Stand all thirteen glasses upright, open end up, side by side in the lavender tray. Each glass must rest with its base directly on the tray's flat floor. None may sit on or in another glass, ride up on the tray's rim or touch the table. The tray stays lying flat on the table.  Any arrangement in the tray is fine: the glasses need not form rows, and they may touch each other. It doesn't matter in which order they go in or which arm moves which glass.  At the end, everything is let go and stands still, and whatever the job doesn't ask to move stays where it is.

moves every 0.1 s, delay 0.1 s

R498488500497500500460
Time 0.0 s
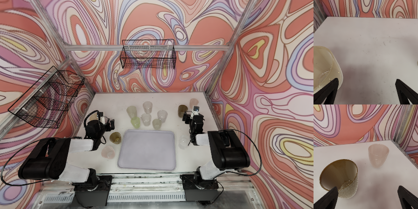C551 R566671372513529595599500487091 L408681360496545589600500505091

R497475500494499500460
R491465504489498501461
R484460509484496501480
R478480508476495501490
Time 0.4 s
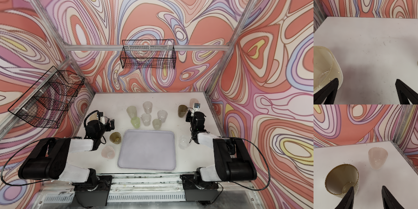C551 R566662373512532594599500487038 L408681360496545589600500505091

R477503502470494501500
R476520497466495500500
R475525497465495500500
R473530499467495500500
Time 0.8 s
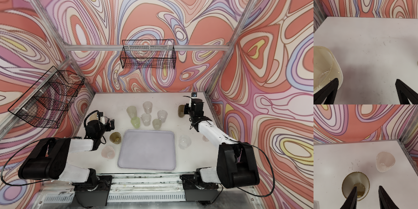C551 R559655378507551586600497493033 L408681360496545589600500505091

R475529499470496500500
R480526496476497500500
R483522495477497500500
R486517495478497500500
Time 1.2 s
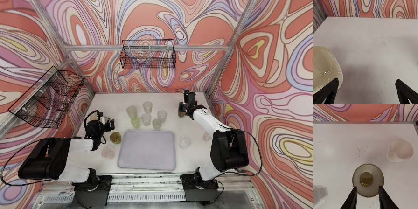C551 R551662380504572570600495499033 L408681360496545589600500505091

R489511497482498500500
R490511495481497499500
R491512493480497499500
R491510494482497499500
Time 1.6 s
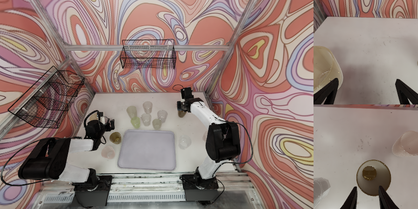C551 R549665381503582556600494503033 L408681360496545589600500505091

R491510494483497499500
R491510493483496498500
R491508496483496498500
R492507495486497499500
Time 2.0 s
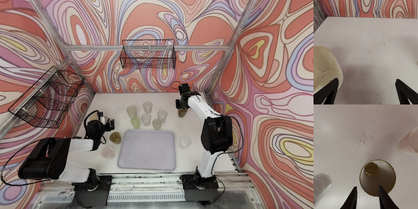C551 R547667383503589545600494505033 L408681360496545589600500505091

R494507492489497499500
R496506489492498499500
R496503492495498499500
R496502496497498500500
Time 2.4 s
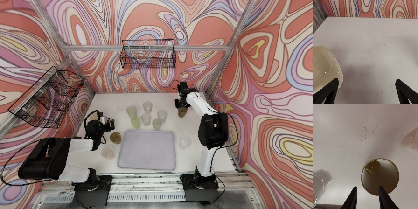C551 R546668382504593537600493507033 L408681360496545589600500505091

R496501497497498500500
R497501499
R498501499
R499501499
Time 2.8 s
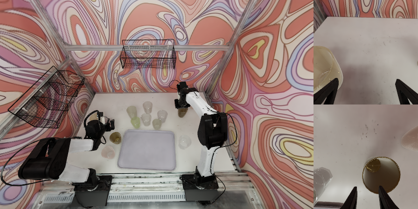C551 R546668382504594535599493508033 L408681360496545589600500505091

hold
hold
hold
hold
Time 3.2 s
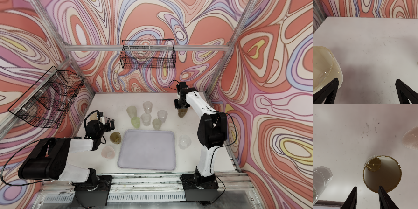C551 R545669381503594534599493509033 L408681360496545589600500505091

R498508507502501500500
R496517512503501501500
R496523513
R497528511501500500500
R499526506
R500523504
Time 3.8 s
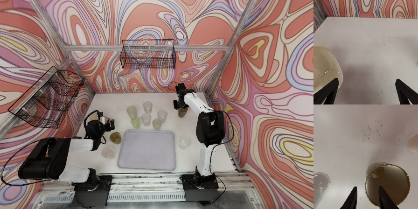C551 R544674384503594535599493509033 L408681360496545589600500505091

R500515502
R500509502
R500506501
R500506500
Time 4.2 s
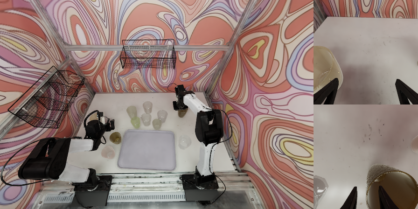C551 R544678385503594535599493509033 L408681360496545589600500505091

R501506499499501500479
R501505498499501500479
R500503499499501500489
R500502499
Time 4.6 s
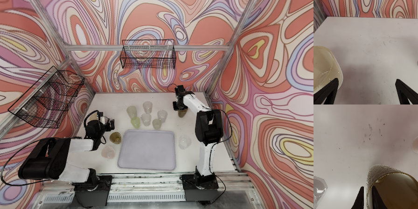C551 R544679385503594535599493509013 L408681360496545589600500505091

hold
hold
R500500499500500500487
R500500499500500500487
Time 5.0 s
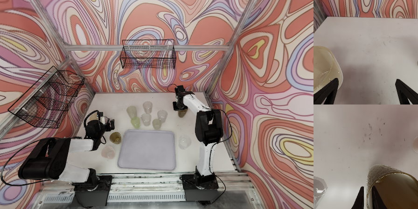C551 R544679385503594535599493509009 L408681360496545589600500505091

hold
hold
hold
R498489495499499500496 L500488499497500500460
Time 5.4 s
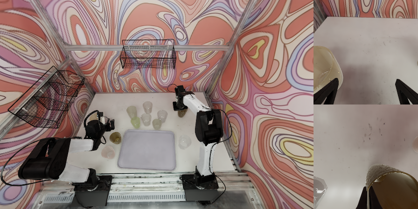C551 R544679385503594535599493509005 L408681360496545589600500505091

R496478490499498500496 L500476498495499500460
R490470479499495500496 L499469499491498500460
R485462469500492500496 L498469501487497500479
R484459469502492500496 L497485497482496500489
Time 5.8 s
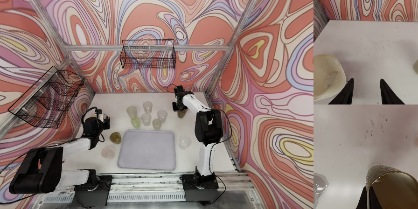C551 R542678382503595532599493511005 L408672361495547588600500506038

R483459467504491501496 L497502491478495500500
R483465467504490501496 L498509487476495500500
R484473466503491500496 L498507488478495500500
R482478465503490500496 L496502492480495500500
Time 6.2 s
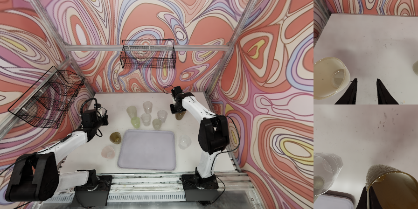C551 R536671371499594533598494520005 L407668361492560579600501510032

R481480464503490500496 L495502493479494500500
R483482466503491500496 L495504493479495499500
R482482467504491501496 L491504494479494499500
R482484466504491501496 L487504494479494499500
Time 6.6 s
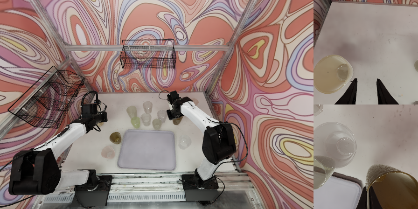C551 R529669359496595531595494530005 L406666362489572568599503513032

R483485468504491501496 L485504495480494499500
R481487469505491502496 L482506494480493499500
R481488470505492502496 L483508493480493499500
R483490472505493502496 L485508493481494499500
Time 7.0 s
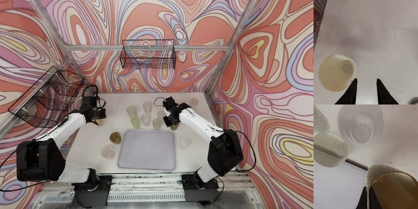C551 R523669346493595530591494541005 L402666364487583555598504517032

R489488484506496502496 L489507492485495499500
R492489489506498502496 L489507492487495499500
R493490491506498502496 L489506494489495499500
R493490490505498501496 L489505498490496499500
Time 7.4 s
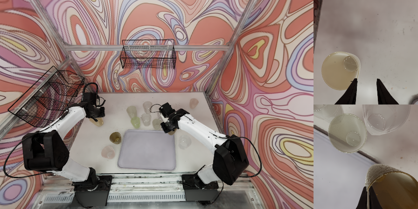C551 R518670338490595529588495547005 L399668364487589543598505520032

R494489491505498501496 L490504498492496499500
R496488495505499502496 L492504497493497499500
R498489496505500501496 L493503497493497500500
R498489497505500501496 L493502498494497500500
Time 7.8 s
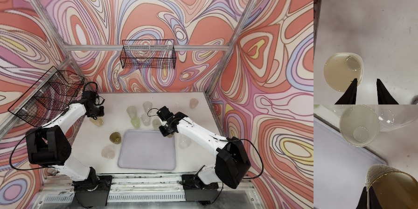C551 R516671333489595529586495550005 L397670365486592537597506522032

R497489497505499501496 L493502498494497499500
R497489497505499502496 L492502497495497499500
R498488498505500502496 L493502497495497500500
R499487501506500502496 L495501497496497500500
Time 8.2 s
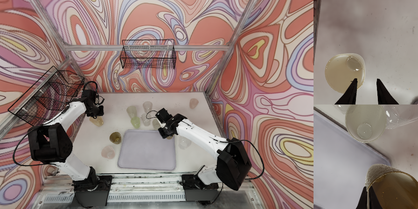C551 R514672331489595528585495552005 L396670366486593534597506522032

R500487503506501502496 L497501497496498500500
R501487505505501502496 L497500497497498500500
R501487505505501501496 L497500497497498500500
R501487506505501501496 L497500497497498500500
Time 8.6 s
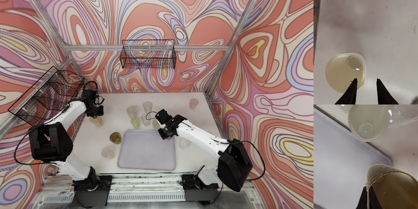C551 R514672330489595528585495552005 L396670366486593533597506523032

R501487506505501501496 L497500497
R501488505505501502496 L497500497
R500490504504501501496 L497501498
R499493504
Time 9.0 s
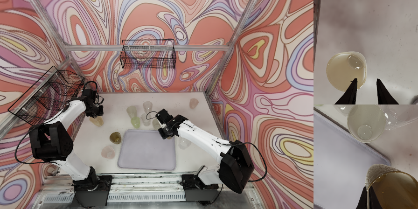C551 R514670330488594531586494551005 L395670365486594531597507524032

R499497503
R498498502
R498499502
hold
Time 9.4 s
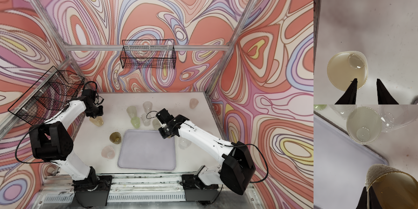C551 R515669331488594533586493551005 L395671365485594530597507524032

hold
hold
hold
hold
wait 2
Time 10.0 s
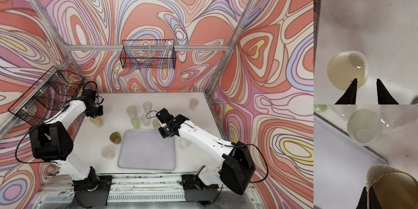C551 R514668331488594533586493551005 L395671365485594530597507524032

hold
hold
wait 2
R499507502501500501496 L500507505502500500500
R498513505502500502496 L500513508503500500500
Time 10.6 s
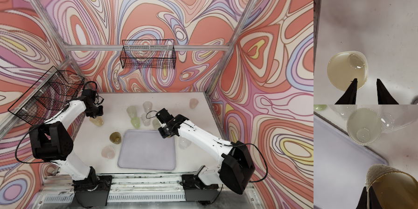C551 R514668331488594533586493551005 L395671365485594530597507524032

R498516505 L500515508
R501521501 L500519503
R503520499 L500520501
R504519498 L500518499
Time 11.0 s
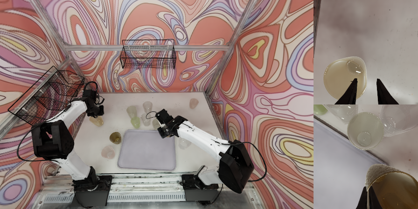C551 R513671333486593535586493550005 L394673368485593533597507525032

R505517497 L500517499
R505516497498500499496 L500516498498500500500
R506516496497499498496 L501516497
R506517495497499498496 L501517496497501499500
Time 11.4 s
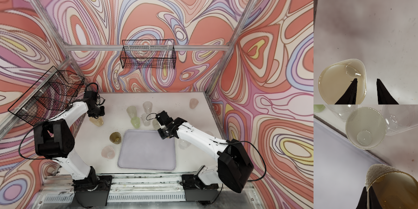C551 R513674333486592536586493550005 L394676369485593534597507525032

R506516494497499498496 L501515495497501499500
R506513494497499498496 L501512495
R505510496 L502509495
R505509496 L502508495
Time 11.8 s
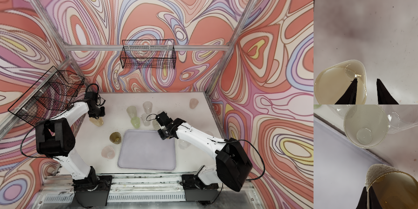C551 R513676333487593535586493551005 L394678369485593533597507525032

R505508496 L502508494
R505508496 L502507495498501499480
R505507496 L502505497499501500480
R503505497 L501502499500500500489
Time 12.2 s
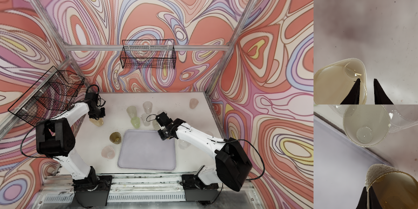C551 R513677332488593534586493551005 L394680368485594531597507525018

R502502498
hold
hold
R500500500500501500516 L501499500500500500487
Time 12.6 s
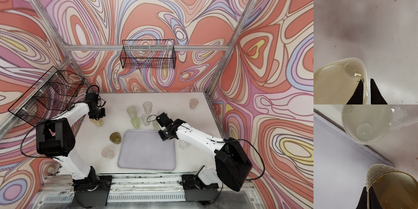C551 R514678331488594533585493552005 L394680367485594531597507525012

R500500500500501500516 L501499500500500500487
R500500500500501500513 L501500500500500500494
L501499500500500500494
L501500500500500500494
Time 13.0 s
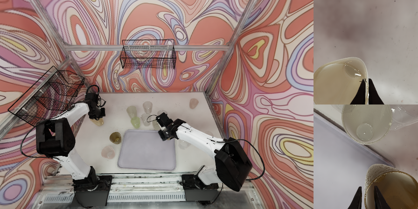C551 R514678331488594533585493552019 L394680368485594531597507525006

hold
hold
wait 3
R505483494 L504488493499502500494
R508465488 L508475487498505500494
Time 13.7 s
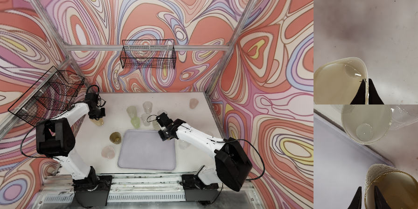C551 R514678331488594533586493551020 L394680368485594531597507525006

R508463489500500500512 L514466479498509500494
R504464494502500501512 L520456474500512500494
R503477495501499500507 L524452475503515500494
R502485495 L527456472503516500494
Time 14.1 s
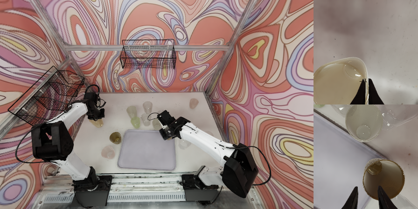C551 R516670330487594533586494551031 L397674362488595529598507518006

R499484497 L527464468501516500494
R496480500 L528470465499517500494
R493480502 L529473465499517500494
R492482503 L529474464500516500494
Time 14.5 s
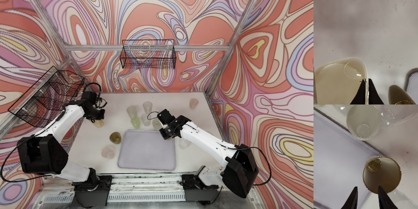C551 R516667329488594532586494551031 L406664354493594532600507503006

R491484504 L529476464500516501494
R490488505500498499500 L530479463501515500494
R489490506 L530481463501515500494
R489490507 L530483463500515500494
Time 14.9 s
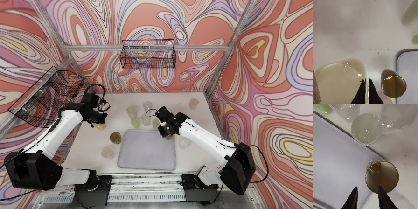C551 R513664331487594533586494551031 L415658343498594533599507487006

R488492508 L530484464500514500494
R487493509501498500500 L530486464501514500494
R486494510 L529489463501513500494
R485496511 L529490463501513500494
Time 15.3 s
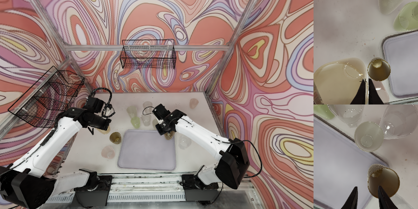C551 R510663334488594532585493552031 L426654333503594533595507470006

R484497512502497501500 L529490465501512500494
R484498512502497501500 L528491466501511500494
R483499513502497502500 L527493467502510500494
R481499515503497502500 L526494467502509500494
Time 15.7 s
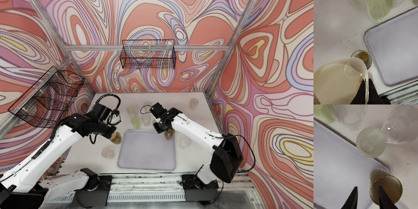C551 R507664337488594531585493552031 L438652322510594531589506454006

R481500515503497502500 L526495468503509499494
R481501515503496502500 L524500469503509499494
R481502515503496502500 L521505469503509498494
R482502514503496502500 L520507469504508498494
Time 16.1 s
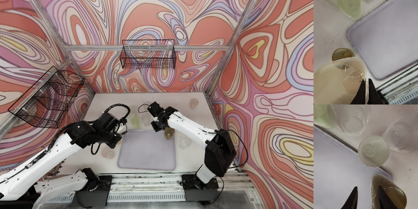C551 R503667340488594531585493553031 L448653310515594529580506441006

R482503514502496502500 L519510471504508497494
R483503513502496502500 L518513473505508496494
R483503513502496502500 L515515476505507496494
R486501510502496503500 L511508486505504496494
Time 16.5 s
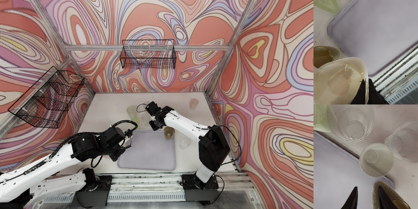C551 R500671343488594531584493554031 L454660298518595526571506430006

R487500508502496503500 L508506490505502496494
R488499507502496502500 L506505493504502496494
R489500507501496502500 L503507491504503497494
R490501506501496501500 L502505492503502498494
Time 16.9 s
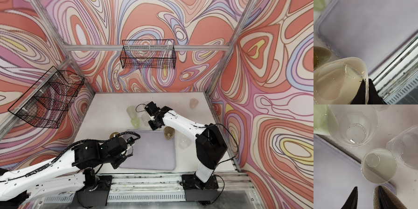C551 R499672345487594532583493555031 L456665292520595525566506425006

R490500506501497502500 L503503494503501498494
R490498506501497502500 L503501496503501498494
R491497505501497502500 L502501497503501497494
R491497505501497502500 L502500498503500497494
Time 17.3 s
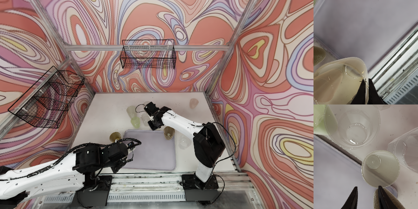C551 R498674346488594531583493555031 L456668288520595524563506423006

R491497505501497502500 L502500498504500497494
R491497505501497502500 L503500498504501498494
R491497505501497502500 L502499500503500498494
R492496504501497502500 L502497502503499498494
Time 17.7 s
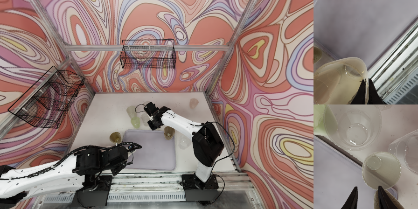C551 R497675346488594531583493556031 L456671286520595523562506421006

R492495504501497502500 L502495503503499497494
R492495504501497502500 L502495504503499497494
R493495504501497502500 L501495504503499497494
R494496503 L501495503503499498494
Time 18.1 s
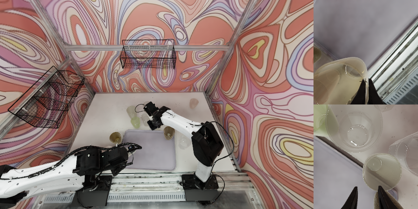C551 R497674347487594531582493556031 L456671286521595523562506422006

R497498501 L501495503503499498494
L501497502
L501498502
L501499501
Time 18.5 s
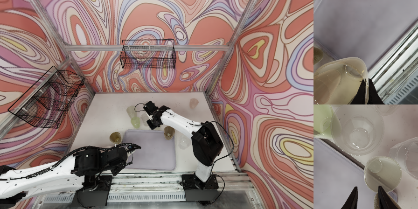C551 R496674347486594531581493558031 L456670287522594526562507422006

hold
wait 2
R496508505501501501500 L504508501500501499494
R492517509502500502500 L509516502501501497494
R492523509 L507522501501501498494
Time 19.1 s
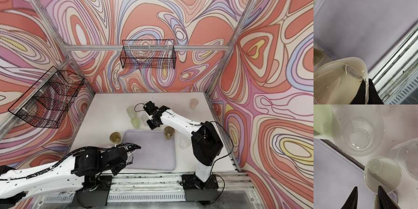C551 R495674348485594532581493558031 L457671287523594527563507422006

R495526507500500500500 L504523500500501499494
R499525502 L503519500500500500494
R502523500 L501517500500500501494
R504516498 L501511501
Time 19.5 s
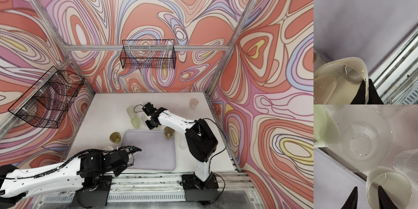C551 R492681351484593533581494558031 L457678287523594527562507422006

R504510498 L501506501
R503507498 L501502501
R504507497 L500502500
R505507496498500498480 L499503500
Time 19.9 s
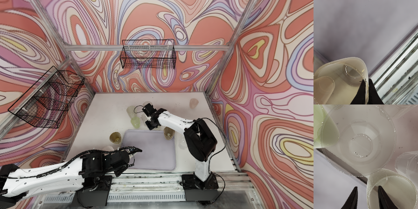C551 R492682351483593533581494558031 L457679287523594527562507422006

R505508496498500498480 L499503500
R505507496498500498490 L499503500
R504506496 L499502500
R502503497
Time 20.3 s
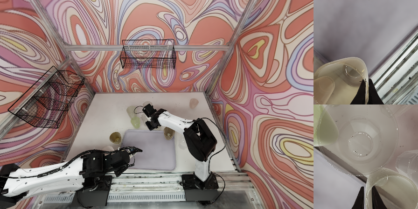C551 R493683350484593533581493558012 L457679287523594527562507422006

R501501498
R501501499499500499488 L499501500500500500514
R501501499499501500488 L499501500500500500514
R501501499499500499495 L500501500499500500512
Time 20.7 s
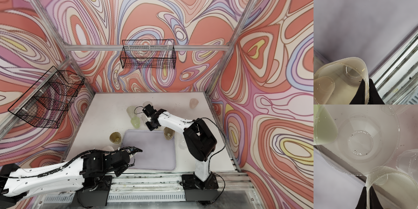C551 R493684350485593532581493558005 L457680287522594527562507422013

R501500499499500499495
R501500499499500499495
hold
R502493497 L494487495499501501500
R503486495 L489473491
R503483495 L487467490499501502500
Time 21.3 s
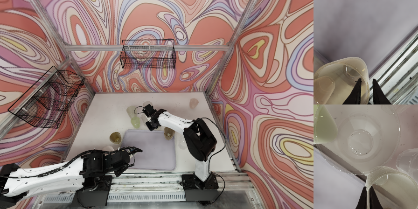C551 R493684350485594531581493558005 L456679287522594527562508422019

R501469492 L482463493499498500512
R499456488 L475468495498495501512
R498448482503499503495 L464475502497491501507
R496444476504498504495 L458479509496488499500
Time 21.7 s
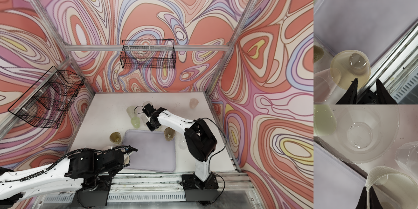C551 R495681347489595528581493559005 L453668285524593527563506423031

R497450476504498504495 L459485510496489499500
R497455478505498504495 L462492511496492499500
R498458479505498504495 L465497513497495498500
R498459479505498504495 L467501515497496497500
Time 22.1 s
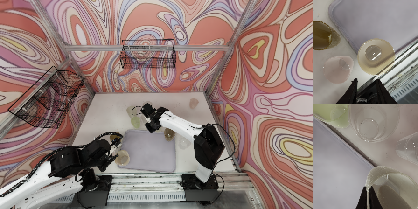C551 R494671339487595527578493562005 L439664291521593530577503436031

R500460477505497504495 L470506515498499497500
R502463476505496504495 L474511514498501497500
R503466477505496504495 L478512514499503497500
R503472482504497504495 L488508512501505496500
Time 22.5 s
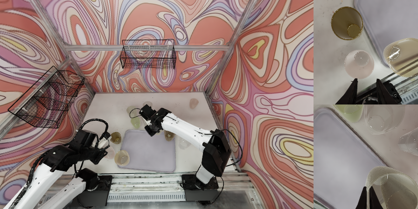C551 R494663331485595527575494566005 L426666298517593531586501449031

R504478484504497503495 L492507511501505496500
R504483485503498502495 L494507509500504495500
R504484485503497502495 L493507508499502495500
R503483487504498503495 L494507507499502496500
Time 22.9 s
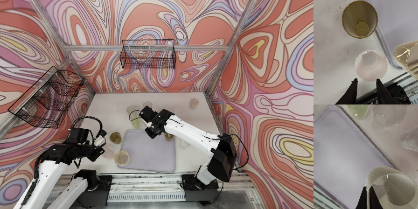C551 R495659326484595526573494568005 L420670301518594530587499451031

R503483490504498504495 L497505505500502496500
R503484492504499504495 L498503504500502496500
R502484493504499504495 L498503504500501496500
R501485493504499503495 L498503504500500496500
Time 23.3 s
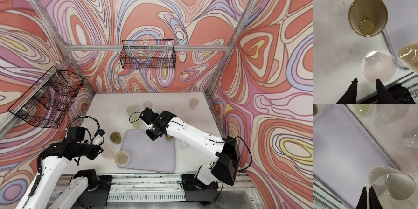C551 R496658323483595526571494570005 L417672303518594528588497453031

R501485492504499503495 L498503504500500497500
R501486493504499504495 L499503503500500497500
R501486496504500504495 L501501502500501497500
R501487498504500504495 L503501501500501497500
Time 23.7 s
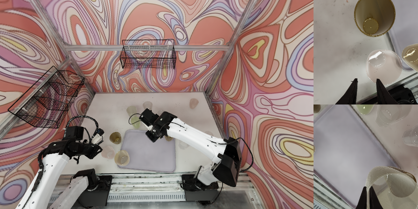C551 R496657321483595525570494571005 L415673304518594528589496454031

R500488499504500504495 L504499500501501497500
R500488500504500504495 L505499500501501496500
R499488500504500504495 L505499500501501496500
R499489500504500504495 L504499500501501497500
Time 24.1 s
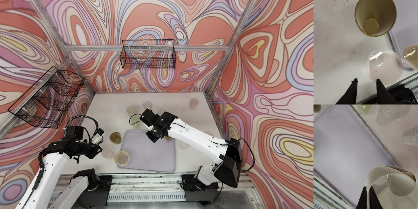C551 R497656320482595526570494571005 L415673304519594528589496454031

R498492501503500503495 L504499500
R498497502 L503499500
R498500503
R498500503
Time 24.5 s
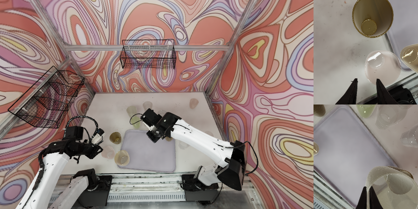C551 R497654320480594528570494571005 L416673304521594528588494453031

R499501502
hold
hold
hold
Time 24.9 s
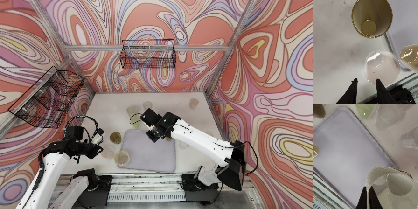C551 R496654320479593529570494571005 L416673304521594528588494453031

hold
R496511502501501502495 L501508507501500500500
R491522504503501504495 L502516514503500500500
R492533502503500504495 L503520514502499500500
R493535500503500504495 L503519512
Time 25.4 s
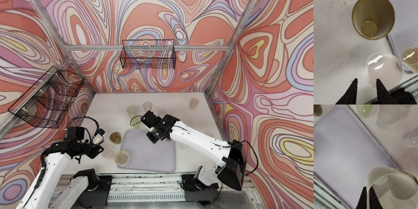C551 R496660320480594528570494571005 L416676305522593529588494453031

R493528501504500505495 L502513510
R494526502504500504495 L501511507501499501500
R495527503503500504495 L500511504499499501500
R495520503502500503495 L499509503
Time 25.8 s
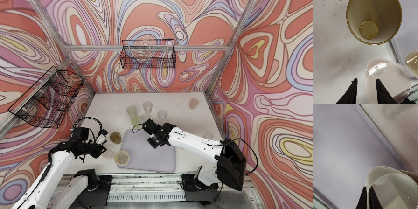C551 R497673318481594528570493571005 L418681307523593528588493453031

R496519503 L499505502
R496518503501500501495 L499502502
R499519501 L498501501
R501518500499500499495 L498501500
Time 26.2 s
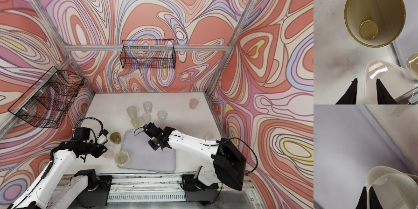C551 R497679318479593529570493571005 L418683307523594527588492453031

R500511501 L498501500
R498506501 L498501500
R498504502 L498501500500500501480
R499504501 L499501500500500501480
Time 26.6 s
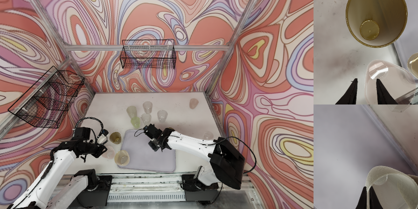C551 R497682318479593529570493571005 L418683307522594527588493453027

R500504500 L499501500500500500489
R500505500
R500504500
R500502500
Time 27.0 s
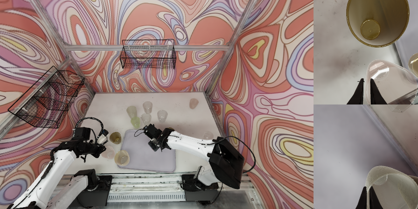C551 R497683318480593529570493571005 L418683307521594527588493454012

R500501500499500500515 L501500500500500500488
R500501500499500500515 L501500500500500500488
R500501500500500500512
hold
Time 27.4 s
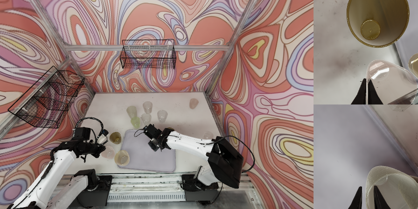C551 R497683318480594529570493571019 L418683307521594527588493454005

hold
hold
R507482494499500499500 L501485497498501500496
R512465489 L502469495497502500496
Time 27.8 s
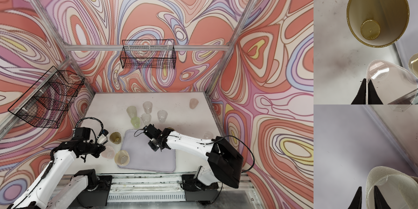C551 R497683318480594529570493571019 L418683307521594527588493454005

R514461488499501499513 L506455501498505500496
R512461491500502501513 L509450505499508500496
R512472491500503500507 L512453504499510500496
R511484492499503498500 L509468499498508500496
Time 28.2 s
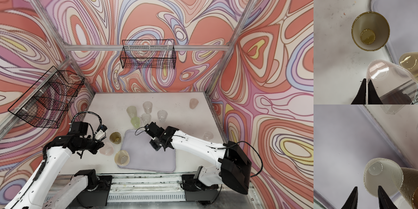C551 R500674316480594529571494570031 L419670310522593528586494450005

R516484493500506498500 L513471500498511500496
R520479495501508499500 L518470502498515500496
R523476496502510500500 L522465507499517500496
R528479498502511500500 L528466508501517499496
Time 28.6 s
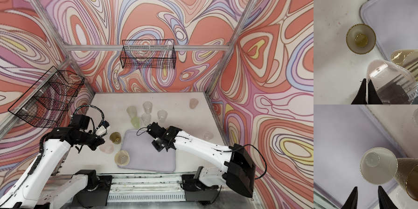C551 R504672314483594528574493567031 L424662312525594522580493440005

R531484498502512500500 L533470504501516499496
R535489499502513499500 L537472501500516499496
R529495497501510498500 L526479500500510499496
R530499497500510497500 L527484500500509499496
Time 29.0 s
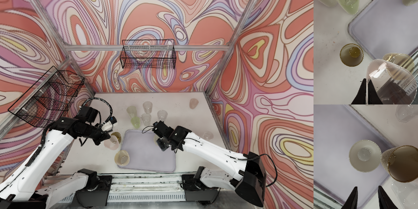C551 R512667314484593532581494558032 L435653315529594519566494425005

R531502497500510497500 L531487497501509499496
R536502498500511497500 L541486498501512499496
R530500498500509498500 L533486500502509498496
R528501498501509498500 L532490502503508498496
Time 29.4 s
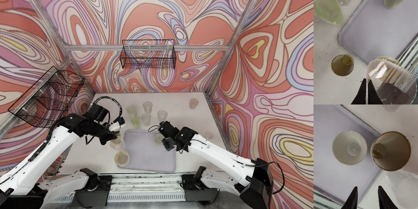C551 R520667314488594533587493550032 L445651313531594513555493417005

R529504498501510498500 L535493500503509498496
R531506498500510497500 L542494500504511498496
R527503499501509498500 L537493502504509497496
R523502499501508498500 L528496502504507497496
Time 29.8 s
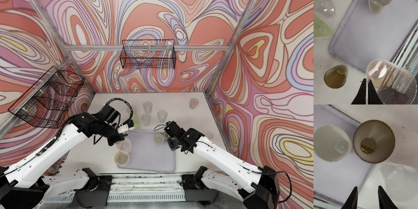C551 R528669314492594535591493541032 L456652310533594508544493410005

R521503498501507498500 L522498500503506498496
R520503498500506498500 L520500498502506498496
R518503498500505498500 L517501498501505499496
R515502498500504498500 L514501499501504499496
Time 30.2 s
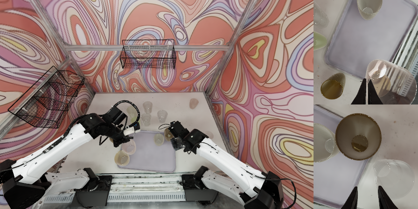C551 R533670315495593535594492534032 L463653309534594507536493407005

R512501498500503498500 L512501499501504499496
R511501498500503498500 L511501499501503499496
R511501497500502498500 L510502499500503500496
R512501497500502498500 L510503499500503500496
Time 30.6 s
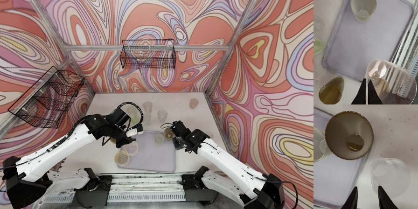C551 R535671315496594535595492531032 L466654308534594505532493406005

R512501497501502498500 L509503499500503500496
R509500497 L507500500
R507500497 L504499500
R506500498 L503499501
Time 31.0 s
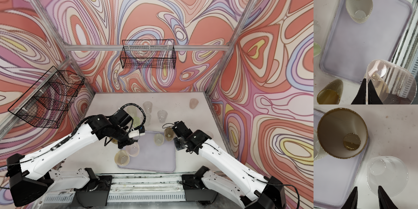C551 R537671315497593535595492529032 L468655307534594504530493405005

R505499498 L502499501
R505499498 L502499501
R505499498 L502499501
R505500498 L502499501
R504500498 L502499501
R503501498
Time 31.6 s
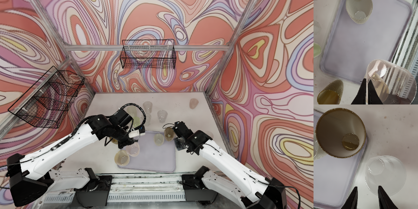C551 R538671315498593536595491529032 L468655307534594504529493405005

hold
hold
L501498500
hold
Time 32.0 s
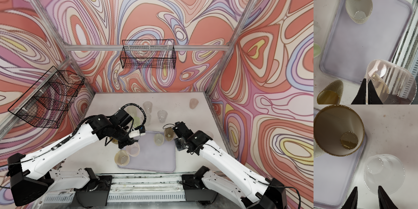C551 R539671314499593536595490529032 L469655307534594504529493405005

hold
L500498501
hold
R496507507501501501500 L505508506502500498496
R492515513502501502500 L510518510505500495496
R492520514 L509534509504500496496
R493520513 L505545505502500498496
R493513512503500502500 L504537504
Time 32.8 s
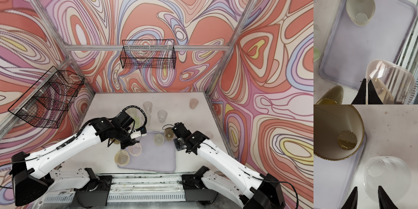C551 R539676315500594535595489528032 L470662309536593506529495404005

R493510510502499502500 L503536503501500498496
R494510508501499501500 L501538501501500499496
R496509506 L499532500
R496505505 L499527499499500501496
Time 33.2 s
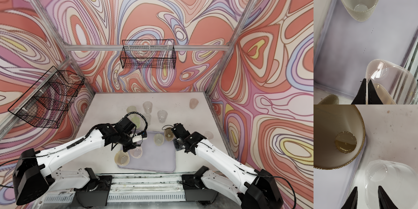C551 R538680317500594535595489528032 L470674308536593505529494404005

R496501505 L500522500
R495500505 L498521498499500501496
R496500504 L495521495
R496501503 L496515496
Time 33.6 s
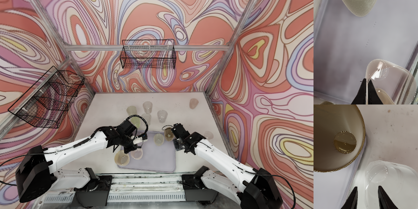C551 R538681317500593536595489528032 L470680308535593505529494405005

R496500503 L496510497
R497500502500500501480 L497507497
R498500501500500501480 L496507497
R498499500500500501490 L496507496
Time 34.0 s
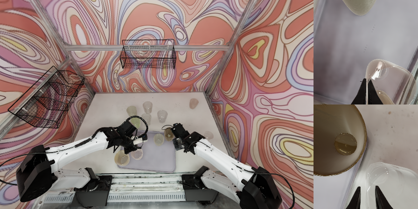C551 R538681318500593536595489528018 L470681308536593506529495404005

L495508496
L496506497
L497504498
R499499500500500500487 L498502499499500501516
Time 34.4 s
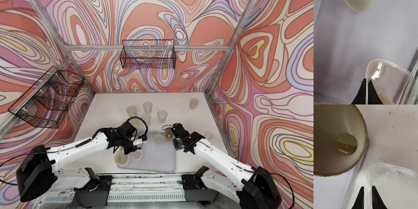C551 R538681318499593536595490528013 L469682308535594505529494405005

R500499500500500500488 L498502499499500501516
R500499500500500500495 L498502499499500501512
R500499501500500500495
R500499500500500500495
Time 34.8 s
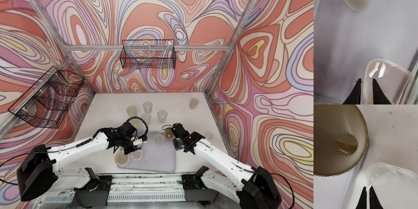C551 R538681318499593536595490528005 L469683308535594504529494405019

hold
R501484497499500499495 L492483496
R502470494498499499495 L485466493499500501500
R497453488499497499495 L484454500500497500512
R492445482500494500495 L487447511503494499512
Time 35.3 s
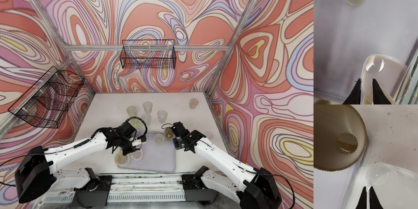C551 R537676318499594535595490529005 L467680306533594503529493405022

R489461471499491499495 L491458525504490499507
R491481464498491498495 L492470532504488500500
R493496461497491496495 L492477539505485501500
R498500473498495496495 L495484530504488501500
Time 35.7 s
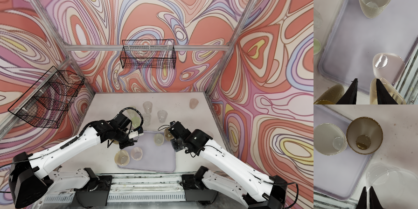C551 R531664310492593536591492541005 L465667314534594510537496407031

R495501476500495497495 L498489533504488501500
R489503474502493498495 L500493539504487500500
R482503467502490500495 L501495549505484500500
R489504477502494500495 L502494540505487499500
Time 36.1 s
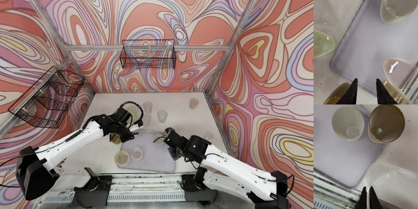C551 R525663300488594533585493552005 L464667323530594514547498412031

R490508481502496499495 L504496540506487499500
R487510481503494499495 L505498542507486499500
R481512478503491500495 L506500546507485500500
R483510485503494500495 L505499540506487500500
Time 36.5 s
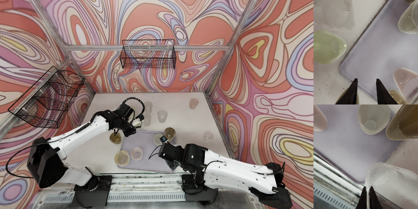C551 R519665291483594531578494562005 L464669333526595519556501417031

R487509491503496500495 L504497536506488499500
R490509493503496499495 L502496533506489499500
R492509493503496499495 L502496531505489499500
R494509494503496498495 L502497528505490500500
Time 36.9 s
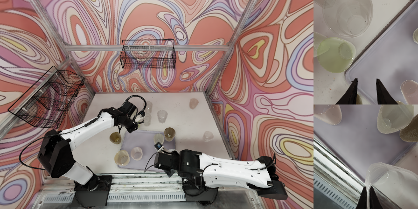C551 R514667286480594529573494569005 L465672340523595523564503423031

R495508497503497498495 L502496525505491500500
R496507498503498498495 L501495522505492499500
R497507499503498498495 L501494521504493499500
R497506498503498499495 L501494521504493499500
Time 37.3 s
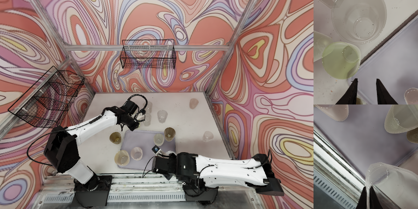C551 R512669283480594528569493572005 L466674344520595524568505427031

R497507498503498499495 L502494521504493499500
R498506499503498498495 L501494519504494499500
R500506501503499498495 L501493516504495499500
R501504503504500499495 L500492514504496499500
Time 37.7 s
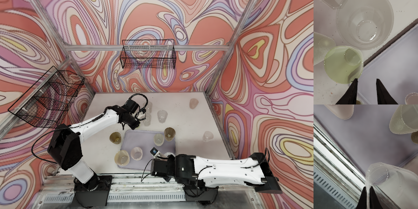C551 R511670281480594527567493574005 L466675347519595525570505429031

R502503503504500499495 L501491513504496499500
R502503503503500499495 L501491512504496499500
R503503504503501499495 L501491512504496498500
R502503503 L501492511504497498500
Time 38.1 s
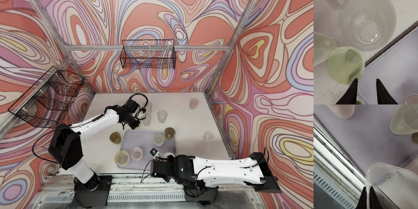C551 R511670281480594528566492574005 L466675348518595525571505430031

R501501503 L501493510503498499500
L500495507502498499500
L500497504
hold
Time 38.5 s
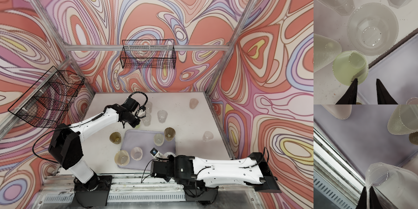C551 R511671282481593530567490574005 L466673350519594529573506431031

hold
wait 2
R497509500500500502495 L503509504501500500500
R494517500500500503495 L506517509502500499500
R495522500 L507524508
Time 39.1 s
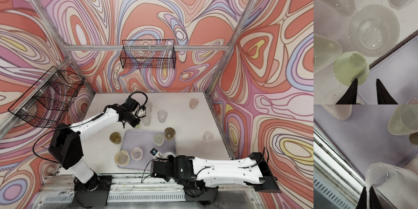C551 R511672282481593530567490574005 L467674351519594530573507432031

R496521500 L505528505500500500500
R496517500500500501495 L503525501
R498514500 L502521500499500501500
R498508500 L501514498
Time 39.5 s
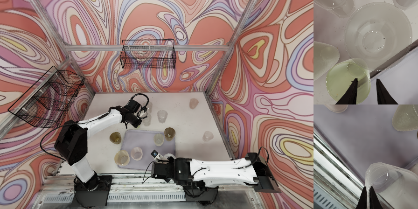C551 R512679282481593530567490574005 L468681354519593530573507432031

R498504500 L501509497
R498500500 L500507495
L500507495
L500507494498501501481
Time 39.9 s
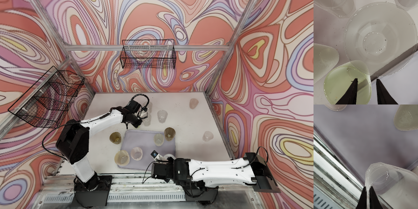C551 R512681282481593530567490574005 L469682355519593531574507433031

L499507494498501501481
L499507494498501501489
L500505495
L501502498
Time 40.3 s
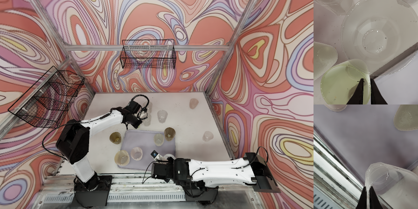C551 R511681282481593530567490574005 L468683354519594530574507433012

hold
R499500500499500500515 L500500500500500500487
R499500500499500500515 L500499500500500500487
R499501500499499500512 L500499500500500500495
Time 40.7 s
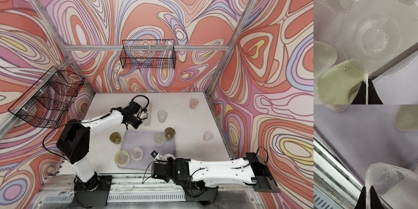C551 R511680282480593530567490574013 L468684354518594530574507433005

R502501499 L500499500500500500495
R503501499 L500499500500500500495
R503501498
R507487495 L500496499
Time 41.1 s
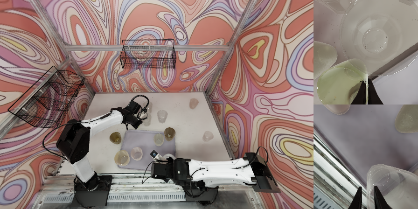C551 R510680282479593530567491574019 L468684354518594530574507433005

R512473492 L499492498
R512466491 L499490498499500501495
R512467506500502501513 L499484498
R518477522500505500513 L499477498
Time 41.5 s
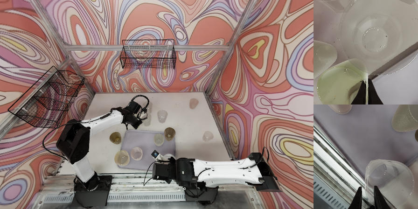C551 R512674281478593529566492575022 L467683353517594528574507433005

R517487521500505499507 L501478501
R515489524501502499500 L501477500
R513490527501500500500 L501475499
R515490536501502501500 L502471499503500498495
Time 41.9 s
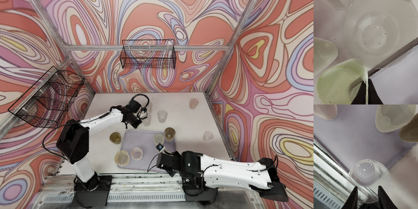C551 R518671289481593531572491569031 L467681352516595526574506432005

R510490528 L503471500503500498495
R507491527501497502500 L504468499504499498495
R507491530501497502500 L504466498504499497495
R510490538502499503500 L504464497504499497495
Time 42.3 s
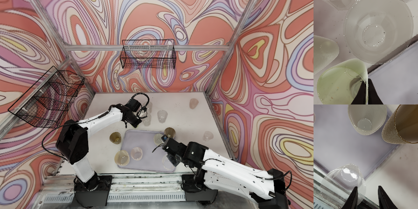C551 R525670299485594532576490564031 L467678352515596525574506433005

R504489532503497503500 L503467498504499497495
R502489533503496503500 L504467497504499497495
R503489536503497503500 L504468494504499498495
R508489542503499503500 L504467492504499498495
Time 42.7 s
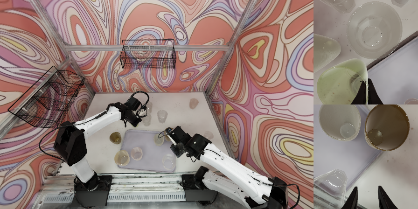C551 R531670309487594532579490561031 L467674351516595525574505433005

R504489535503498503500 L504469494505499498495
R503489535503498504500 L503470494505498497495
R505489537503498503500 L503472493504498497495
R510489544503500503500 L503472492504497498495
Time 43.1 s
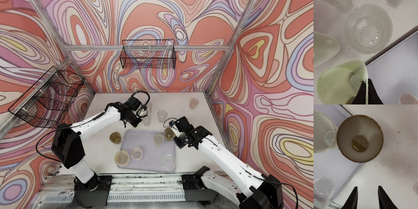C551 R536670319489594532581490558031 L468670348516595526575506434005

R506489535504499503500 L503474494504498498495
R505490536504499503500 L504475492504497498495
R507490538503500503500 L503476490505497497495
R510490545503502503500 L503476488505497497495
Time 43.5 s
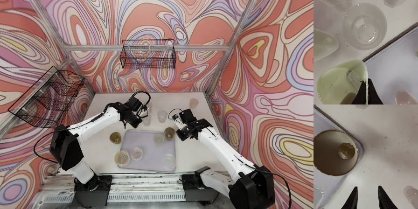C551 R541670329490594532583490555031 L469668346515595526576506435005

R507491536503501503500 L502479490504497498495
R507491535503500503500 L500484487503497499495
R509491537503501503500 L500488485502496500495
R512491545503502503500 L500488481502496499495
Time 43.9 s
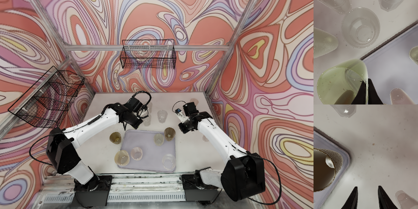C551 R546669340491594532585491551031 L471665343516595528577506437005

R509492535503502502500 L499486485502496499495
R507493535503502502500 L498486485502496499495
R509493538503503502500 L499487485502495499495
R513494545502505502500 L500487482502495499495
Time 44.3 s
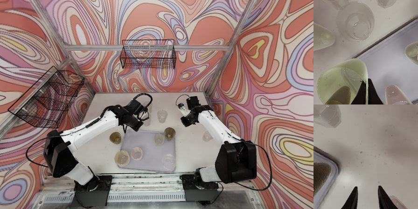C551 R550669350493594532588491547031 L472664338515595528579506439005

R511495535502505502500 L499488485502496499495
R510497534502505502500 L498488486503496499495
R511497536502506503500 L497488485503495499495
R514498544501507503500 L498488482503494499495
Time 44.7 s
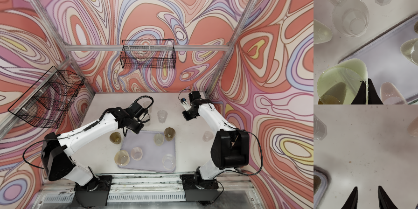C551 R555669361494594533590491542031 L473663334514595529581506441005

R512500533500507502500 L499488486502495499495
R511501531500507502500 L498488488502494499495
R512501531499508502500 L498490488502493500495
R516502540500509502500 L498489485502493500495
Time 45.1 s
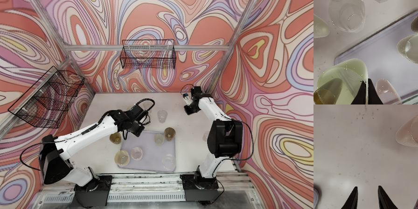C551 R560669372496594534593491536031 L474662330513595529583506444005

R513503530500508502500 L498489488503494499495
R515506527498508502500 L497488488503493499495
R515505530498509502500 L497489486503492499495
R517505538499510501500 L499489484502493500495
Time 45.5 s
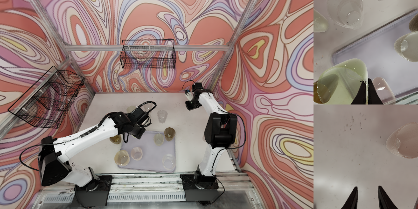C551 R564671383497594534595492529031 L475662326511595530586506449005

R513507527498508501500 L498490487502494500495
R512507520498507501500 L497490490502494500495
R510505517498506501500 L497489492503494499495
R510503520500506501500 L498488492503495499495
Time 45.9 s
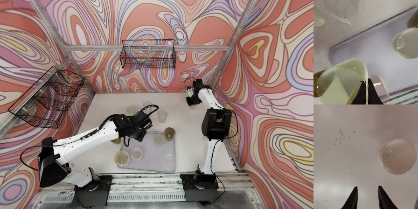C551 R568672393499594534597493523031 L476662322509595530588506452005

R509504518500506501500 L498488493503496499495
R508506514499505501500 L497487494503496499495
R506506512499504501500 L497487496503497499495
R505505510499504501500 L497487496503497499495
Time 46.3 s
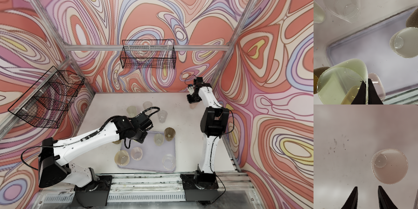C551 R571672399500593536598493519031 L477662320509595530589506455005

R505505509499504501500 L498486497504498498495
R505505509499504501500 L498486497504498498495
R506505510499504501500 L498486497504498498495
R505505508499503501500 L498486498503498498495
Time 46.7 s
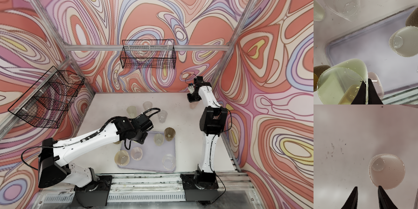C551 R572673401500593536598493517031 L478662319508595531590506456005

R504505505499503500500 L497487499503498499495
R502505502 L497487499503499499495
R501504501 L497487500503499499495
R501504502 L498487500504499498495
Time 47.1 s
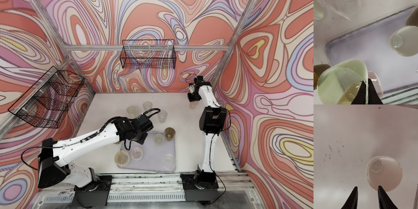C551 R573673402501593536599493515031 L477662319508595531590506457005

R500504502 L498487501503500498495
R500503502 L499490501503500498495
R500503501 L500495501
hold
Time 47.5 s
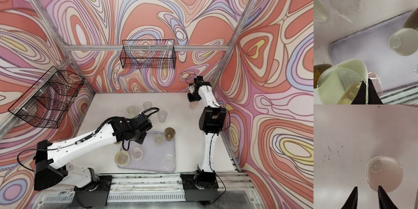C551 R573674403501594535599493514031 L477658319509594533591506458005

hold
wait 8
R500508506 L505510503501500498495
R501516512501500500500 L511519507502500496495
R501522512 L510534506502500497495
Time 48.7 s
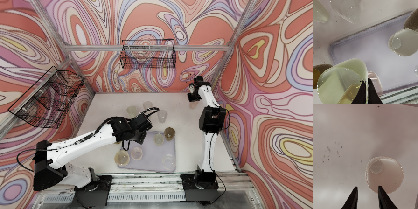C551 R573675404502594535599493514031 L477659319510594534591506458005

R500523510 L508541504
R500515508 L507536504
R500512506 L507531504501500499495
R500512503500500500500 L507525505
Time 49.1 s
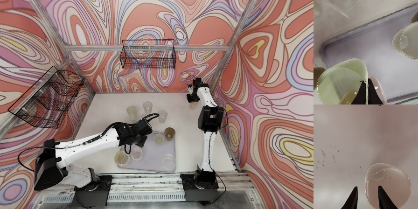C551 R573680406502593536599493514031 L477670318509594534590506458005

R499514501 L504525503500500499495
R500514500 L502523501
R500511500 L502520501
R500508500 L502517502500500500495
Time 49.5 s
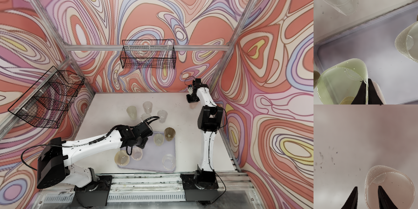C551 R573682407502593536599493514031 L477676319509594534590506458005

R500507499 L501516501
R500507499 L500516501
R500508499 L500514500
R500507499 L499513500499500501495
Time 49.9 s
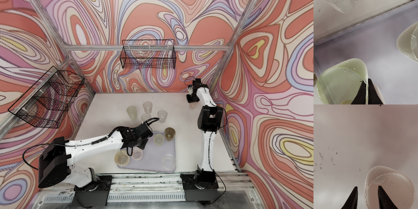C551 R573682407502593536599493514031 L477679319509594534590506458005

R500507499 L499514500
R500504499 L499514500
R500502500 L498512499
L499509500
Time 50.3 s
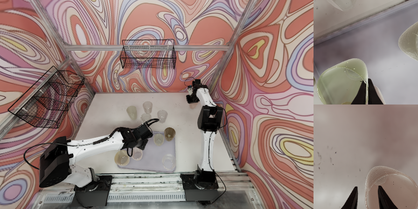C551 R573684407502594535599493514031 L477681318509594534590506458005

R500500500500500501481 L500507500
R500500500500500501481 L500507500
R500500500500500500489 L500507500
L499507500
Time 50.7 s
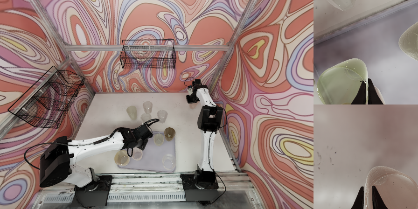C551 R573684407502594535599493514013 L477682318509594534590506458005

L499505500
hold
R500500500500500500487 L500501500499500501515
R500500500500500500487 L500501500499500501515
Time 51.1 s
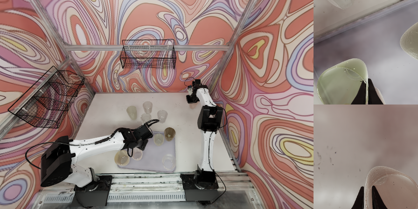C551 R573684407502594535599493514009 L477683318509594533590507458006

R499500500500500500495 L500501500499500501512
R500500500500500500495
R500500500500500500495 L500497500
L501497500
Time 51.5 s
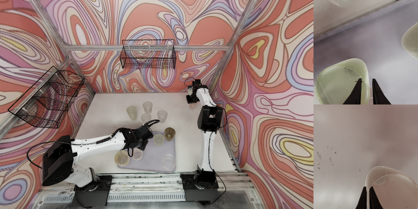C551 R573684407502594535599493514005 L477684318508594533590507458019

L501497500
L501497500
L501497501
L502498501
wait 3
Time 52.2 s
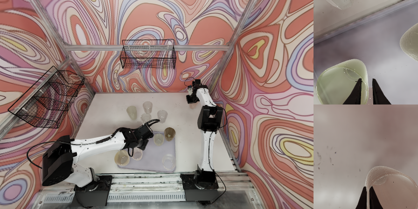C551 R573684407502594535599493514005 L477683319508594533590507458019

hold
R494488494500497500495 L496483493
R489476488500495500495 L493465487
R482469478500491500495 L492464488500500499513
R475463469500488500495 L492469490501500499513
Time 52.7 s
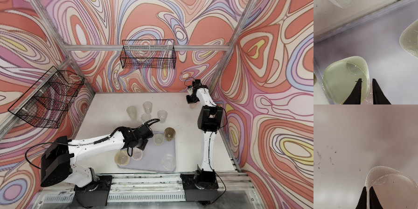C551 R573684406501594535599493514005 L477679317508594532590507457022

R468456465501486500495 L490482492500499500507
R474456479504488501495 L491493493
R475455481506487501495 L491491495
R475458477505487501495 L491487496
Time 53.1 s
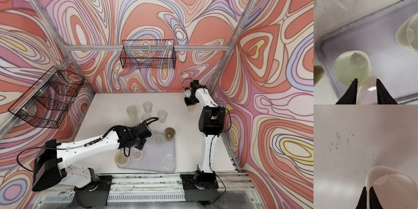C551 R566679397498595531597494525005 L475674316507594532590508457031

R471461468503485500495 L489484497501498498500
R475462478504488501495 L491487498501498498500
R473461477505487501495 L488488499
R473463474505487501495 L485488499500498498500
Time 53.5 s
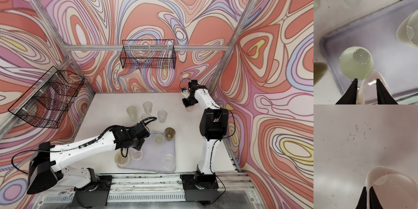C551 R559673389495595530594494535005 L473671314508594532590507457031

R470464466504485501495 L481487500500498497500
R475466476504488501495 L484490500
R475465475505487502495 L482494499
R475468471504487501495 L479499499499499500500
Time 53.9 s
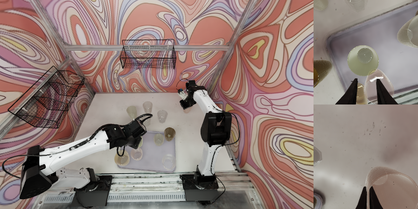C551 R552668381491595530589494545005 L469666315511594533591504459031

R471469463503485501495 L475500499
R475470473504488502495 L480499499
R475470472504488502495 L481500499
R475473469503488502495 L480502500499500500500
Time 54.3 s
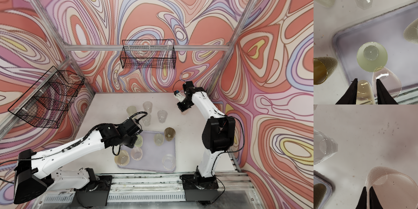C551 R545663373488595530584494554005 L464665316510594533592504460031

R471474461502486501495 L476503501499499499500
R475475469502488502495 L481502500
R475475469503488502495 L482502500
R476477467503488502495 L482504501
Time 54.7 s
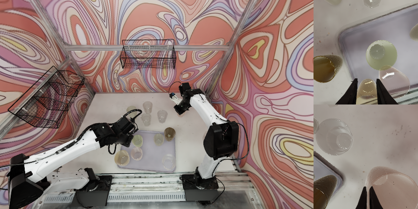C551 R538660365485595528577494563005 L458665317510594532592503462031

R472479460502486501495 L478505502500500499500
R477479469502488502495 L484504501
R477479469503488502495 L485504502
R477481467502488502495 L485505503500500499500
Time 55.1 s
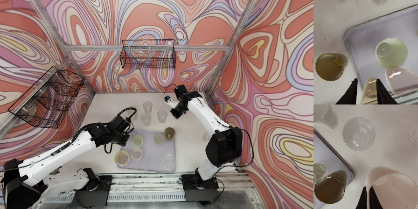C551 R530657356481595526570494571005 L453665317510594532593503462031

R473482460502487502495 L480507505
R478482468502489502495 L486505503
R479482469502489502495 L486504503501501498500
R478484468502489502495 L486504503501501497500
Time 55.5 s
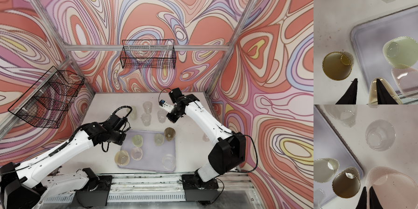C551 R522655348478595524561494579005 L447666319509595531593503464031

R473485461502487502495 L481505505
R479485467502489502495 L487504503
R480485469502490502495 L488505504502501498500
R479486469502491502495 L487505504502501497500
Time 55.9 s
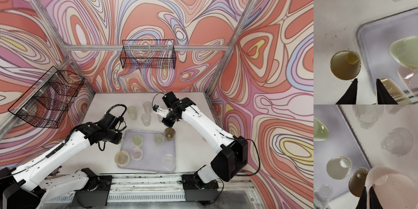C551 R514654339475594522551494586005 L442667320510595531594502465031

R474488463502489502495 L482506506502499497500
R481487470502491502495 L488504505
R482488472503492503495 L489504505501501497500
R481490472503492503495 L488505505501501497500
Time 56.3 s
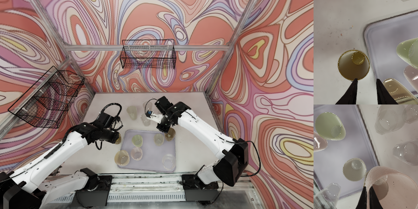C551 R506654330472594518541494591005 L437668322510595531594500467031

R475492466503490503495 L483507506501500497500
R479489474503491503495 L489506503501501497500
R479490477504492504495 L490506503502501497500
R478492476504492504495 L489505505502501497500
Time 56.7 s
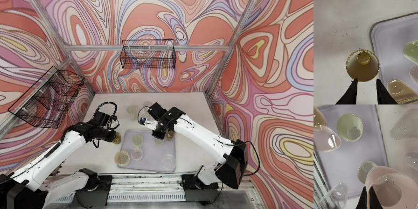C551 R498655321471595515530495595005 L432670323511595530595499469031

R474495473504491505495 L485506506502500497500
R478494476503492505495 L489505505502501497500
R484494481503494504495 L492506503501501497500
R487495484503495504495 L494507502501502497500
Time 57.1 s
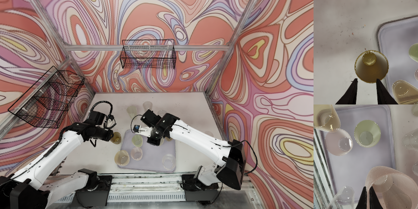C551 R491657313469594512521494598005 L427670325512594531596497471031

R488497483502495503495 L493507502
R490497485502495502495 L494508501
R491495488502496502495 L496507501
R493496491502497502495 L497507501500501498500
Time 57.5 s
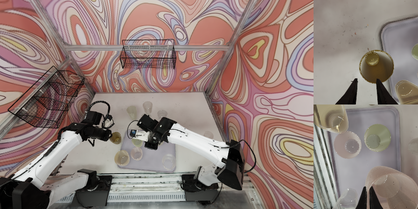C551 R488658308468594511515494599005 L424671325513594531595496470031

R494497491501497502495 L497506501
R494498492501498502495 L497507501
R494499492501498501495 L497506501
R494499491501497501495 L497506501
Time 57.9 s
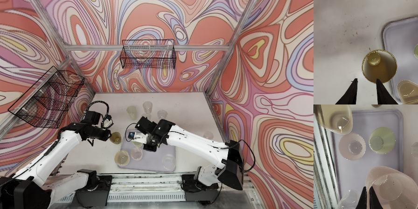C551 R486658305468594510513494599005 L423672326514594530595495470031

R495498494 L498506501
R497496496 L500506500
R499495498 L501506500
R499495498 L501506500
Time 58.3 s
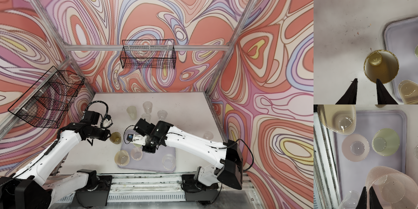C551 R485659304468594509511494599005 L422672326514594530595495470031

R499495498 L501506500
R499495498 L501504500
R499495498 L500502500
R500495499
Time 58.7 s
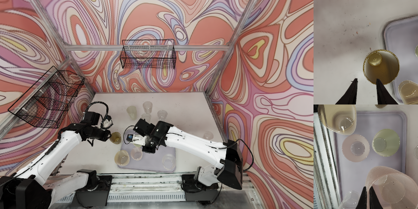C551 R485659304468594509511494599005 L423673326515594530595494470031

R500495499
R501495500
R500496500
R500497500
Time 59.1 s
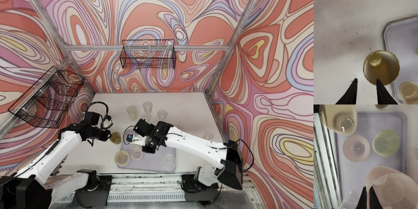C551 R485659303467594510510493599005 L423673326515594530595494470031

hold
hold
hold
R494508503501500503495 L501507507502499500500
R489517506503500506495 L502515514503499500500
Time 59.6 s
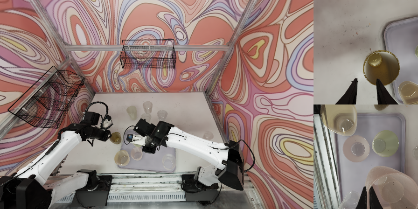C551 R485658303467594510511493599005 L423673326516594531595494470031

R490530505502500505495 L502520514
R491536504502500504495 L503521513
R492527504501500504495 L503513510502499500500
R493528503501500503495 L502510508501499500500
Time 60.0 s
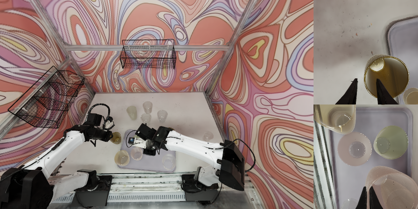C551 R485669303466593511511492599005 L423680328516594531595494470031

R494531503500500501495 L502510506500499500500
R497532501 L501509504
R498531501 L502506502
R498523501499500499495 L502502502
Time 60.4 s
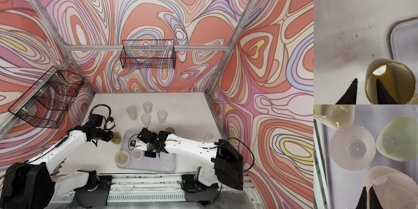C551 R485677303465593511511492599005 L423683329516594531595494470031

R497518501 L502501502
R497512501 L501502501
R498510501 L501502501
R499508501 L501502500499499500480
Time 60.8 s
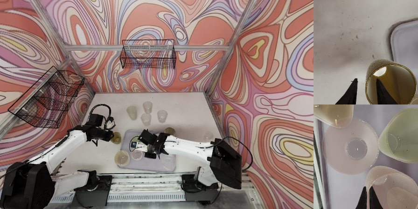C551 R485681303465593511511492599005 L423683329516594531595494470031

R499508500 L500502500499499500480
R500508500498500497495 L500500500499500501489
R500508500498500497495
R500507500
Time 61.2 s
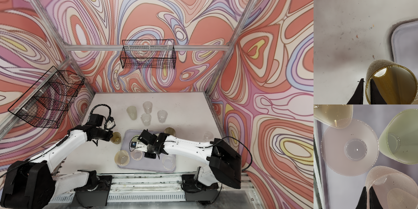C551 R485682303465593511511492599005 L423683329515594530596494471012

hold
R499500500499500500515 L500499501500500500488
R499500500499500500515 L500499500500500500488
R499500500499500500512 L500499500500500500495
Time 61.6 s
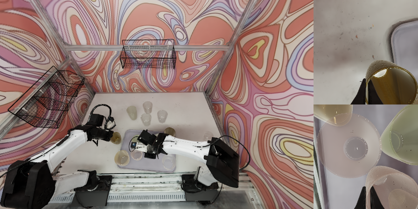C551 R485683303466594510511493599013 L423683329515594530595494471005

R499498500 L500499500500500500495
R499497501 L500499500500500500495
R499497500
R506485498 L500493499
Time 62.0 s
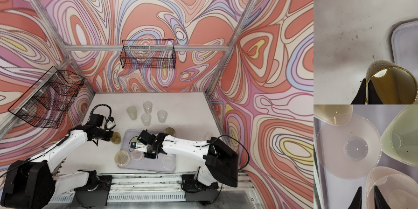C551 R485683303466594510510493599019 L423683329515594530596494471005

R513472496499500499500 L500487497499500500495
R516467496 L500485497
R517461504500502500513 L501475499
R518464510499504499513 L502469498
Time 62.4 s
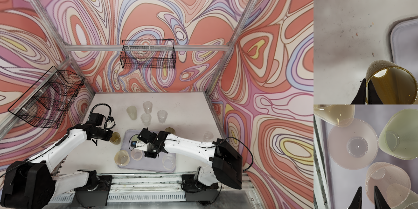C551 R486677303466594510511494599022 L423681328515595528596494471005

R517471521498506498507 L503464499502501500495
R516475528497508499500 L503465498
R514480530497508499500 L503470495500502500495
R510490533496508499500 L505474493500502500495
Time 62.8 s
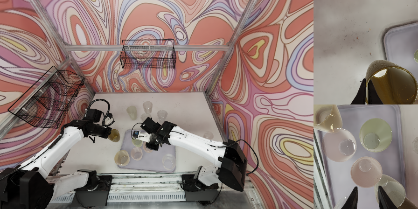C551 R489665312465593513521495598031 L424671329515594529595494470005

R507499534495508498500 L507476493500503499495
R505502535495508498500 L509476493501504499495
R503503537496508499500 L511479493501505499495
R501504538496508500500 L515481491502506499495
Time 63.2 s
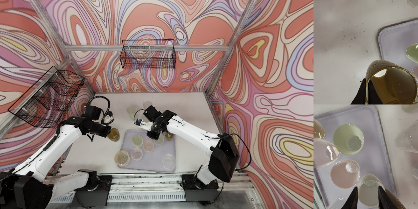C551 R491664325467593513533498594031 L426665328516595528594494467005

R501505538496508500500 L516484490502507499495
R500507538496508500500 L518484490502507499495
R499508538496509500500 L518483491502507499495
R499508536496509501500 L518482492502508499495
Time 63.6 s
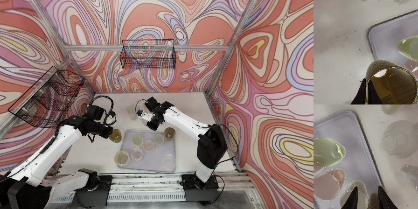C551 R490665340468594514542501591031 L432661325518595526591494459005

R499509537495510501500 L516484493502508499495
R499510537495511501500 L514486493502508499495
R498511535495510501500 L513488494502508499495
R500509521495507500500 L509491496502506499495
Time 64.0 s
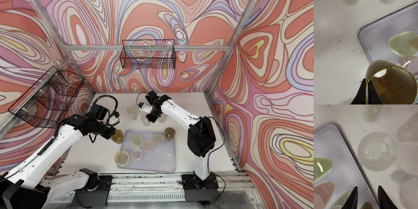C551 R489667354468593516552504585031 L437658323520595524587494451005

R500508516496506500500 L509491497503505499495
R500507514496506500500 L509492497503505498495
R499507516497506501500 L510492497503505498495
R499508514497505500500 L509491498503505498495
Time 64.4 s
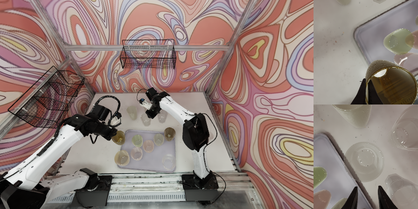C551 R488668361467593516557506582031 L440657321521595523585494447005

R501509511497504500500 L508491499503504498495
R501507509497504500500 L507491500503504498495
R501507507497503500500 L507492500503503498495
R501507507497503500500 L507493499502503498495
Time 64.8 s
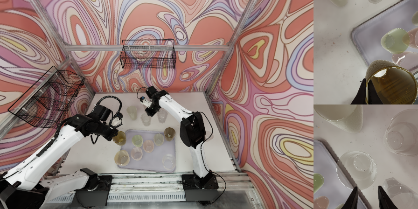C551 R487669366467593516561507579031 L441657320522595523583494444005

R501507507497503500500 L507493499502503498495
R501507506498503499500 L506493500502503498495
R502507503498502499500 L505494501502502498495
R502506501 L503494501502502498495
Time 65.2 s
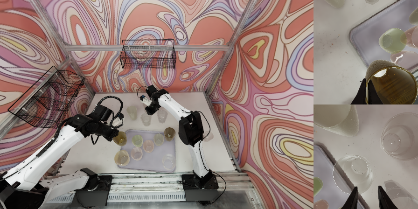C551 R487670368467593517563508577031 L443656320523595522582494442005

R502505500 L503495501502502498495
R502505500 L503495501502501498495
R502506500 L503495502502501498495
R503506499 L503495502502501498495
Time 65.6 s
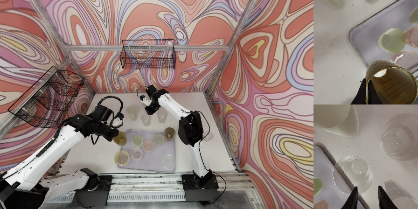C551 R486670369467593517563508577031 L443656320523595522581494442005

R502506500 L503496501
R502504500 L502497501
R501502500 L502497501
L501498501
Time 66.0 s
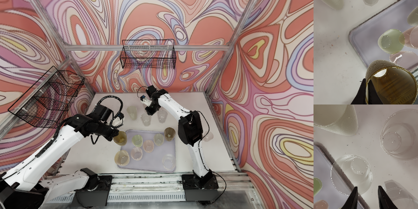C551 R487671369468593516563509577031 L443655320524594523581494442005

L501499501
hold
hold
hold
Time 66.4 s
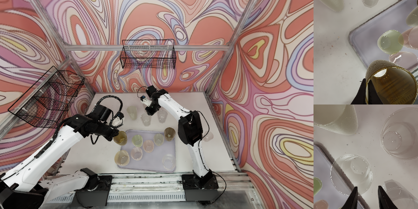C551 R487671368468594515563509577031 L443655320525594524581494441005

hold
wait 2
R497508504 L502510506503500499495
R494516509502500501500 L505520512506500498495
R493522509 L504535510505500499495
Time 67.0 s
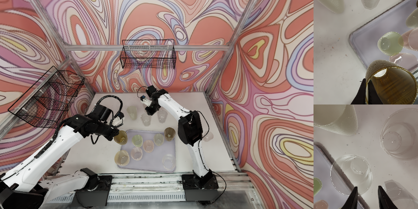C551 R487672369468593515563509577031 L444655321525593526581494441005

R493523508501500501500 L503544507
R495520505 L502537506
R496519503 L500536505501500500495
R497518501499500500500 L499538503500500501495
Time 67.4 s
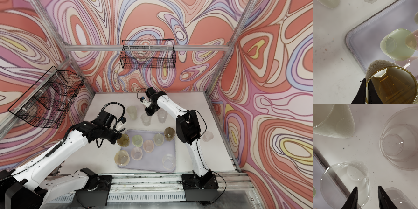C551 R485677371468593516563509577031 L445668321526593526580494441005

R498514500 L498533502
R499512499 L497530500
R499509499 L498526500499500501495
R499506499 L497525498498499501495
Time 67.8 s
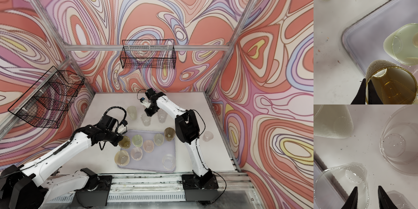C551 R485680372468593516564509577031 L445676321526593526580495440005

R499506498 L496524496497499502495
R499506498 L496517497497499502495
R500506498 L496512498497499502495
R500504499500500500481 L496510498497499502495
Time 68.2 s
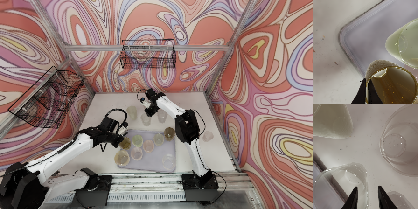C551 R485680372468593516564509577031 L445680321526593526580494440005

R499502499500500500481 L496510497497499502495
R499500500500500500489 L496509497497499502495
L496509497498499502495
L496509497
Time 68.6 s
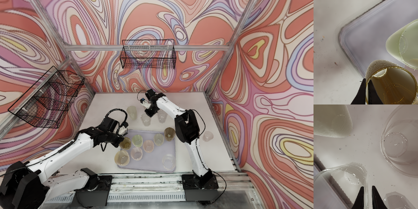C551 R485681371468593515564509576013 L445681321526593525580494440005

L496507497
R500499500500500500487 L497503499499500501515
R500499500500500500487 L498501500500500501515
R500499500500500500495 L499500500500500500512
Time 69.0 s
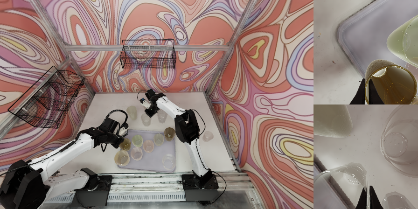C551 R485681371468593515564509576006 L444682320525594524580494440013

R500499500500500500495
R500499500500500500495
hold
R501488498 L495483493499500501500
R503478495499500499495 L490466486
R506463491500501500495 L492454492500499500513
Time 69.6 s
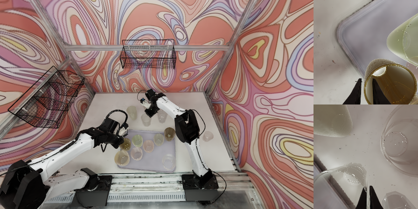C551 R485681371468594515564510576006 L444682319524594523580494440019

R509452487 L495448501501498499513
R513453479501502501495 L501458512500496499507
R516448476503502502495 L505468518499495499500
R517446474505503503495 L509473523499494499500
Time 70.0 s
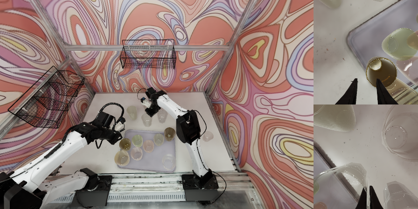C551 R488675368470595512565511575006 L444666322526593528581495441031

R513460481504502502495 L505482516499494499500
R514469479503502501495 L508484521500494499500
R515476476502502500495 L511486526500494498500
R519476470501503500495 L516485535500493498500
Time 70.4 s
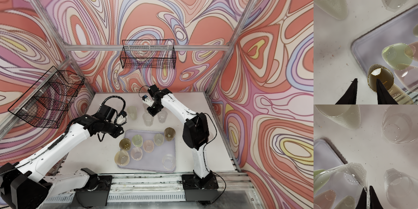C551 R492665362469594514566511574006 L447661329525592528583494444031

R519468469503504501495 L519487540501493498500
R519464469505504502495 L520488541502493498500
R518466469504504501495 L519490540502493497500
R518471468503504501495 L520491540503494497500
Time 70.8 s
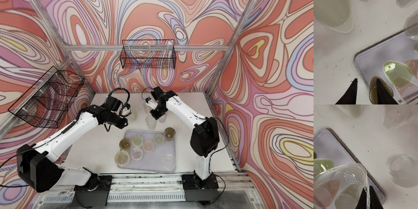C551 R498660353470594515569511571006 L451659341524593529586493450031

R519475467503505501495 L522492541503494497500
R520479467502505500495 L522492541503494497500
R521479467502506500495 L523494541503494497500
R522480468503506500495 L523495541504493497500
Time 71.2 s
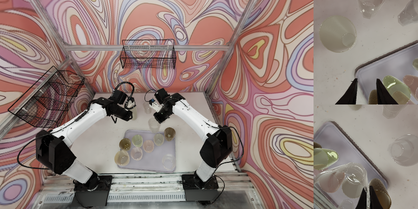C551 R503654344471594517572510568006 L457659354524592531588492454031

R523484467502506500495 L523496541504493497500
R525486466502505500495 L522499542504493497500
R525487467502505500495 L521501543503494497500
R525489468502505500495 L520502542503494498500
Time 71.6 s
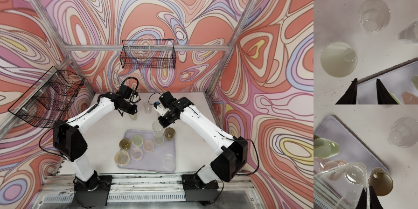C551 R510651335472594519576510564006 L463660367524591534591491458031

R526491469502505500495 L518506542503494498500
R527494470502506500495 L516509540502494498500
R527496472502506500495 L514511536502494498500
R520497480502504500495 L509508526502495499500
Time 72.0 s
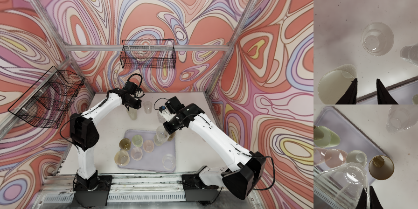C551 R517649325472594520579510561006 L469664380524589538592491462031

R518499485502504500495 L506507521501496499500
R516502488502504500495 L506504521502496499500
R517503488502504500495 L507503522502496498500
R515501490503503500495 L505506517501497499500
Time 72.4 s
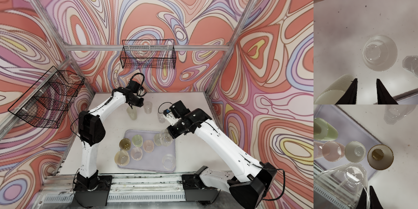C551 R522650320473594521581510558006 L471667387524589539593491464031

R513499492503503501495 L504507514501497499500
R511499493503502500495 L503505512
R510500493502502500495 L503503512501497499500
R509500493 L503502513501497499500
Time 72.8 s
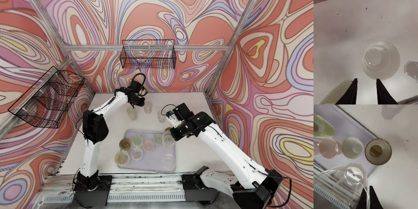C551 R525651318474594522582510556006 L472669390524589539593490465031

R510500493 L502502513501497499500
R510500493502502500495 L501504511
R508499494 L499504507
R505499495 L498502505
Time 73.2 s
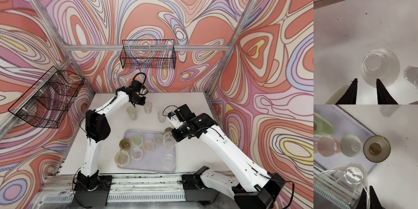C551 R527651317474594522583510555006 L474670393524588541593490466031

R504498497 L498501504
R504499497 L498500504
R504499497 L498501503
R504498497 L497502503
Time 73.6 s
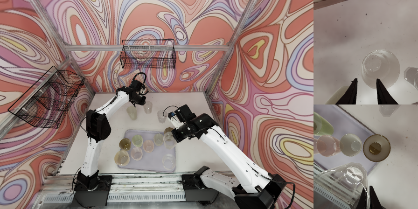C551 R527652317474594522583510555006 L474670394524588541593490466031

R503498498 L497502502
R502498500 L498502502
L498500501
hold
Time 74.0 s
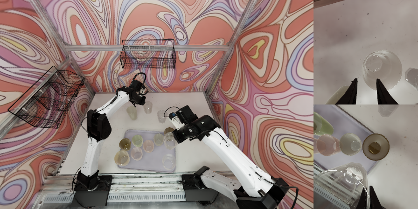C551 R528651316474594524583509554006 L473671394524588541594490468031

hold
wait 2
R497511506503500502495 L502507505501500500500
R493521512506500503495 L503515511
R493532512506500503495 L503519512
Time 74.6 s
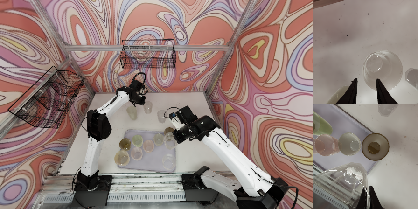C551 R528654316475594524584509554006 L473671394523588541594490468031

R493534513506499503495 L503520512
R493529513506499504495 L503514509
R494529511505499503495 L503509508
R494530509504499503495 L503510507
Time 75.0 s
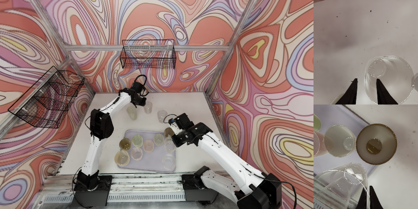C551 R529667316475594523584509553006 L474677397523589540594490468031

R494522507504499503495 L503510505
R495519506503499502495 L502510503
R494516506503498502495 L501509501
R495515505502498501495 L501507501
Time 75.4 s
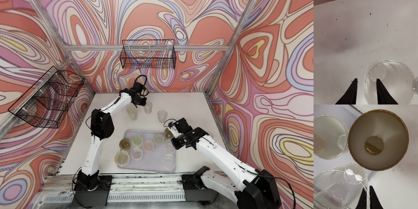C551 R529676316475594524584509553006 L474678398523588542594490468031

R497515502500499501495 L500506501
R496508503 L500506500
R496503504 L500506500
R496500504 L500504499499500501480
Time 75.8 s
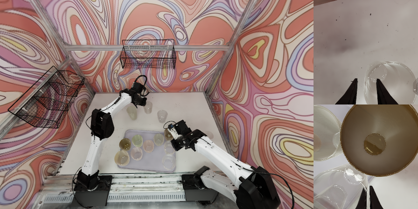C551 R529681316476594523584509553006 L474679398523588542594490468031

R496500503 L500501500500500500480
R496500502 L500500500500500500489
R497500502
R497500501
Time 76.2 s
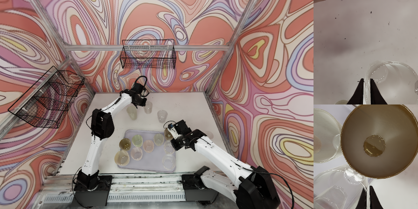C551 R529681316475594524584509553006 L474680398523588541594490468012

R497500501
R498500501500498500515 L500499500500500500488
R498500500500499500515 L500499500500500500488
R499500500500499500512 L500499500500500500494
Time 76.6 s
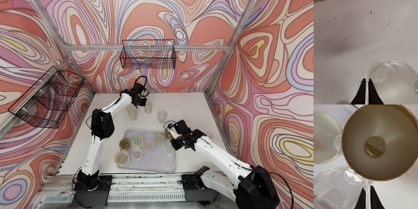C551 R528681317474594524584509554013 L474680398523588542594490468006

L500499500500500500494
L500499499500500500494
hold
R505482492 L500489495
R510465485498500499500 L499478492501501500494
R517456485499504498513 L495468477
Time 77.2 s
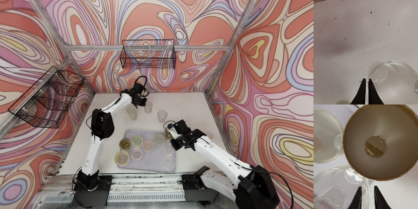C551 R529679316474594523584509554019 L474680398523588542594490468006

R522457487499507497513 L492458463501502500494
R532473489496512495506 L490453454
R539483492495516493500 L492448459504503498494
R537487495495516493500 L496453469505503497494
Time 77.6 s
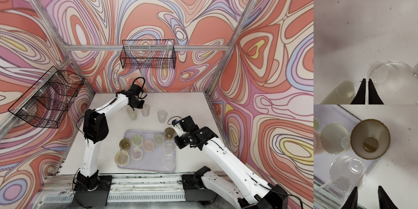C551 R534666315475593527587509549032 L469676388521590537595491469006

R539490501497516493500 L496460469505504497494
R541492507499517494500 L495466465504505498494
R540495508499515494500 L495470465504505498494
R539499510499514494500 L494468467505505497494
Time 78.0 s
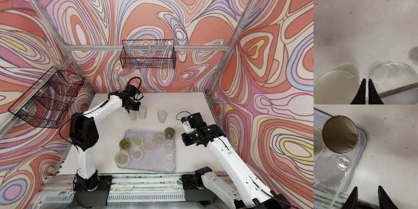C551 R546664317485595528595506531032 L465669377521591537594492468006

R539502513499513494500 L493468466506506497494
R538504514499513494500 L493471467505506497494
R539506517500513493500 L490472467505507496494
R539506520501513493500 L488474466505507496494
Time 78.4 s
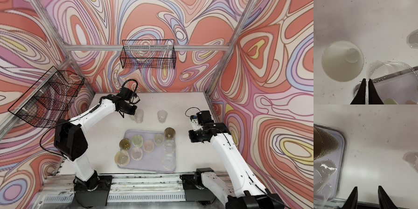C551 R558666320493596527599503515032 L460664366521591537593493465006

R536506519501513494500 L488478467504507496494
R538508519500514494500 L485478468504507496494
R536509519500514494500 L484479470504507496494
R534508518500513494500 L485482469503507497494
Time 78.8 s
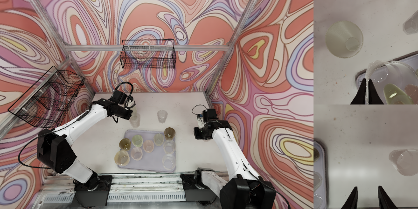C551 R569670325501597525600499500032 L455661356524590536591492460006

R525503515501509495500 L491484477502507497494
R521501512501509495500 L494485480502506497494
R520501510501509496500 L495488482502506497494
R520503508499509496500 L493489480502505497494
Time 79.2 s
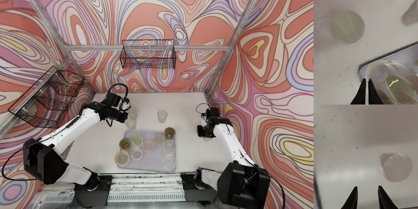C551 R576673329506597523600496491032 L450658349526590536589492456006

R518503506499508497500 L495487482502505497494
R515501506499507497500 L496487485502504497494
R514500505500507497500 L498488487502504497494
R513500505500507497500 L498490486501504497494
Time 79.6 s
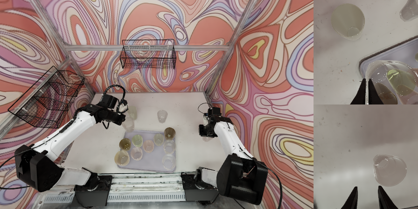C551 R580675330508597521599495485032 L448657346527589536588492454006

R513500504499507497500 L497490486501504497494
R513500504499507497500 L497490487502504497494
R511499504499505497500 L499490489502503497494
R508498502500504497500 L502491491502503497494
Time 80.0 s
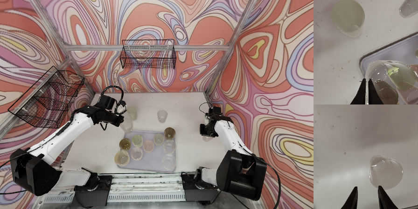C551 R582676331510598519598494481032 L446657343527589536587492452006

R506497502500503498500 L503491493502502497494
R506497501500503498500 L503492494501502497494
R506497501500503498500 L503491494502502497494
R505497501500503498500 L504491495502502497494
R504497501 L503492496502502497494
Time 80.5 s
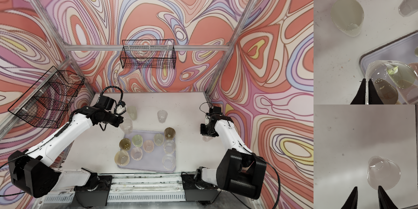C551 R583676331511598519598493480032 L446656342528589536587492451006

R503499500 L503495497
L502499498
hold
hold
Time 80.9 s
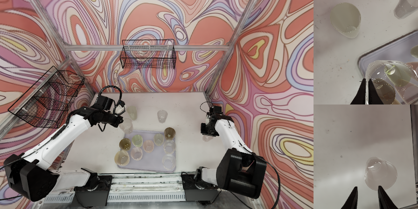C551 R584676332513597519597491478032 L446654341531588537586491450006

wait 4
R501508504501500500500 L502508506503500500494
R502516509503500499500 L503516512506499499494
R502522508502499499500 L503528512506499499494
R501525505 L503532512506499499494
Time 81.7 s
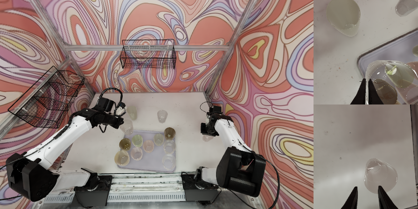C551 R585678333513597519597491478032 L446659341531588536586490450006

R500520503 L503523512506499499494
R500516502501499500500 L503520512506499499494
R500513501 L503517512505499499494
R499513499499499500500 L502519510503499500494
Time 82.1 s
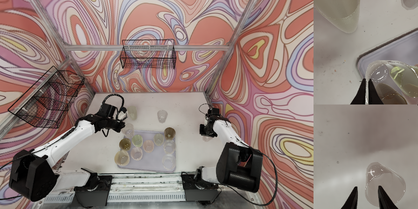C551 R585683334513597519597491478032 L446669341531588537586491450006

R499512498 L502517508
R498509498 L502515508
R498507498 L501514507501499501494
R498506498 L501513507
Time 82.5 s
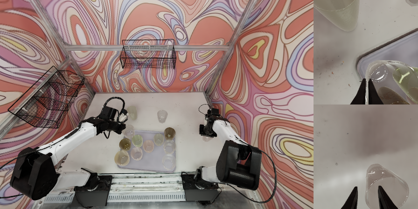C551 R585684334513597519597491478032 L446674340531588537586491450006

R499506497 L501512507
R499506497 L500510506
R499505497 L500510505
R499503499 L500510504500499501494
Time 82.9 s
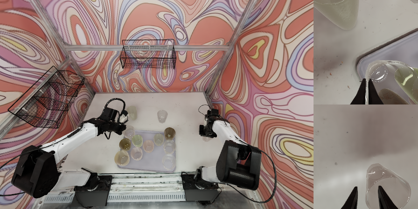C551 R585685333513597518597491478032 L446677341531588537586491450006

L500511504
L499509504
L500507505
R500500499500500500480 L500505505
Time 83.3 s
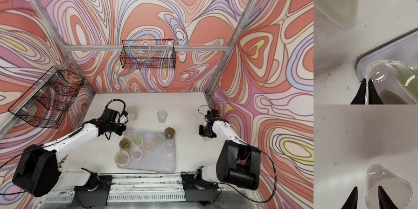C551 R585686333513597519597491478032 L446678340531588536586491450006

R500500499500500500480 L500504505
R500500500500500500490 L500504505
L500504505
L500503504
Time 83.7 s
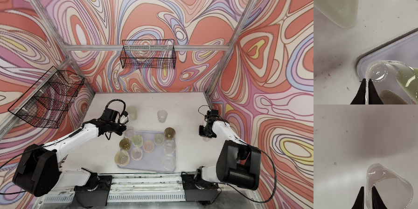C551 R585686333513597519597491478012 L446679340531588536586491450006

L500501503
R500499500500500500488 L500501502500500501514
R500500500500500500488 L499501502500500501514
R500500500500500500495 L499501502500500501512
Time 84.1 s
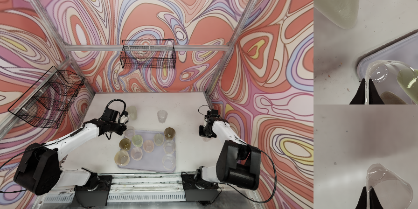C551 R585686333513597519597491478005 L446679341530588537586491450013

R500499500500500500495
R500500500500500500495 L500498500
L500498500
L500498500
L500498500
L501498500
L501498500
hold
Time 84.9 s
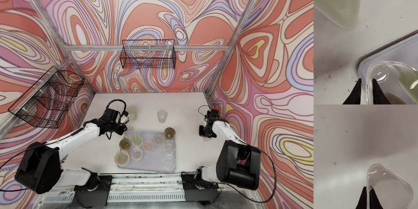C551 R585686333513597519597491478005 L446680342530588537586492450019

hold
hold
hold
hold
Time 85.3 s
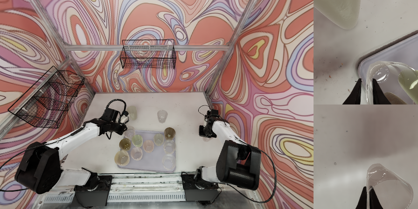C551 R585686333513597519597491478005 L446680342530588537586492450019

hold
R494488496499498501495 L496483492
R488476491498496501495 L492468485499500500500
R478467487498492501495 L492465486500499500512
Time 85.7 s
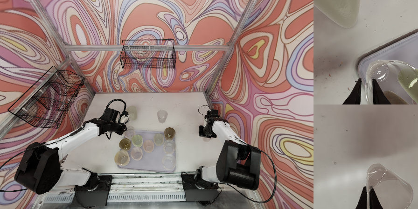C551 R584686332513598517597491478005 L446678340529589536586491450019

R470461488500489500495 L493471490500499500512
R468462487501488500495 L493487491497499501507
R467467484500487500495 L492494494495499502500
R467469482499488500495 L492490500496498501500
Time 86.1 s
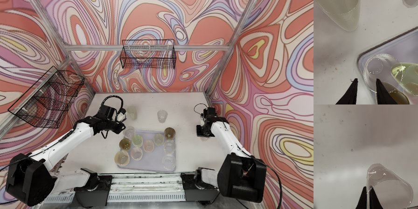C551 R576676329511597520599491490005 L445668339530588537586492450031

R467471482499488500495 L493487505498498501500
R465471483499488500495 L494488509497498501500
R465472482499489500495 L495492511496498502500
R466474482500490500495 L495494512496497502500
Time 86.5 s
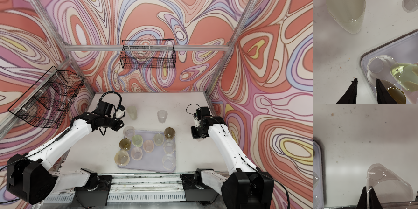C551 R564668325507598521599491507005 L444663341529588537587492451031

R466476481500491501496 L495496515496497502500
R465478480500492500495 L495497517496497502500
R465478481500492500495 L495499519496496502500
R465479481501492500496 L495501520497496502500
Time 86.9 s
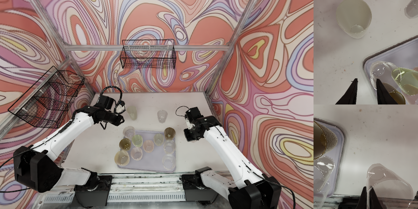C551 R551663319504598521597491523005 L443660347527589536588492453031

R466479482501493501495 L496503520496496502500
R467479482501493501495 L496504521496496502500
R466479483501493501496 L496506521496496502500
R465481484501493501495 L496507520496496502500
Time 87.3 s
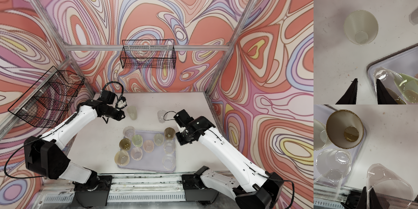C551 R538658314500598522593492537005 L444659355525590535589493455031

R464484485501493500495 L496507520496496501500
R464488485501493500495 L496507521496495501500
R462490486501493501496 L496508521496495502500
R462492487502493502495 L497509521496495502500
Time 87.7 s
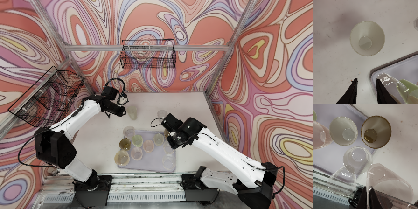C551 R525654308497597522587492549005 L444659362523591534590493457031

R474493492502497501496 L496509513496496501500
R472496492502496502496 L496510513496495501500
R468497492502495502495 L495511513496495501500
R463499491503493503496 L497511517496494501500
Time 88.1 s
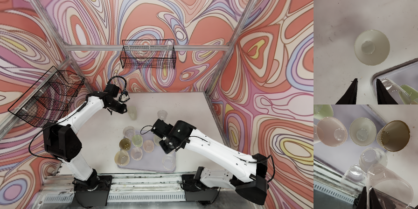C551 R516654304495598521582491557005 L444660368521592533591494459031

R468498494503495504495 L496511514496495501500
R474498495502496503496 L496511512496495501500
R477498496502497502496 L496509510496495501500
R478499495502497502496 L496509510497495501500
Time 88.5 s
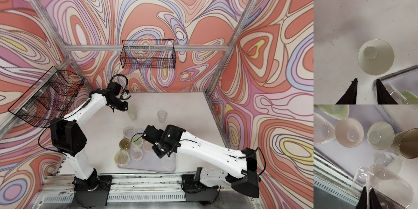C551 R507656300493598521576492564005 L445662373520593532592494461031

R482499496502497502496 L496509508497496501500
R485498497502498502496 L495510506497496501500
R487497498 L496509506497496501500
R487497498502499502496 L496509506497496501500
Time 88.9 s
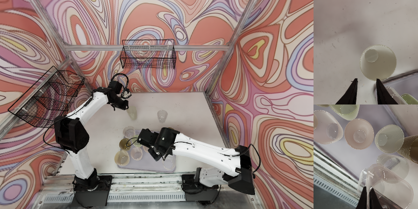C551 R503658298493598520573491568005 L445662375519593532593494462031

R487496499502499502496 L496509506497497501500
R487496499502498502496 L496510505497497501500
R488496500 L496510504497497501500
R491495500 L495509502497497501500
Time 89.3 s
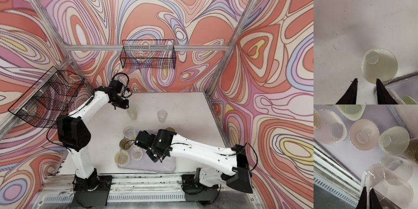C551 R500659297493598520571491570005 L445662377518593532593495463031

R493494501 L495508501497497500500
R494493502 L495508500497497500500
R494494502 L495508500497497500500
R494494502 L496508500497497500500
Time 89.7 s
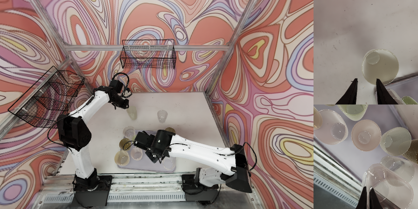C551 R499659296492598520571491570005 L445663378517593532593495464031

R495495501 L497507501498498500500
R497497501 L498505500
hold
hold
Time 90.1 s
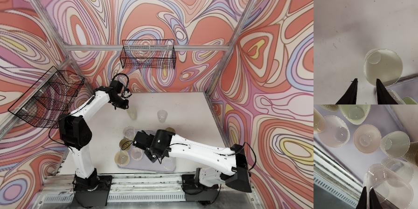C551 R498658297491597522571491570005 L444664378517594530594494466031

hold
hold
R494511502500500502496 L501508505
R487521505501500505496 L503517511502500500500
R489536504501500504496 L504522512
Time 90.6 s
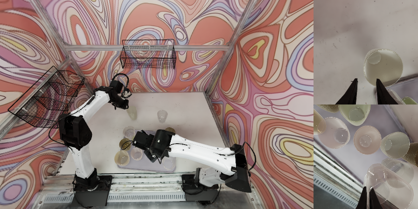C551 R497658297489597522572492569005 L444665378517594530594494466031

R495547502 L503525510
R497542501 L503520507500500500500
R498536501500500501496 L502515506
R498530501 L502511505
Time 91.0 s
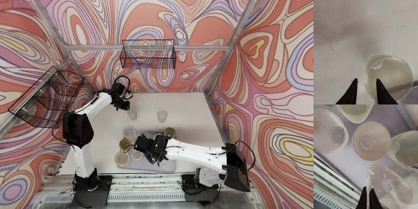C551 R496671297489597522572492569005 L444671380517594530594494466031

R501528500500500500496 L502510503500500500500
R503525499 L502510501
R503521499 L501510500
R504518499499500499496 L501508499
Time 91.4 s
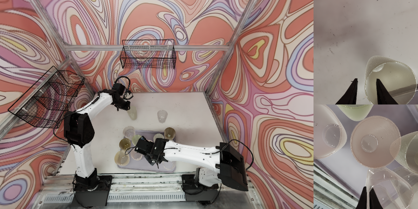C551 R496678297489597522572492569005 L445673381517594531594494466031

R505517499 L501507499
R505516499 L501506500
R506515498 L501506500
R507514498498500497496 L501505499
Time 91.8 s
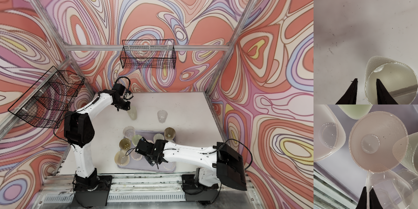C551 R496681297489597523572492569005 L445673381517594531594494466031

R508514498498500497496 L501504499
R509514497498500497496 L501502499
R509512497498500497496
R508510498
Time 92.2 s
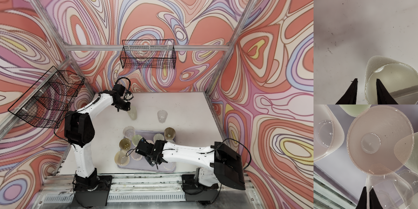C551 R496683297490597522572492569005 L445675381517594530594494466031

R507508498 L501500500500500500481
R507508498 L501500500500500500481
R507507498 L500500500500500500489
R507507498
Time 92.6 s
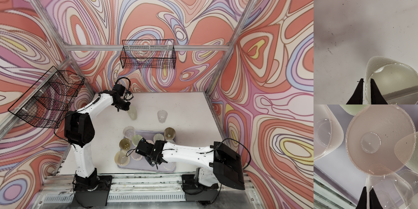C551 R496683297490597522571492569005 L445675381517594531594494466013

R506507498
R504505498
R502502498499499500515 L500500500500500500487
R500500499500499500515 L500500500500500500487
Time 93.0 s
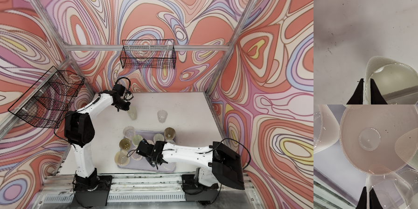C551 R498685297492597521571491570006 L445675381517594531594494466008

R500500499500500501512
hold
hold
hold
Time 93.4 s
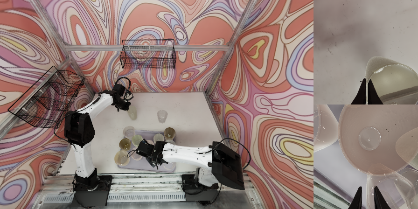C551 R498686297492597521571491570019 L445675382517594531594494467005

R499498500
R499498500
R500498500
R500498500
R500498500
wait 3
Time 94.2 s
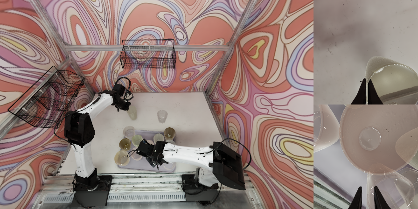C551 R498685296491597521571491570019 L445675382517594531594494467005

hold
R503486498500500499500 L501494497499501500496
R507471495 L503488494
R507466495499500498500 L503486493499502500496
R507461502500501500513 L508477489500504500496
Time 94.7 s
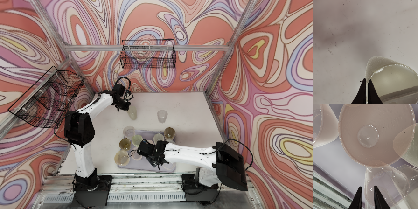C551 R499682296491597521571491570019 L444675381517594530594494467005

R509462508499502500513 L513468484501506500496
R513468520499503501507 L518463481502508500496
R514470530500504502500 L520458479503509499496
R513473535500503503500 L519454480505508498496
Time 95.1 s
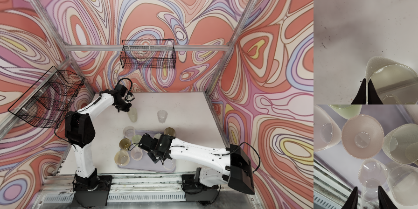C551 R501671300489597522574493567031 L447674376516596524593494463005

R507481523 L513456489506506497496
R505486525500499502500 L515455486507507497496
R506490529500500502500 L520455481506509497496
R507490538500501503500 L525452474506511497496
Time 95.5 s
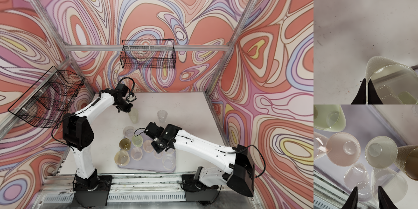C551 R505666310487597522578495563031 L451668371517596523590494458005

R504493531 L521457478506510497496
R501498531500499502500 L520457477506510496496
R500501534500499503500 L520458475505510496496
R502500543501500504500 L523457470505512496496
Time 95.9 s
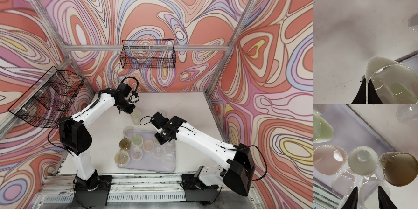C551 R509665320487597523580497559031 L457662365519596523586495450005

R500498536502500504500 L521462475505510496496
R498498536502499504500 L520463472505510496496
R497499538501499504500 L518465469504511496496
R500501546501501505500 L521466463504513496496
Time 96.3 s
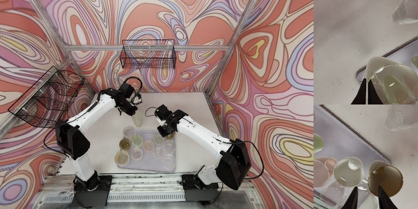C551 R512665330485596523582499557031 L463656357521595522581495442005

R500502536501501504500 L516471470503510496496
R499502535502500504500 L514475466502510496496
R499501538502500504500 L513479464502511496496
R500502547502501505500 L515480456502513497496
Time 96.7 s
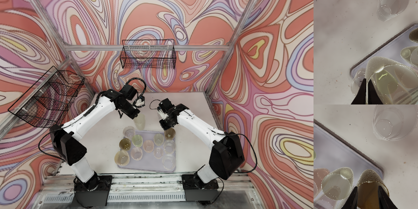C551 R515666341484596524585501553031 L469652349524595520575495434005

R501502537501501504500 L514479466502511496496
R500504536501501504500 L513478466503511495496
R500504538501501505500 L512481464502511496496
R501505546501502505500 L513482457502512496496
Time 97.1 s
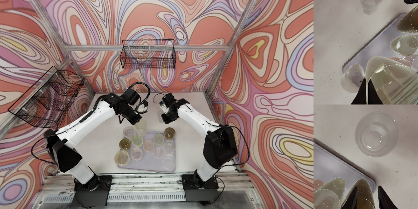C551 R517668352482595525587503550031 L473651338526595517567495426005

R505508550501504505500 L517480453503514496496
R506509550501504505500 L516481453503514495496
R504509548501503505500 L514482455502513495496
R500507533501501505500 L514485456502513495496
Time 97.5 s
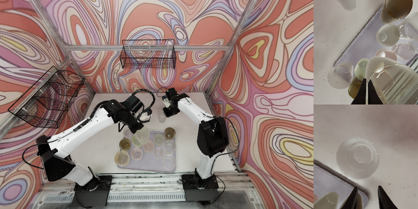C551 R521670366481595526589506544031 L478649325528595513557495418005

R496504519501499503500 L516487456502512495496
R494502508 L516488458502512495496
R493501506 L512487472503508494496
R493501506 L508488479503505494496
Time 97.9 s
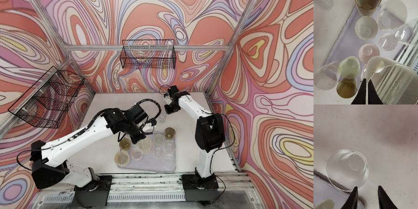C551 R522671372479594527590508542031 L483650311529595509544495410005

R493502506 L506490482502504495496
R494502505 L506491481502505495496
R496503503 L507491481502505495496
R497502501 L505490485502503495496
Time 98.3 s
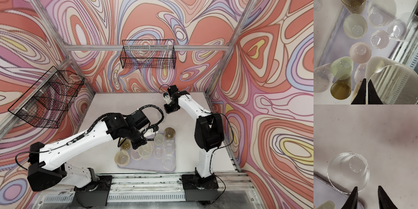C551 R521671373478594527590508543031 L485651305529596506539494408005

R498500501 L505488488502502494496
L505488490502502494496
L504488490502502494496
L505488490502503495496
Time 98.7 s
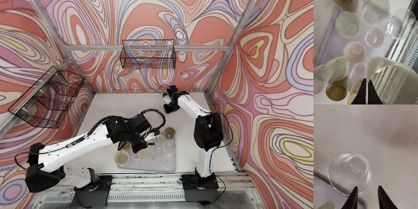C551 R521671373478594527589509544031 L486652301529596505536494407005

L505488490502503495496
L504487493502502495496
L502487496502501495496
L501488497502500495496
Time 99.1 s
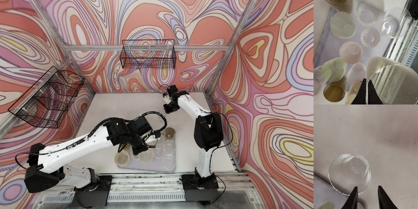C551 R521671373478594527589509544031 L486652299529596504534494406005

L501488498502500495496
L501487498502500495496
L502486498503500494496
L502487498502500495496
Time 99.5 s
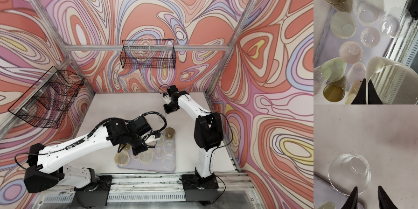C551 R521671373478594527589509544031 L486652299530595504534494406005

L502492499501500496496
L502498500
hold
hold
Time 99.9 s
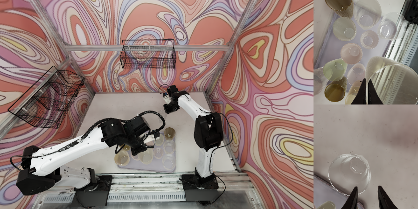C551 R521671373478594527589509544031 L487649299533594506533494406005

hold
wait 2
R497508505501501501500 L506510502501500498496
R494517510502501501500 L512518505502500495496
R494523510 L510531504502500496496
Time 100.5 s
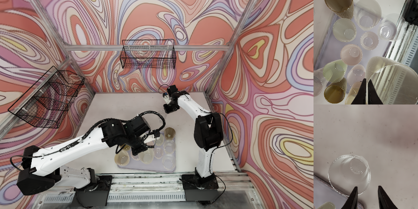C551 R520672374477593528589509544031 L487651299534594507534494406005

R495526506 L508535503501501496496
R498522501 L507525502502501496496
R499519499498501499500 L506524502501501496496
R500518498497501499500 L504525502501501497496
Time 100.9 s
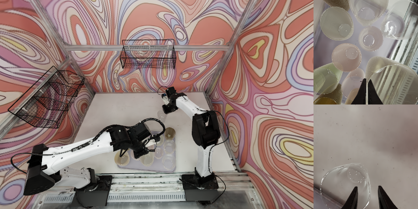C551 R519677377477593529589508545031 L487664299533594505534494406005

R501516496497501499500 L502526501
R502512496497501499500 L501523500501500499496
R502508495 L503514501
R502507495 L502511502501500499496
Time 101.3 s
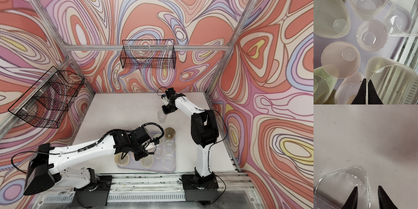C551 R518680378477593529589508545031 L486672298533594505533493406005

R502507495 L502506502
R502507495 L501504502
R502507495498501500481 L501503501
R502506496498501500481 L500503501
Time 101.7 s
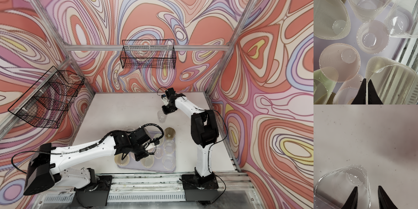C551 R518680377477593528589509545027 L487674298535594506533493406005

R501504497499501500489 L499503501
L499504500
L499504500
L499504500
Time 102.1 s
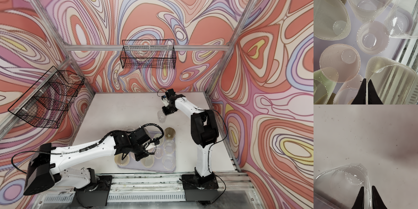C551 R519682376477594527590509544013 L487674298535594506533494406005

R500498500500500500488 L499503500500501501516
R500498500500500500488 L499502501500500501516
R500499500500500500495 L499502501500500501512
R500499500500500500495
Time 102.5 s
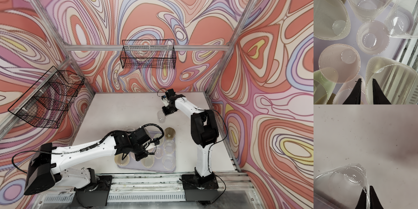C551 R519682376477594527590509544006 L487674298534594506533493406019

R500499500500500500495
hold
R499492497 L493486497
R498485495499499499495 L487473495499500501500
R498481494 L485466494
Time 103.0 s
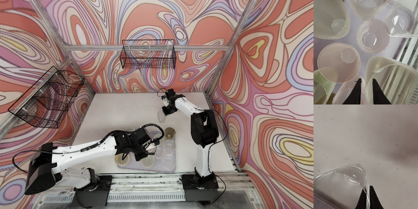C551 R519682376477594527590509543006 L486674298533594505533493406019

R491470488500496500495 L482456499501498499512
R484460484502493501495 L476455502502495498512
R481456481503492501495 L466460508502490498507
R479452480505491502495 L460465512503487497500
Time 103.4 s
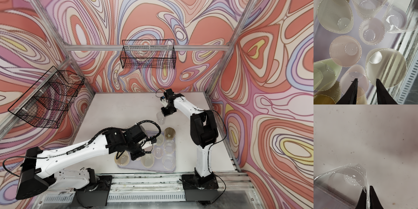C551 R516680372478595521588510546006 L482664298534594506535494407030

R480453481505491502495 L458469515503485497500
R487462487505493502495 L469478510502489498500
R487467487504493502495 L468485511502489500500
R486469484504493502495 L465488514502489500500
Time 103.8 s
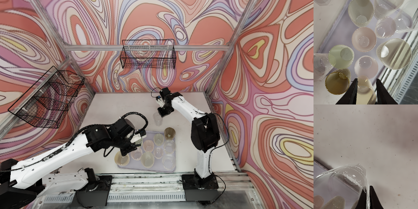C551 R510672366477595521584509553006 L471655302536592514546495412031

R482467480504492502495 L458487520503486499500
R484468484505493503495 L466489514503490499500
R484469483505493503495 L468492512503492499500
R485471482504493503495 L467494513502492499500
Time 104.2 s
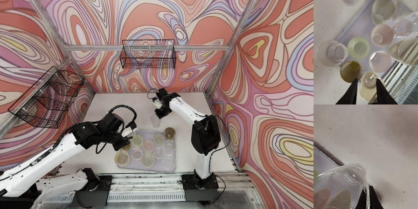C551 R505668360475595519581509558006 L461652309535591522558497419031

R482472478503492502495 L460494518503489498500
R486475481503493502495 L470493512503492498500
R486475481503493502495 L473493510503494498540
R486474480504493503495 L472494513503493498540
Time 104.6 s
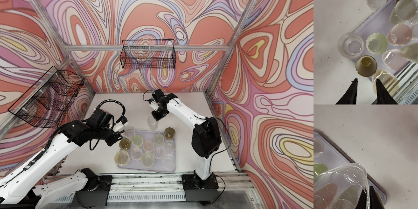C551 R500665354474595517577509563006 L450651315533590529568499427040

R484473478504492503495 L466494517504490498540
R486475480504493503495 L473495513504493498521
R490478482503494502495 L479494510503495498511
R493482484502495502495 L482494509503496497500
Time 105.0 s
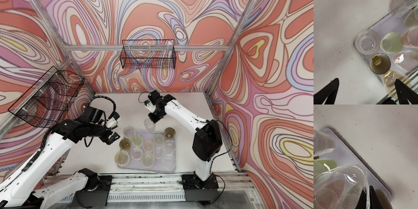C551 R495662348472594517572509569006 L440650321529589534576500435090

R494483485502495502495 L483494509503496498500
R494482486503496502495 L487494508503497498500
R495482488503496503495 L490494506503498498500
R497483490503497502495 L492494506503499498500
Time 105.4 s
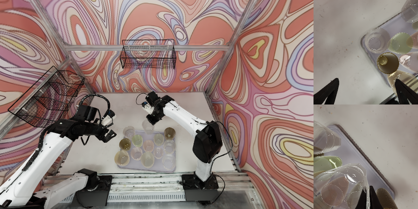C551 R492661345471595516569509572006 L434650323528589537580500440090

R499485491502497502495 L493494506503499498500
R499486491502497502495 L494494506503499498500
R498486491502497502495 L495494507503498498500
R497485491502497502495 L494494507503498498500
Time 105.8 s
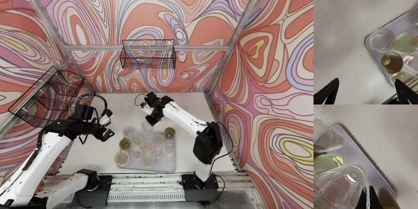C551 R491660343471594515568509573006 L430650324527588538581500442090

R498485492502497502495 L496494506503499498500
R500485494502498502495 L498494505503499498500
R501485496503499503495 L501494503503500498500
R501485497503499503495 L502494503502500498500
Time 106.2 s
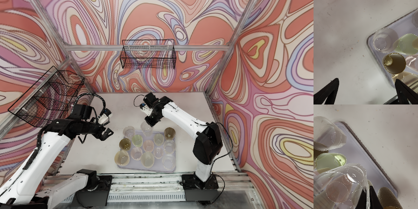C551 R490660341471595514567509574006 L429650325526588539582501443090

R501485497503499503495 L502494502
R500485498503499503495 L502494502
R500488498503499502495 L501494502
R500492498 L501495502
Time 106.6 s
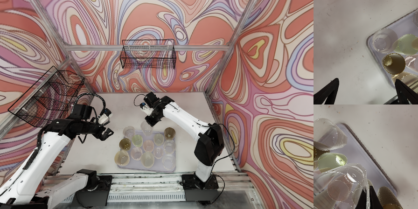C551 R491657341470594516567509574006 L429650325527588539582500443090

R499498499 L500495502
L500495502
L500496502
L500497501
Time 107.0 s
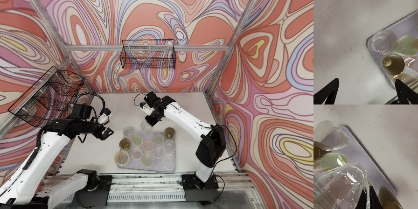C551 R490656341469593517566509575006 L429649326528587540582500443090

hold
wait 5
R496510505502500502495
R492518511504500504495
R493532510504500503495
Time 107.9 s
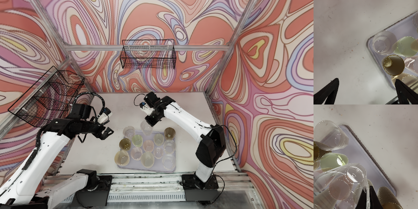C551 R490657341469593517566509575006 L429649326528587540582500443090

R494536509504500503495
R494528509504500503495
R495527508503500503495
R495530508503500502495
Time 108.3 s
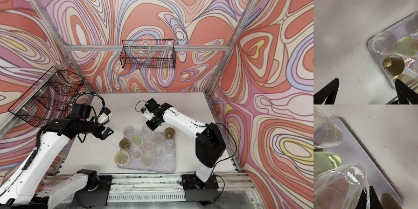C551 R491669340469594516566509575006 L429648326528587541582500443090

R497532505
R498530504500500500495
R498522505
R497516506
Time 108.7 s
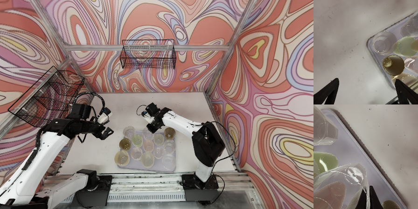C551 R491678340470594516565509575006 L429648326528587541582500443090

R498510505
R498507504
R498505504
R499505504
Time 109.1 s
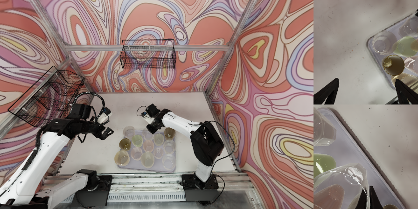C551 R491680340469594517565508575006 L429648326528587541582500443090

R499506503
R500506503
R500506502499501500515
R501504502499500500515
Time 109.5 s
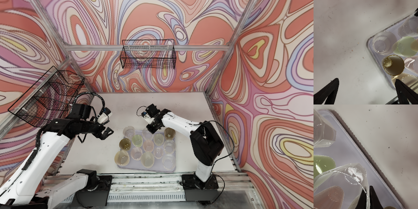C551 R490680340469593517565508575007 L429648326528587541582500443090

R501502501499500500512
hold
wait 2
R506483494
R511465490
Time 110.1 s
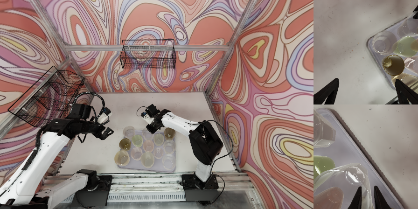C551 R490681340469594516565509576019 L429648326528587541582500443090

R518456488500501499512
R521447490503502501512
R533446489505504503507
R544451486505505502500
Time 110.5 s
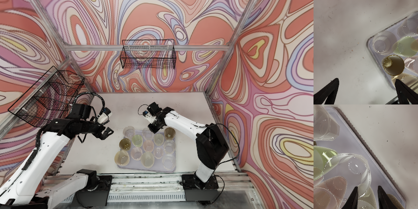C551 R494672338469594516566509575031 L429648326528587541582500443090

R550461485505506501500
R549471483503505500500
R543480483502504499500
R542484484502504499500
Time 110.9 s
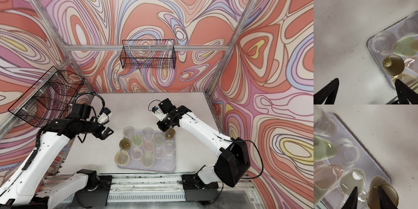C551 R508660336468591524571506571031 L429648326528587541582500443090

R543485484503504500500
R542485485504504500500
R542485486505504501540
R540486486504504501540
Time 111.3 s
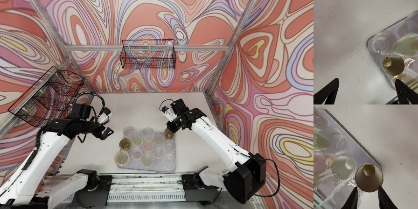C551 R522656333469590530575504566041 L429648326528587540582500443090

R538489486504504500540
R526491488502502500521
R520493488502500500511
R518494490502500500500
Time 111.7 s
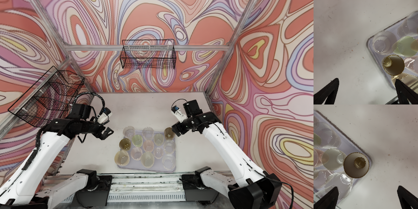C551 R533652332471589536579502561090 L429648326528587541582500443090

R518494490502501500500
R517493490
R513494491502500501500
R510496491
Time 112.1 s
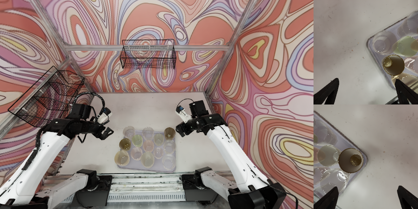C551 R539651331471588538580500559090 L429648326528587541582500443090

R509496491502500501500
R508496492
R508495492
R507496492501500500500
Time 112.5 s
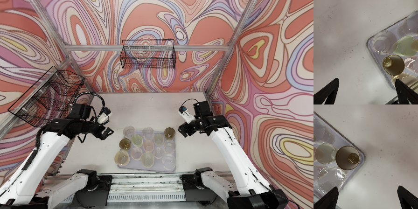C551 R542650330471587540581500559090 L429648326528587541582500443090

R504496493
R501496493
R500497493
R500497494
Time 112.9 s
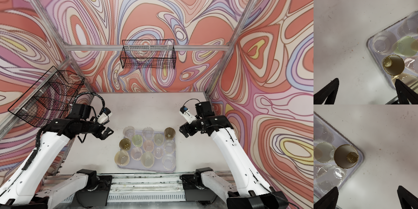C551 R543650330472587540581499559090 L429648326528587541582500443090

R501497494
R500497495
R500499496
R500501498
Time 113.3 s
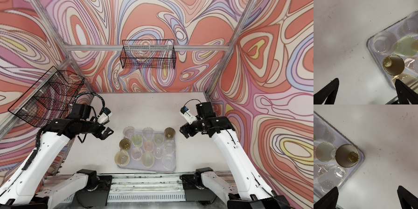C551 R544649329471587541581499559090 L429648326528587541582500443090

hold
hold
hold
hold
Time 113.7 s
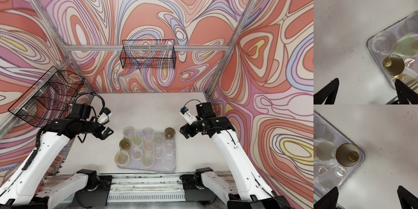C551 R544649328471587540581499559090 L429648326528587541582500443090

hold
hold
hold
hold
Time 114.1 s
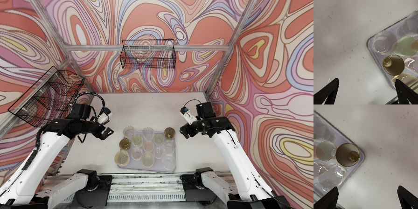C551 R544649328471587540581499559090 L429648326528587541582500443090

hold
hold
hold
hold
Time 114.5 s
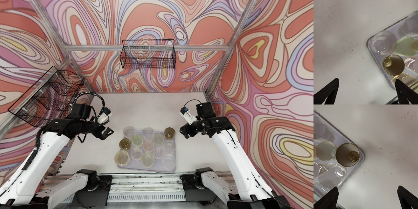C551 R544649328471587540581499559090 L429648326528587541582500443090

hold
hold
hold
hold
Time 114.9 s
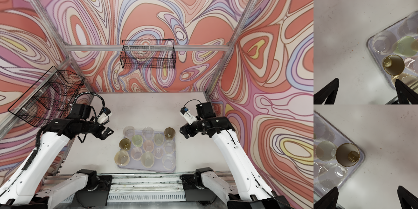C551 R544649328471587540581499559090 L429648326528587541582500443090

done
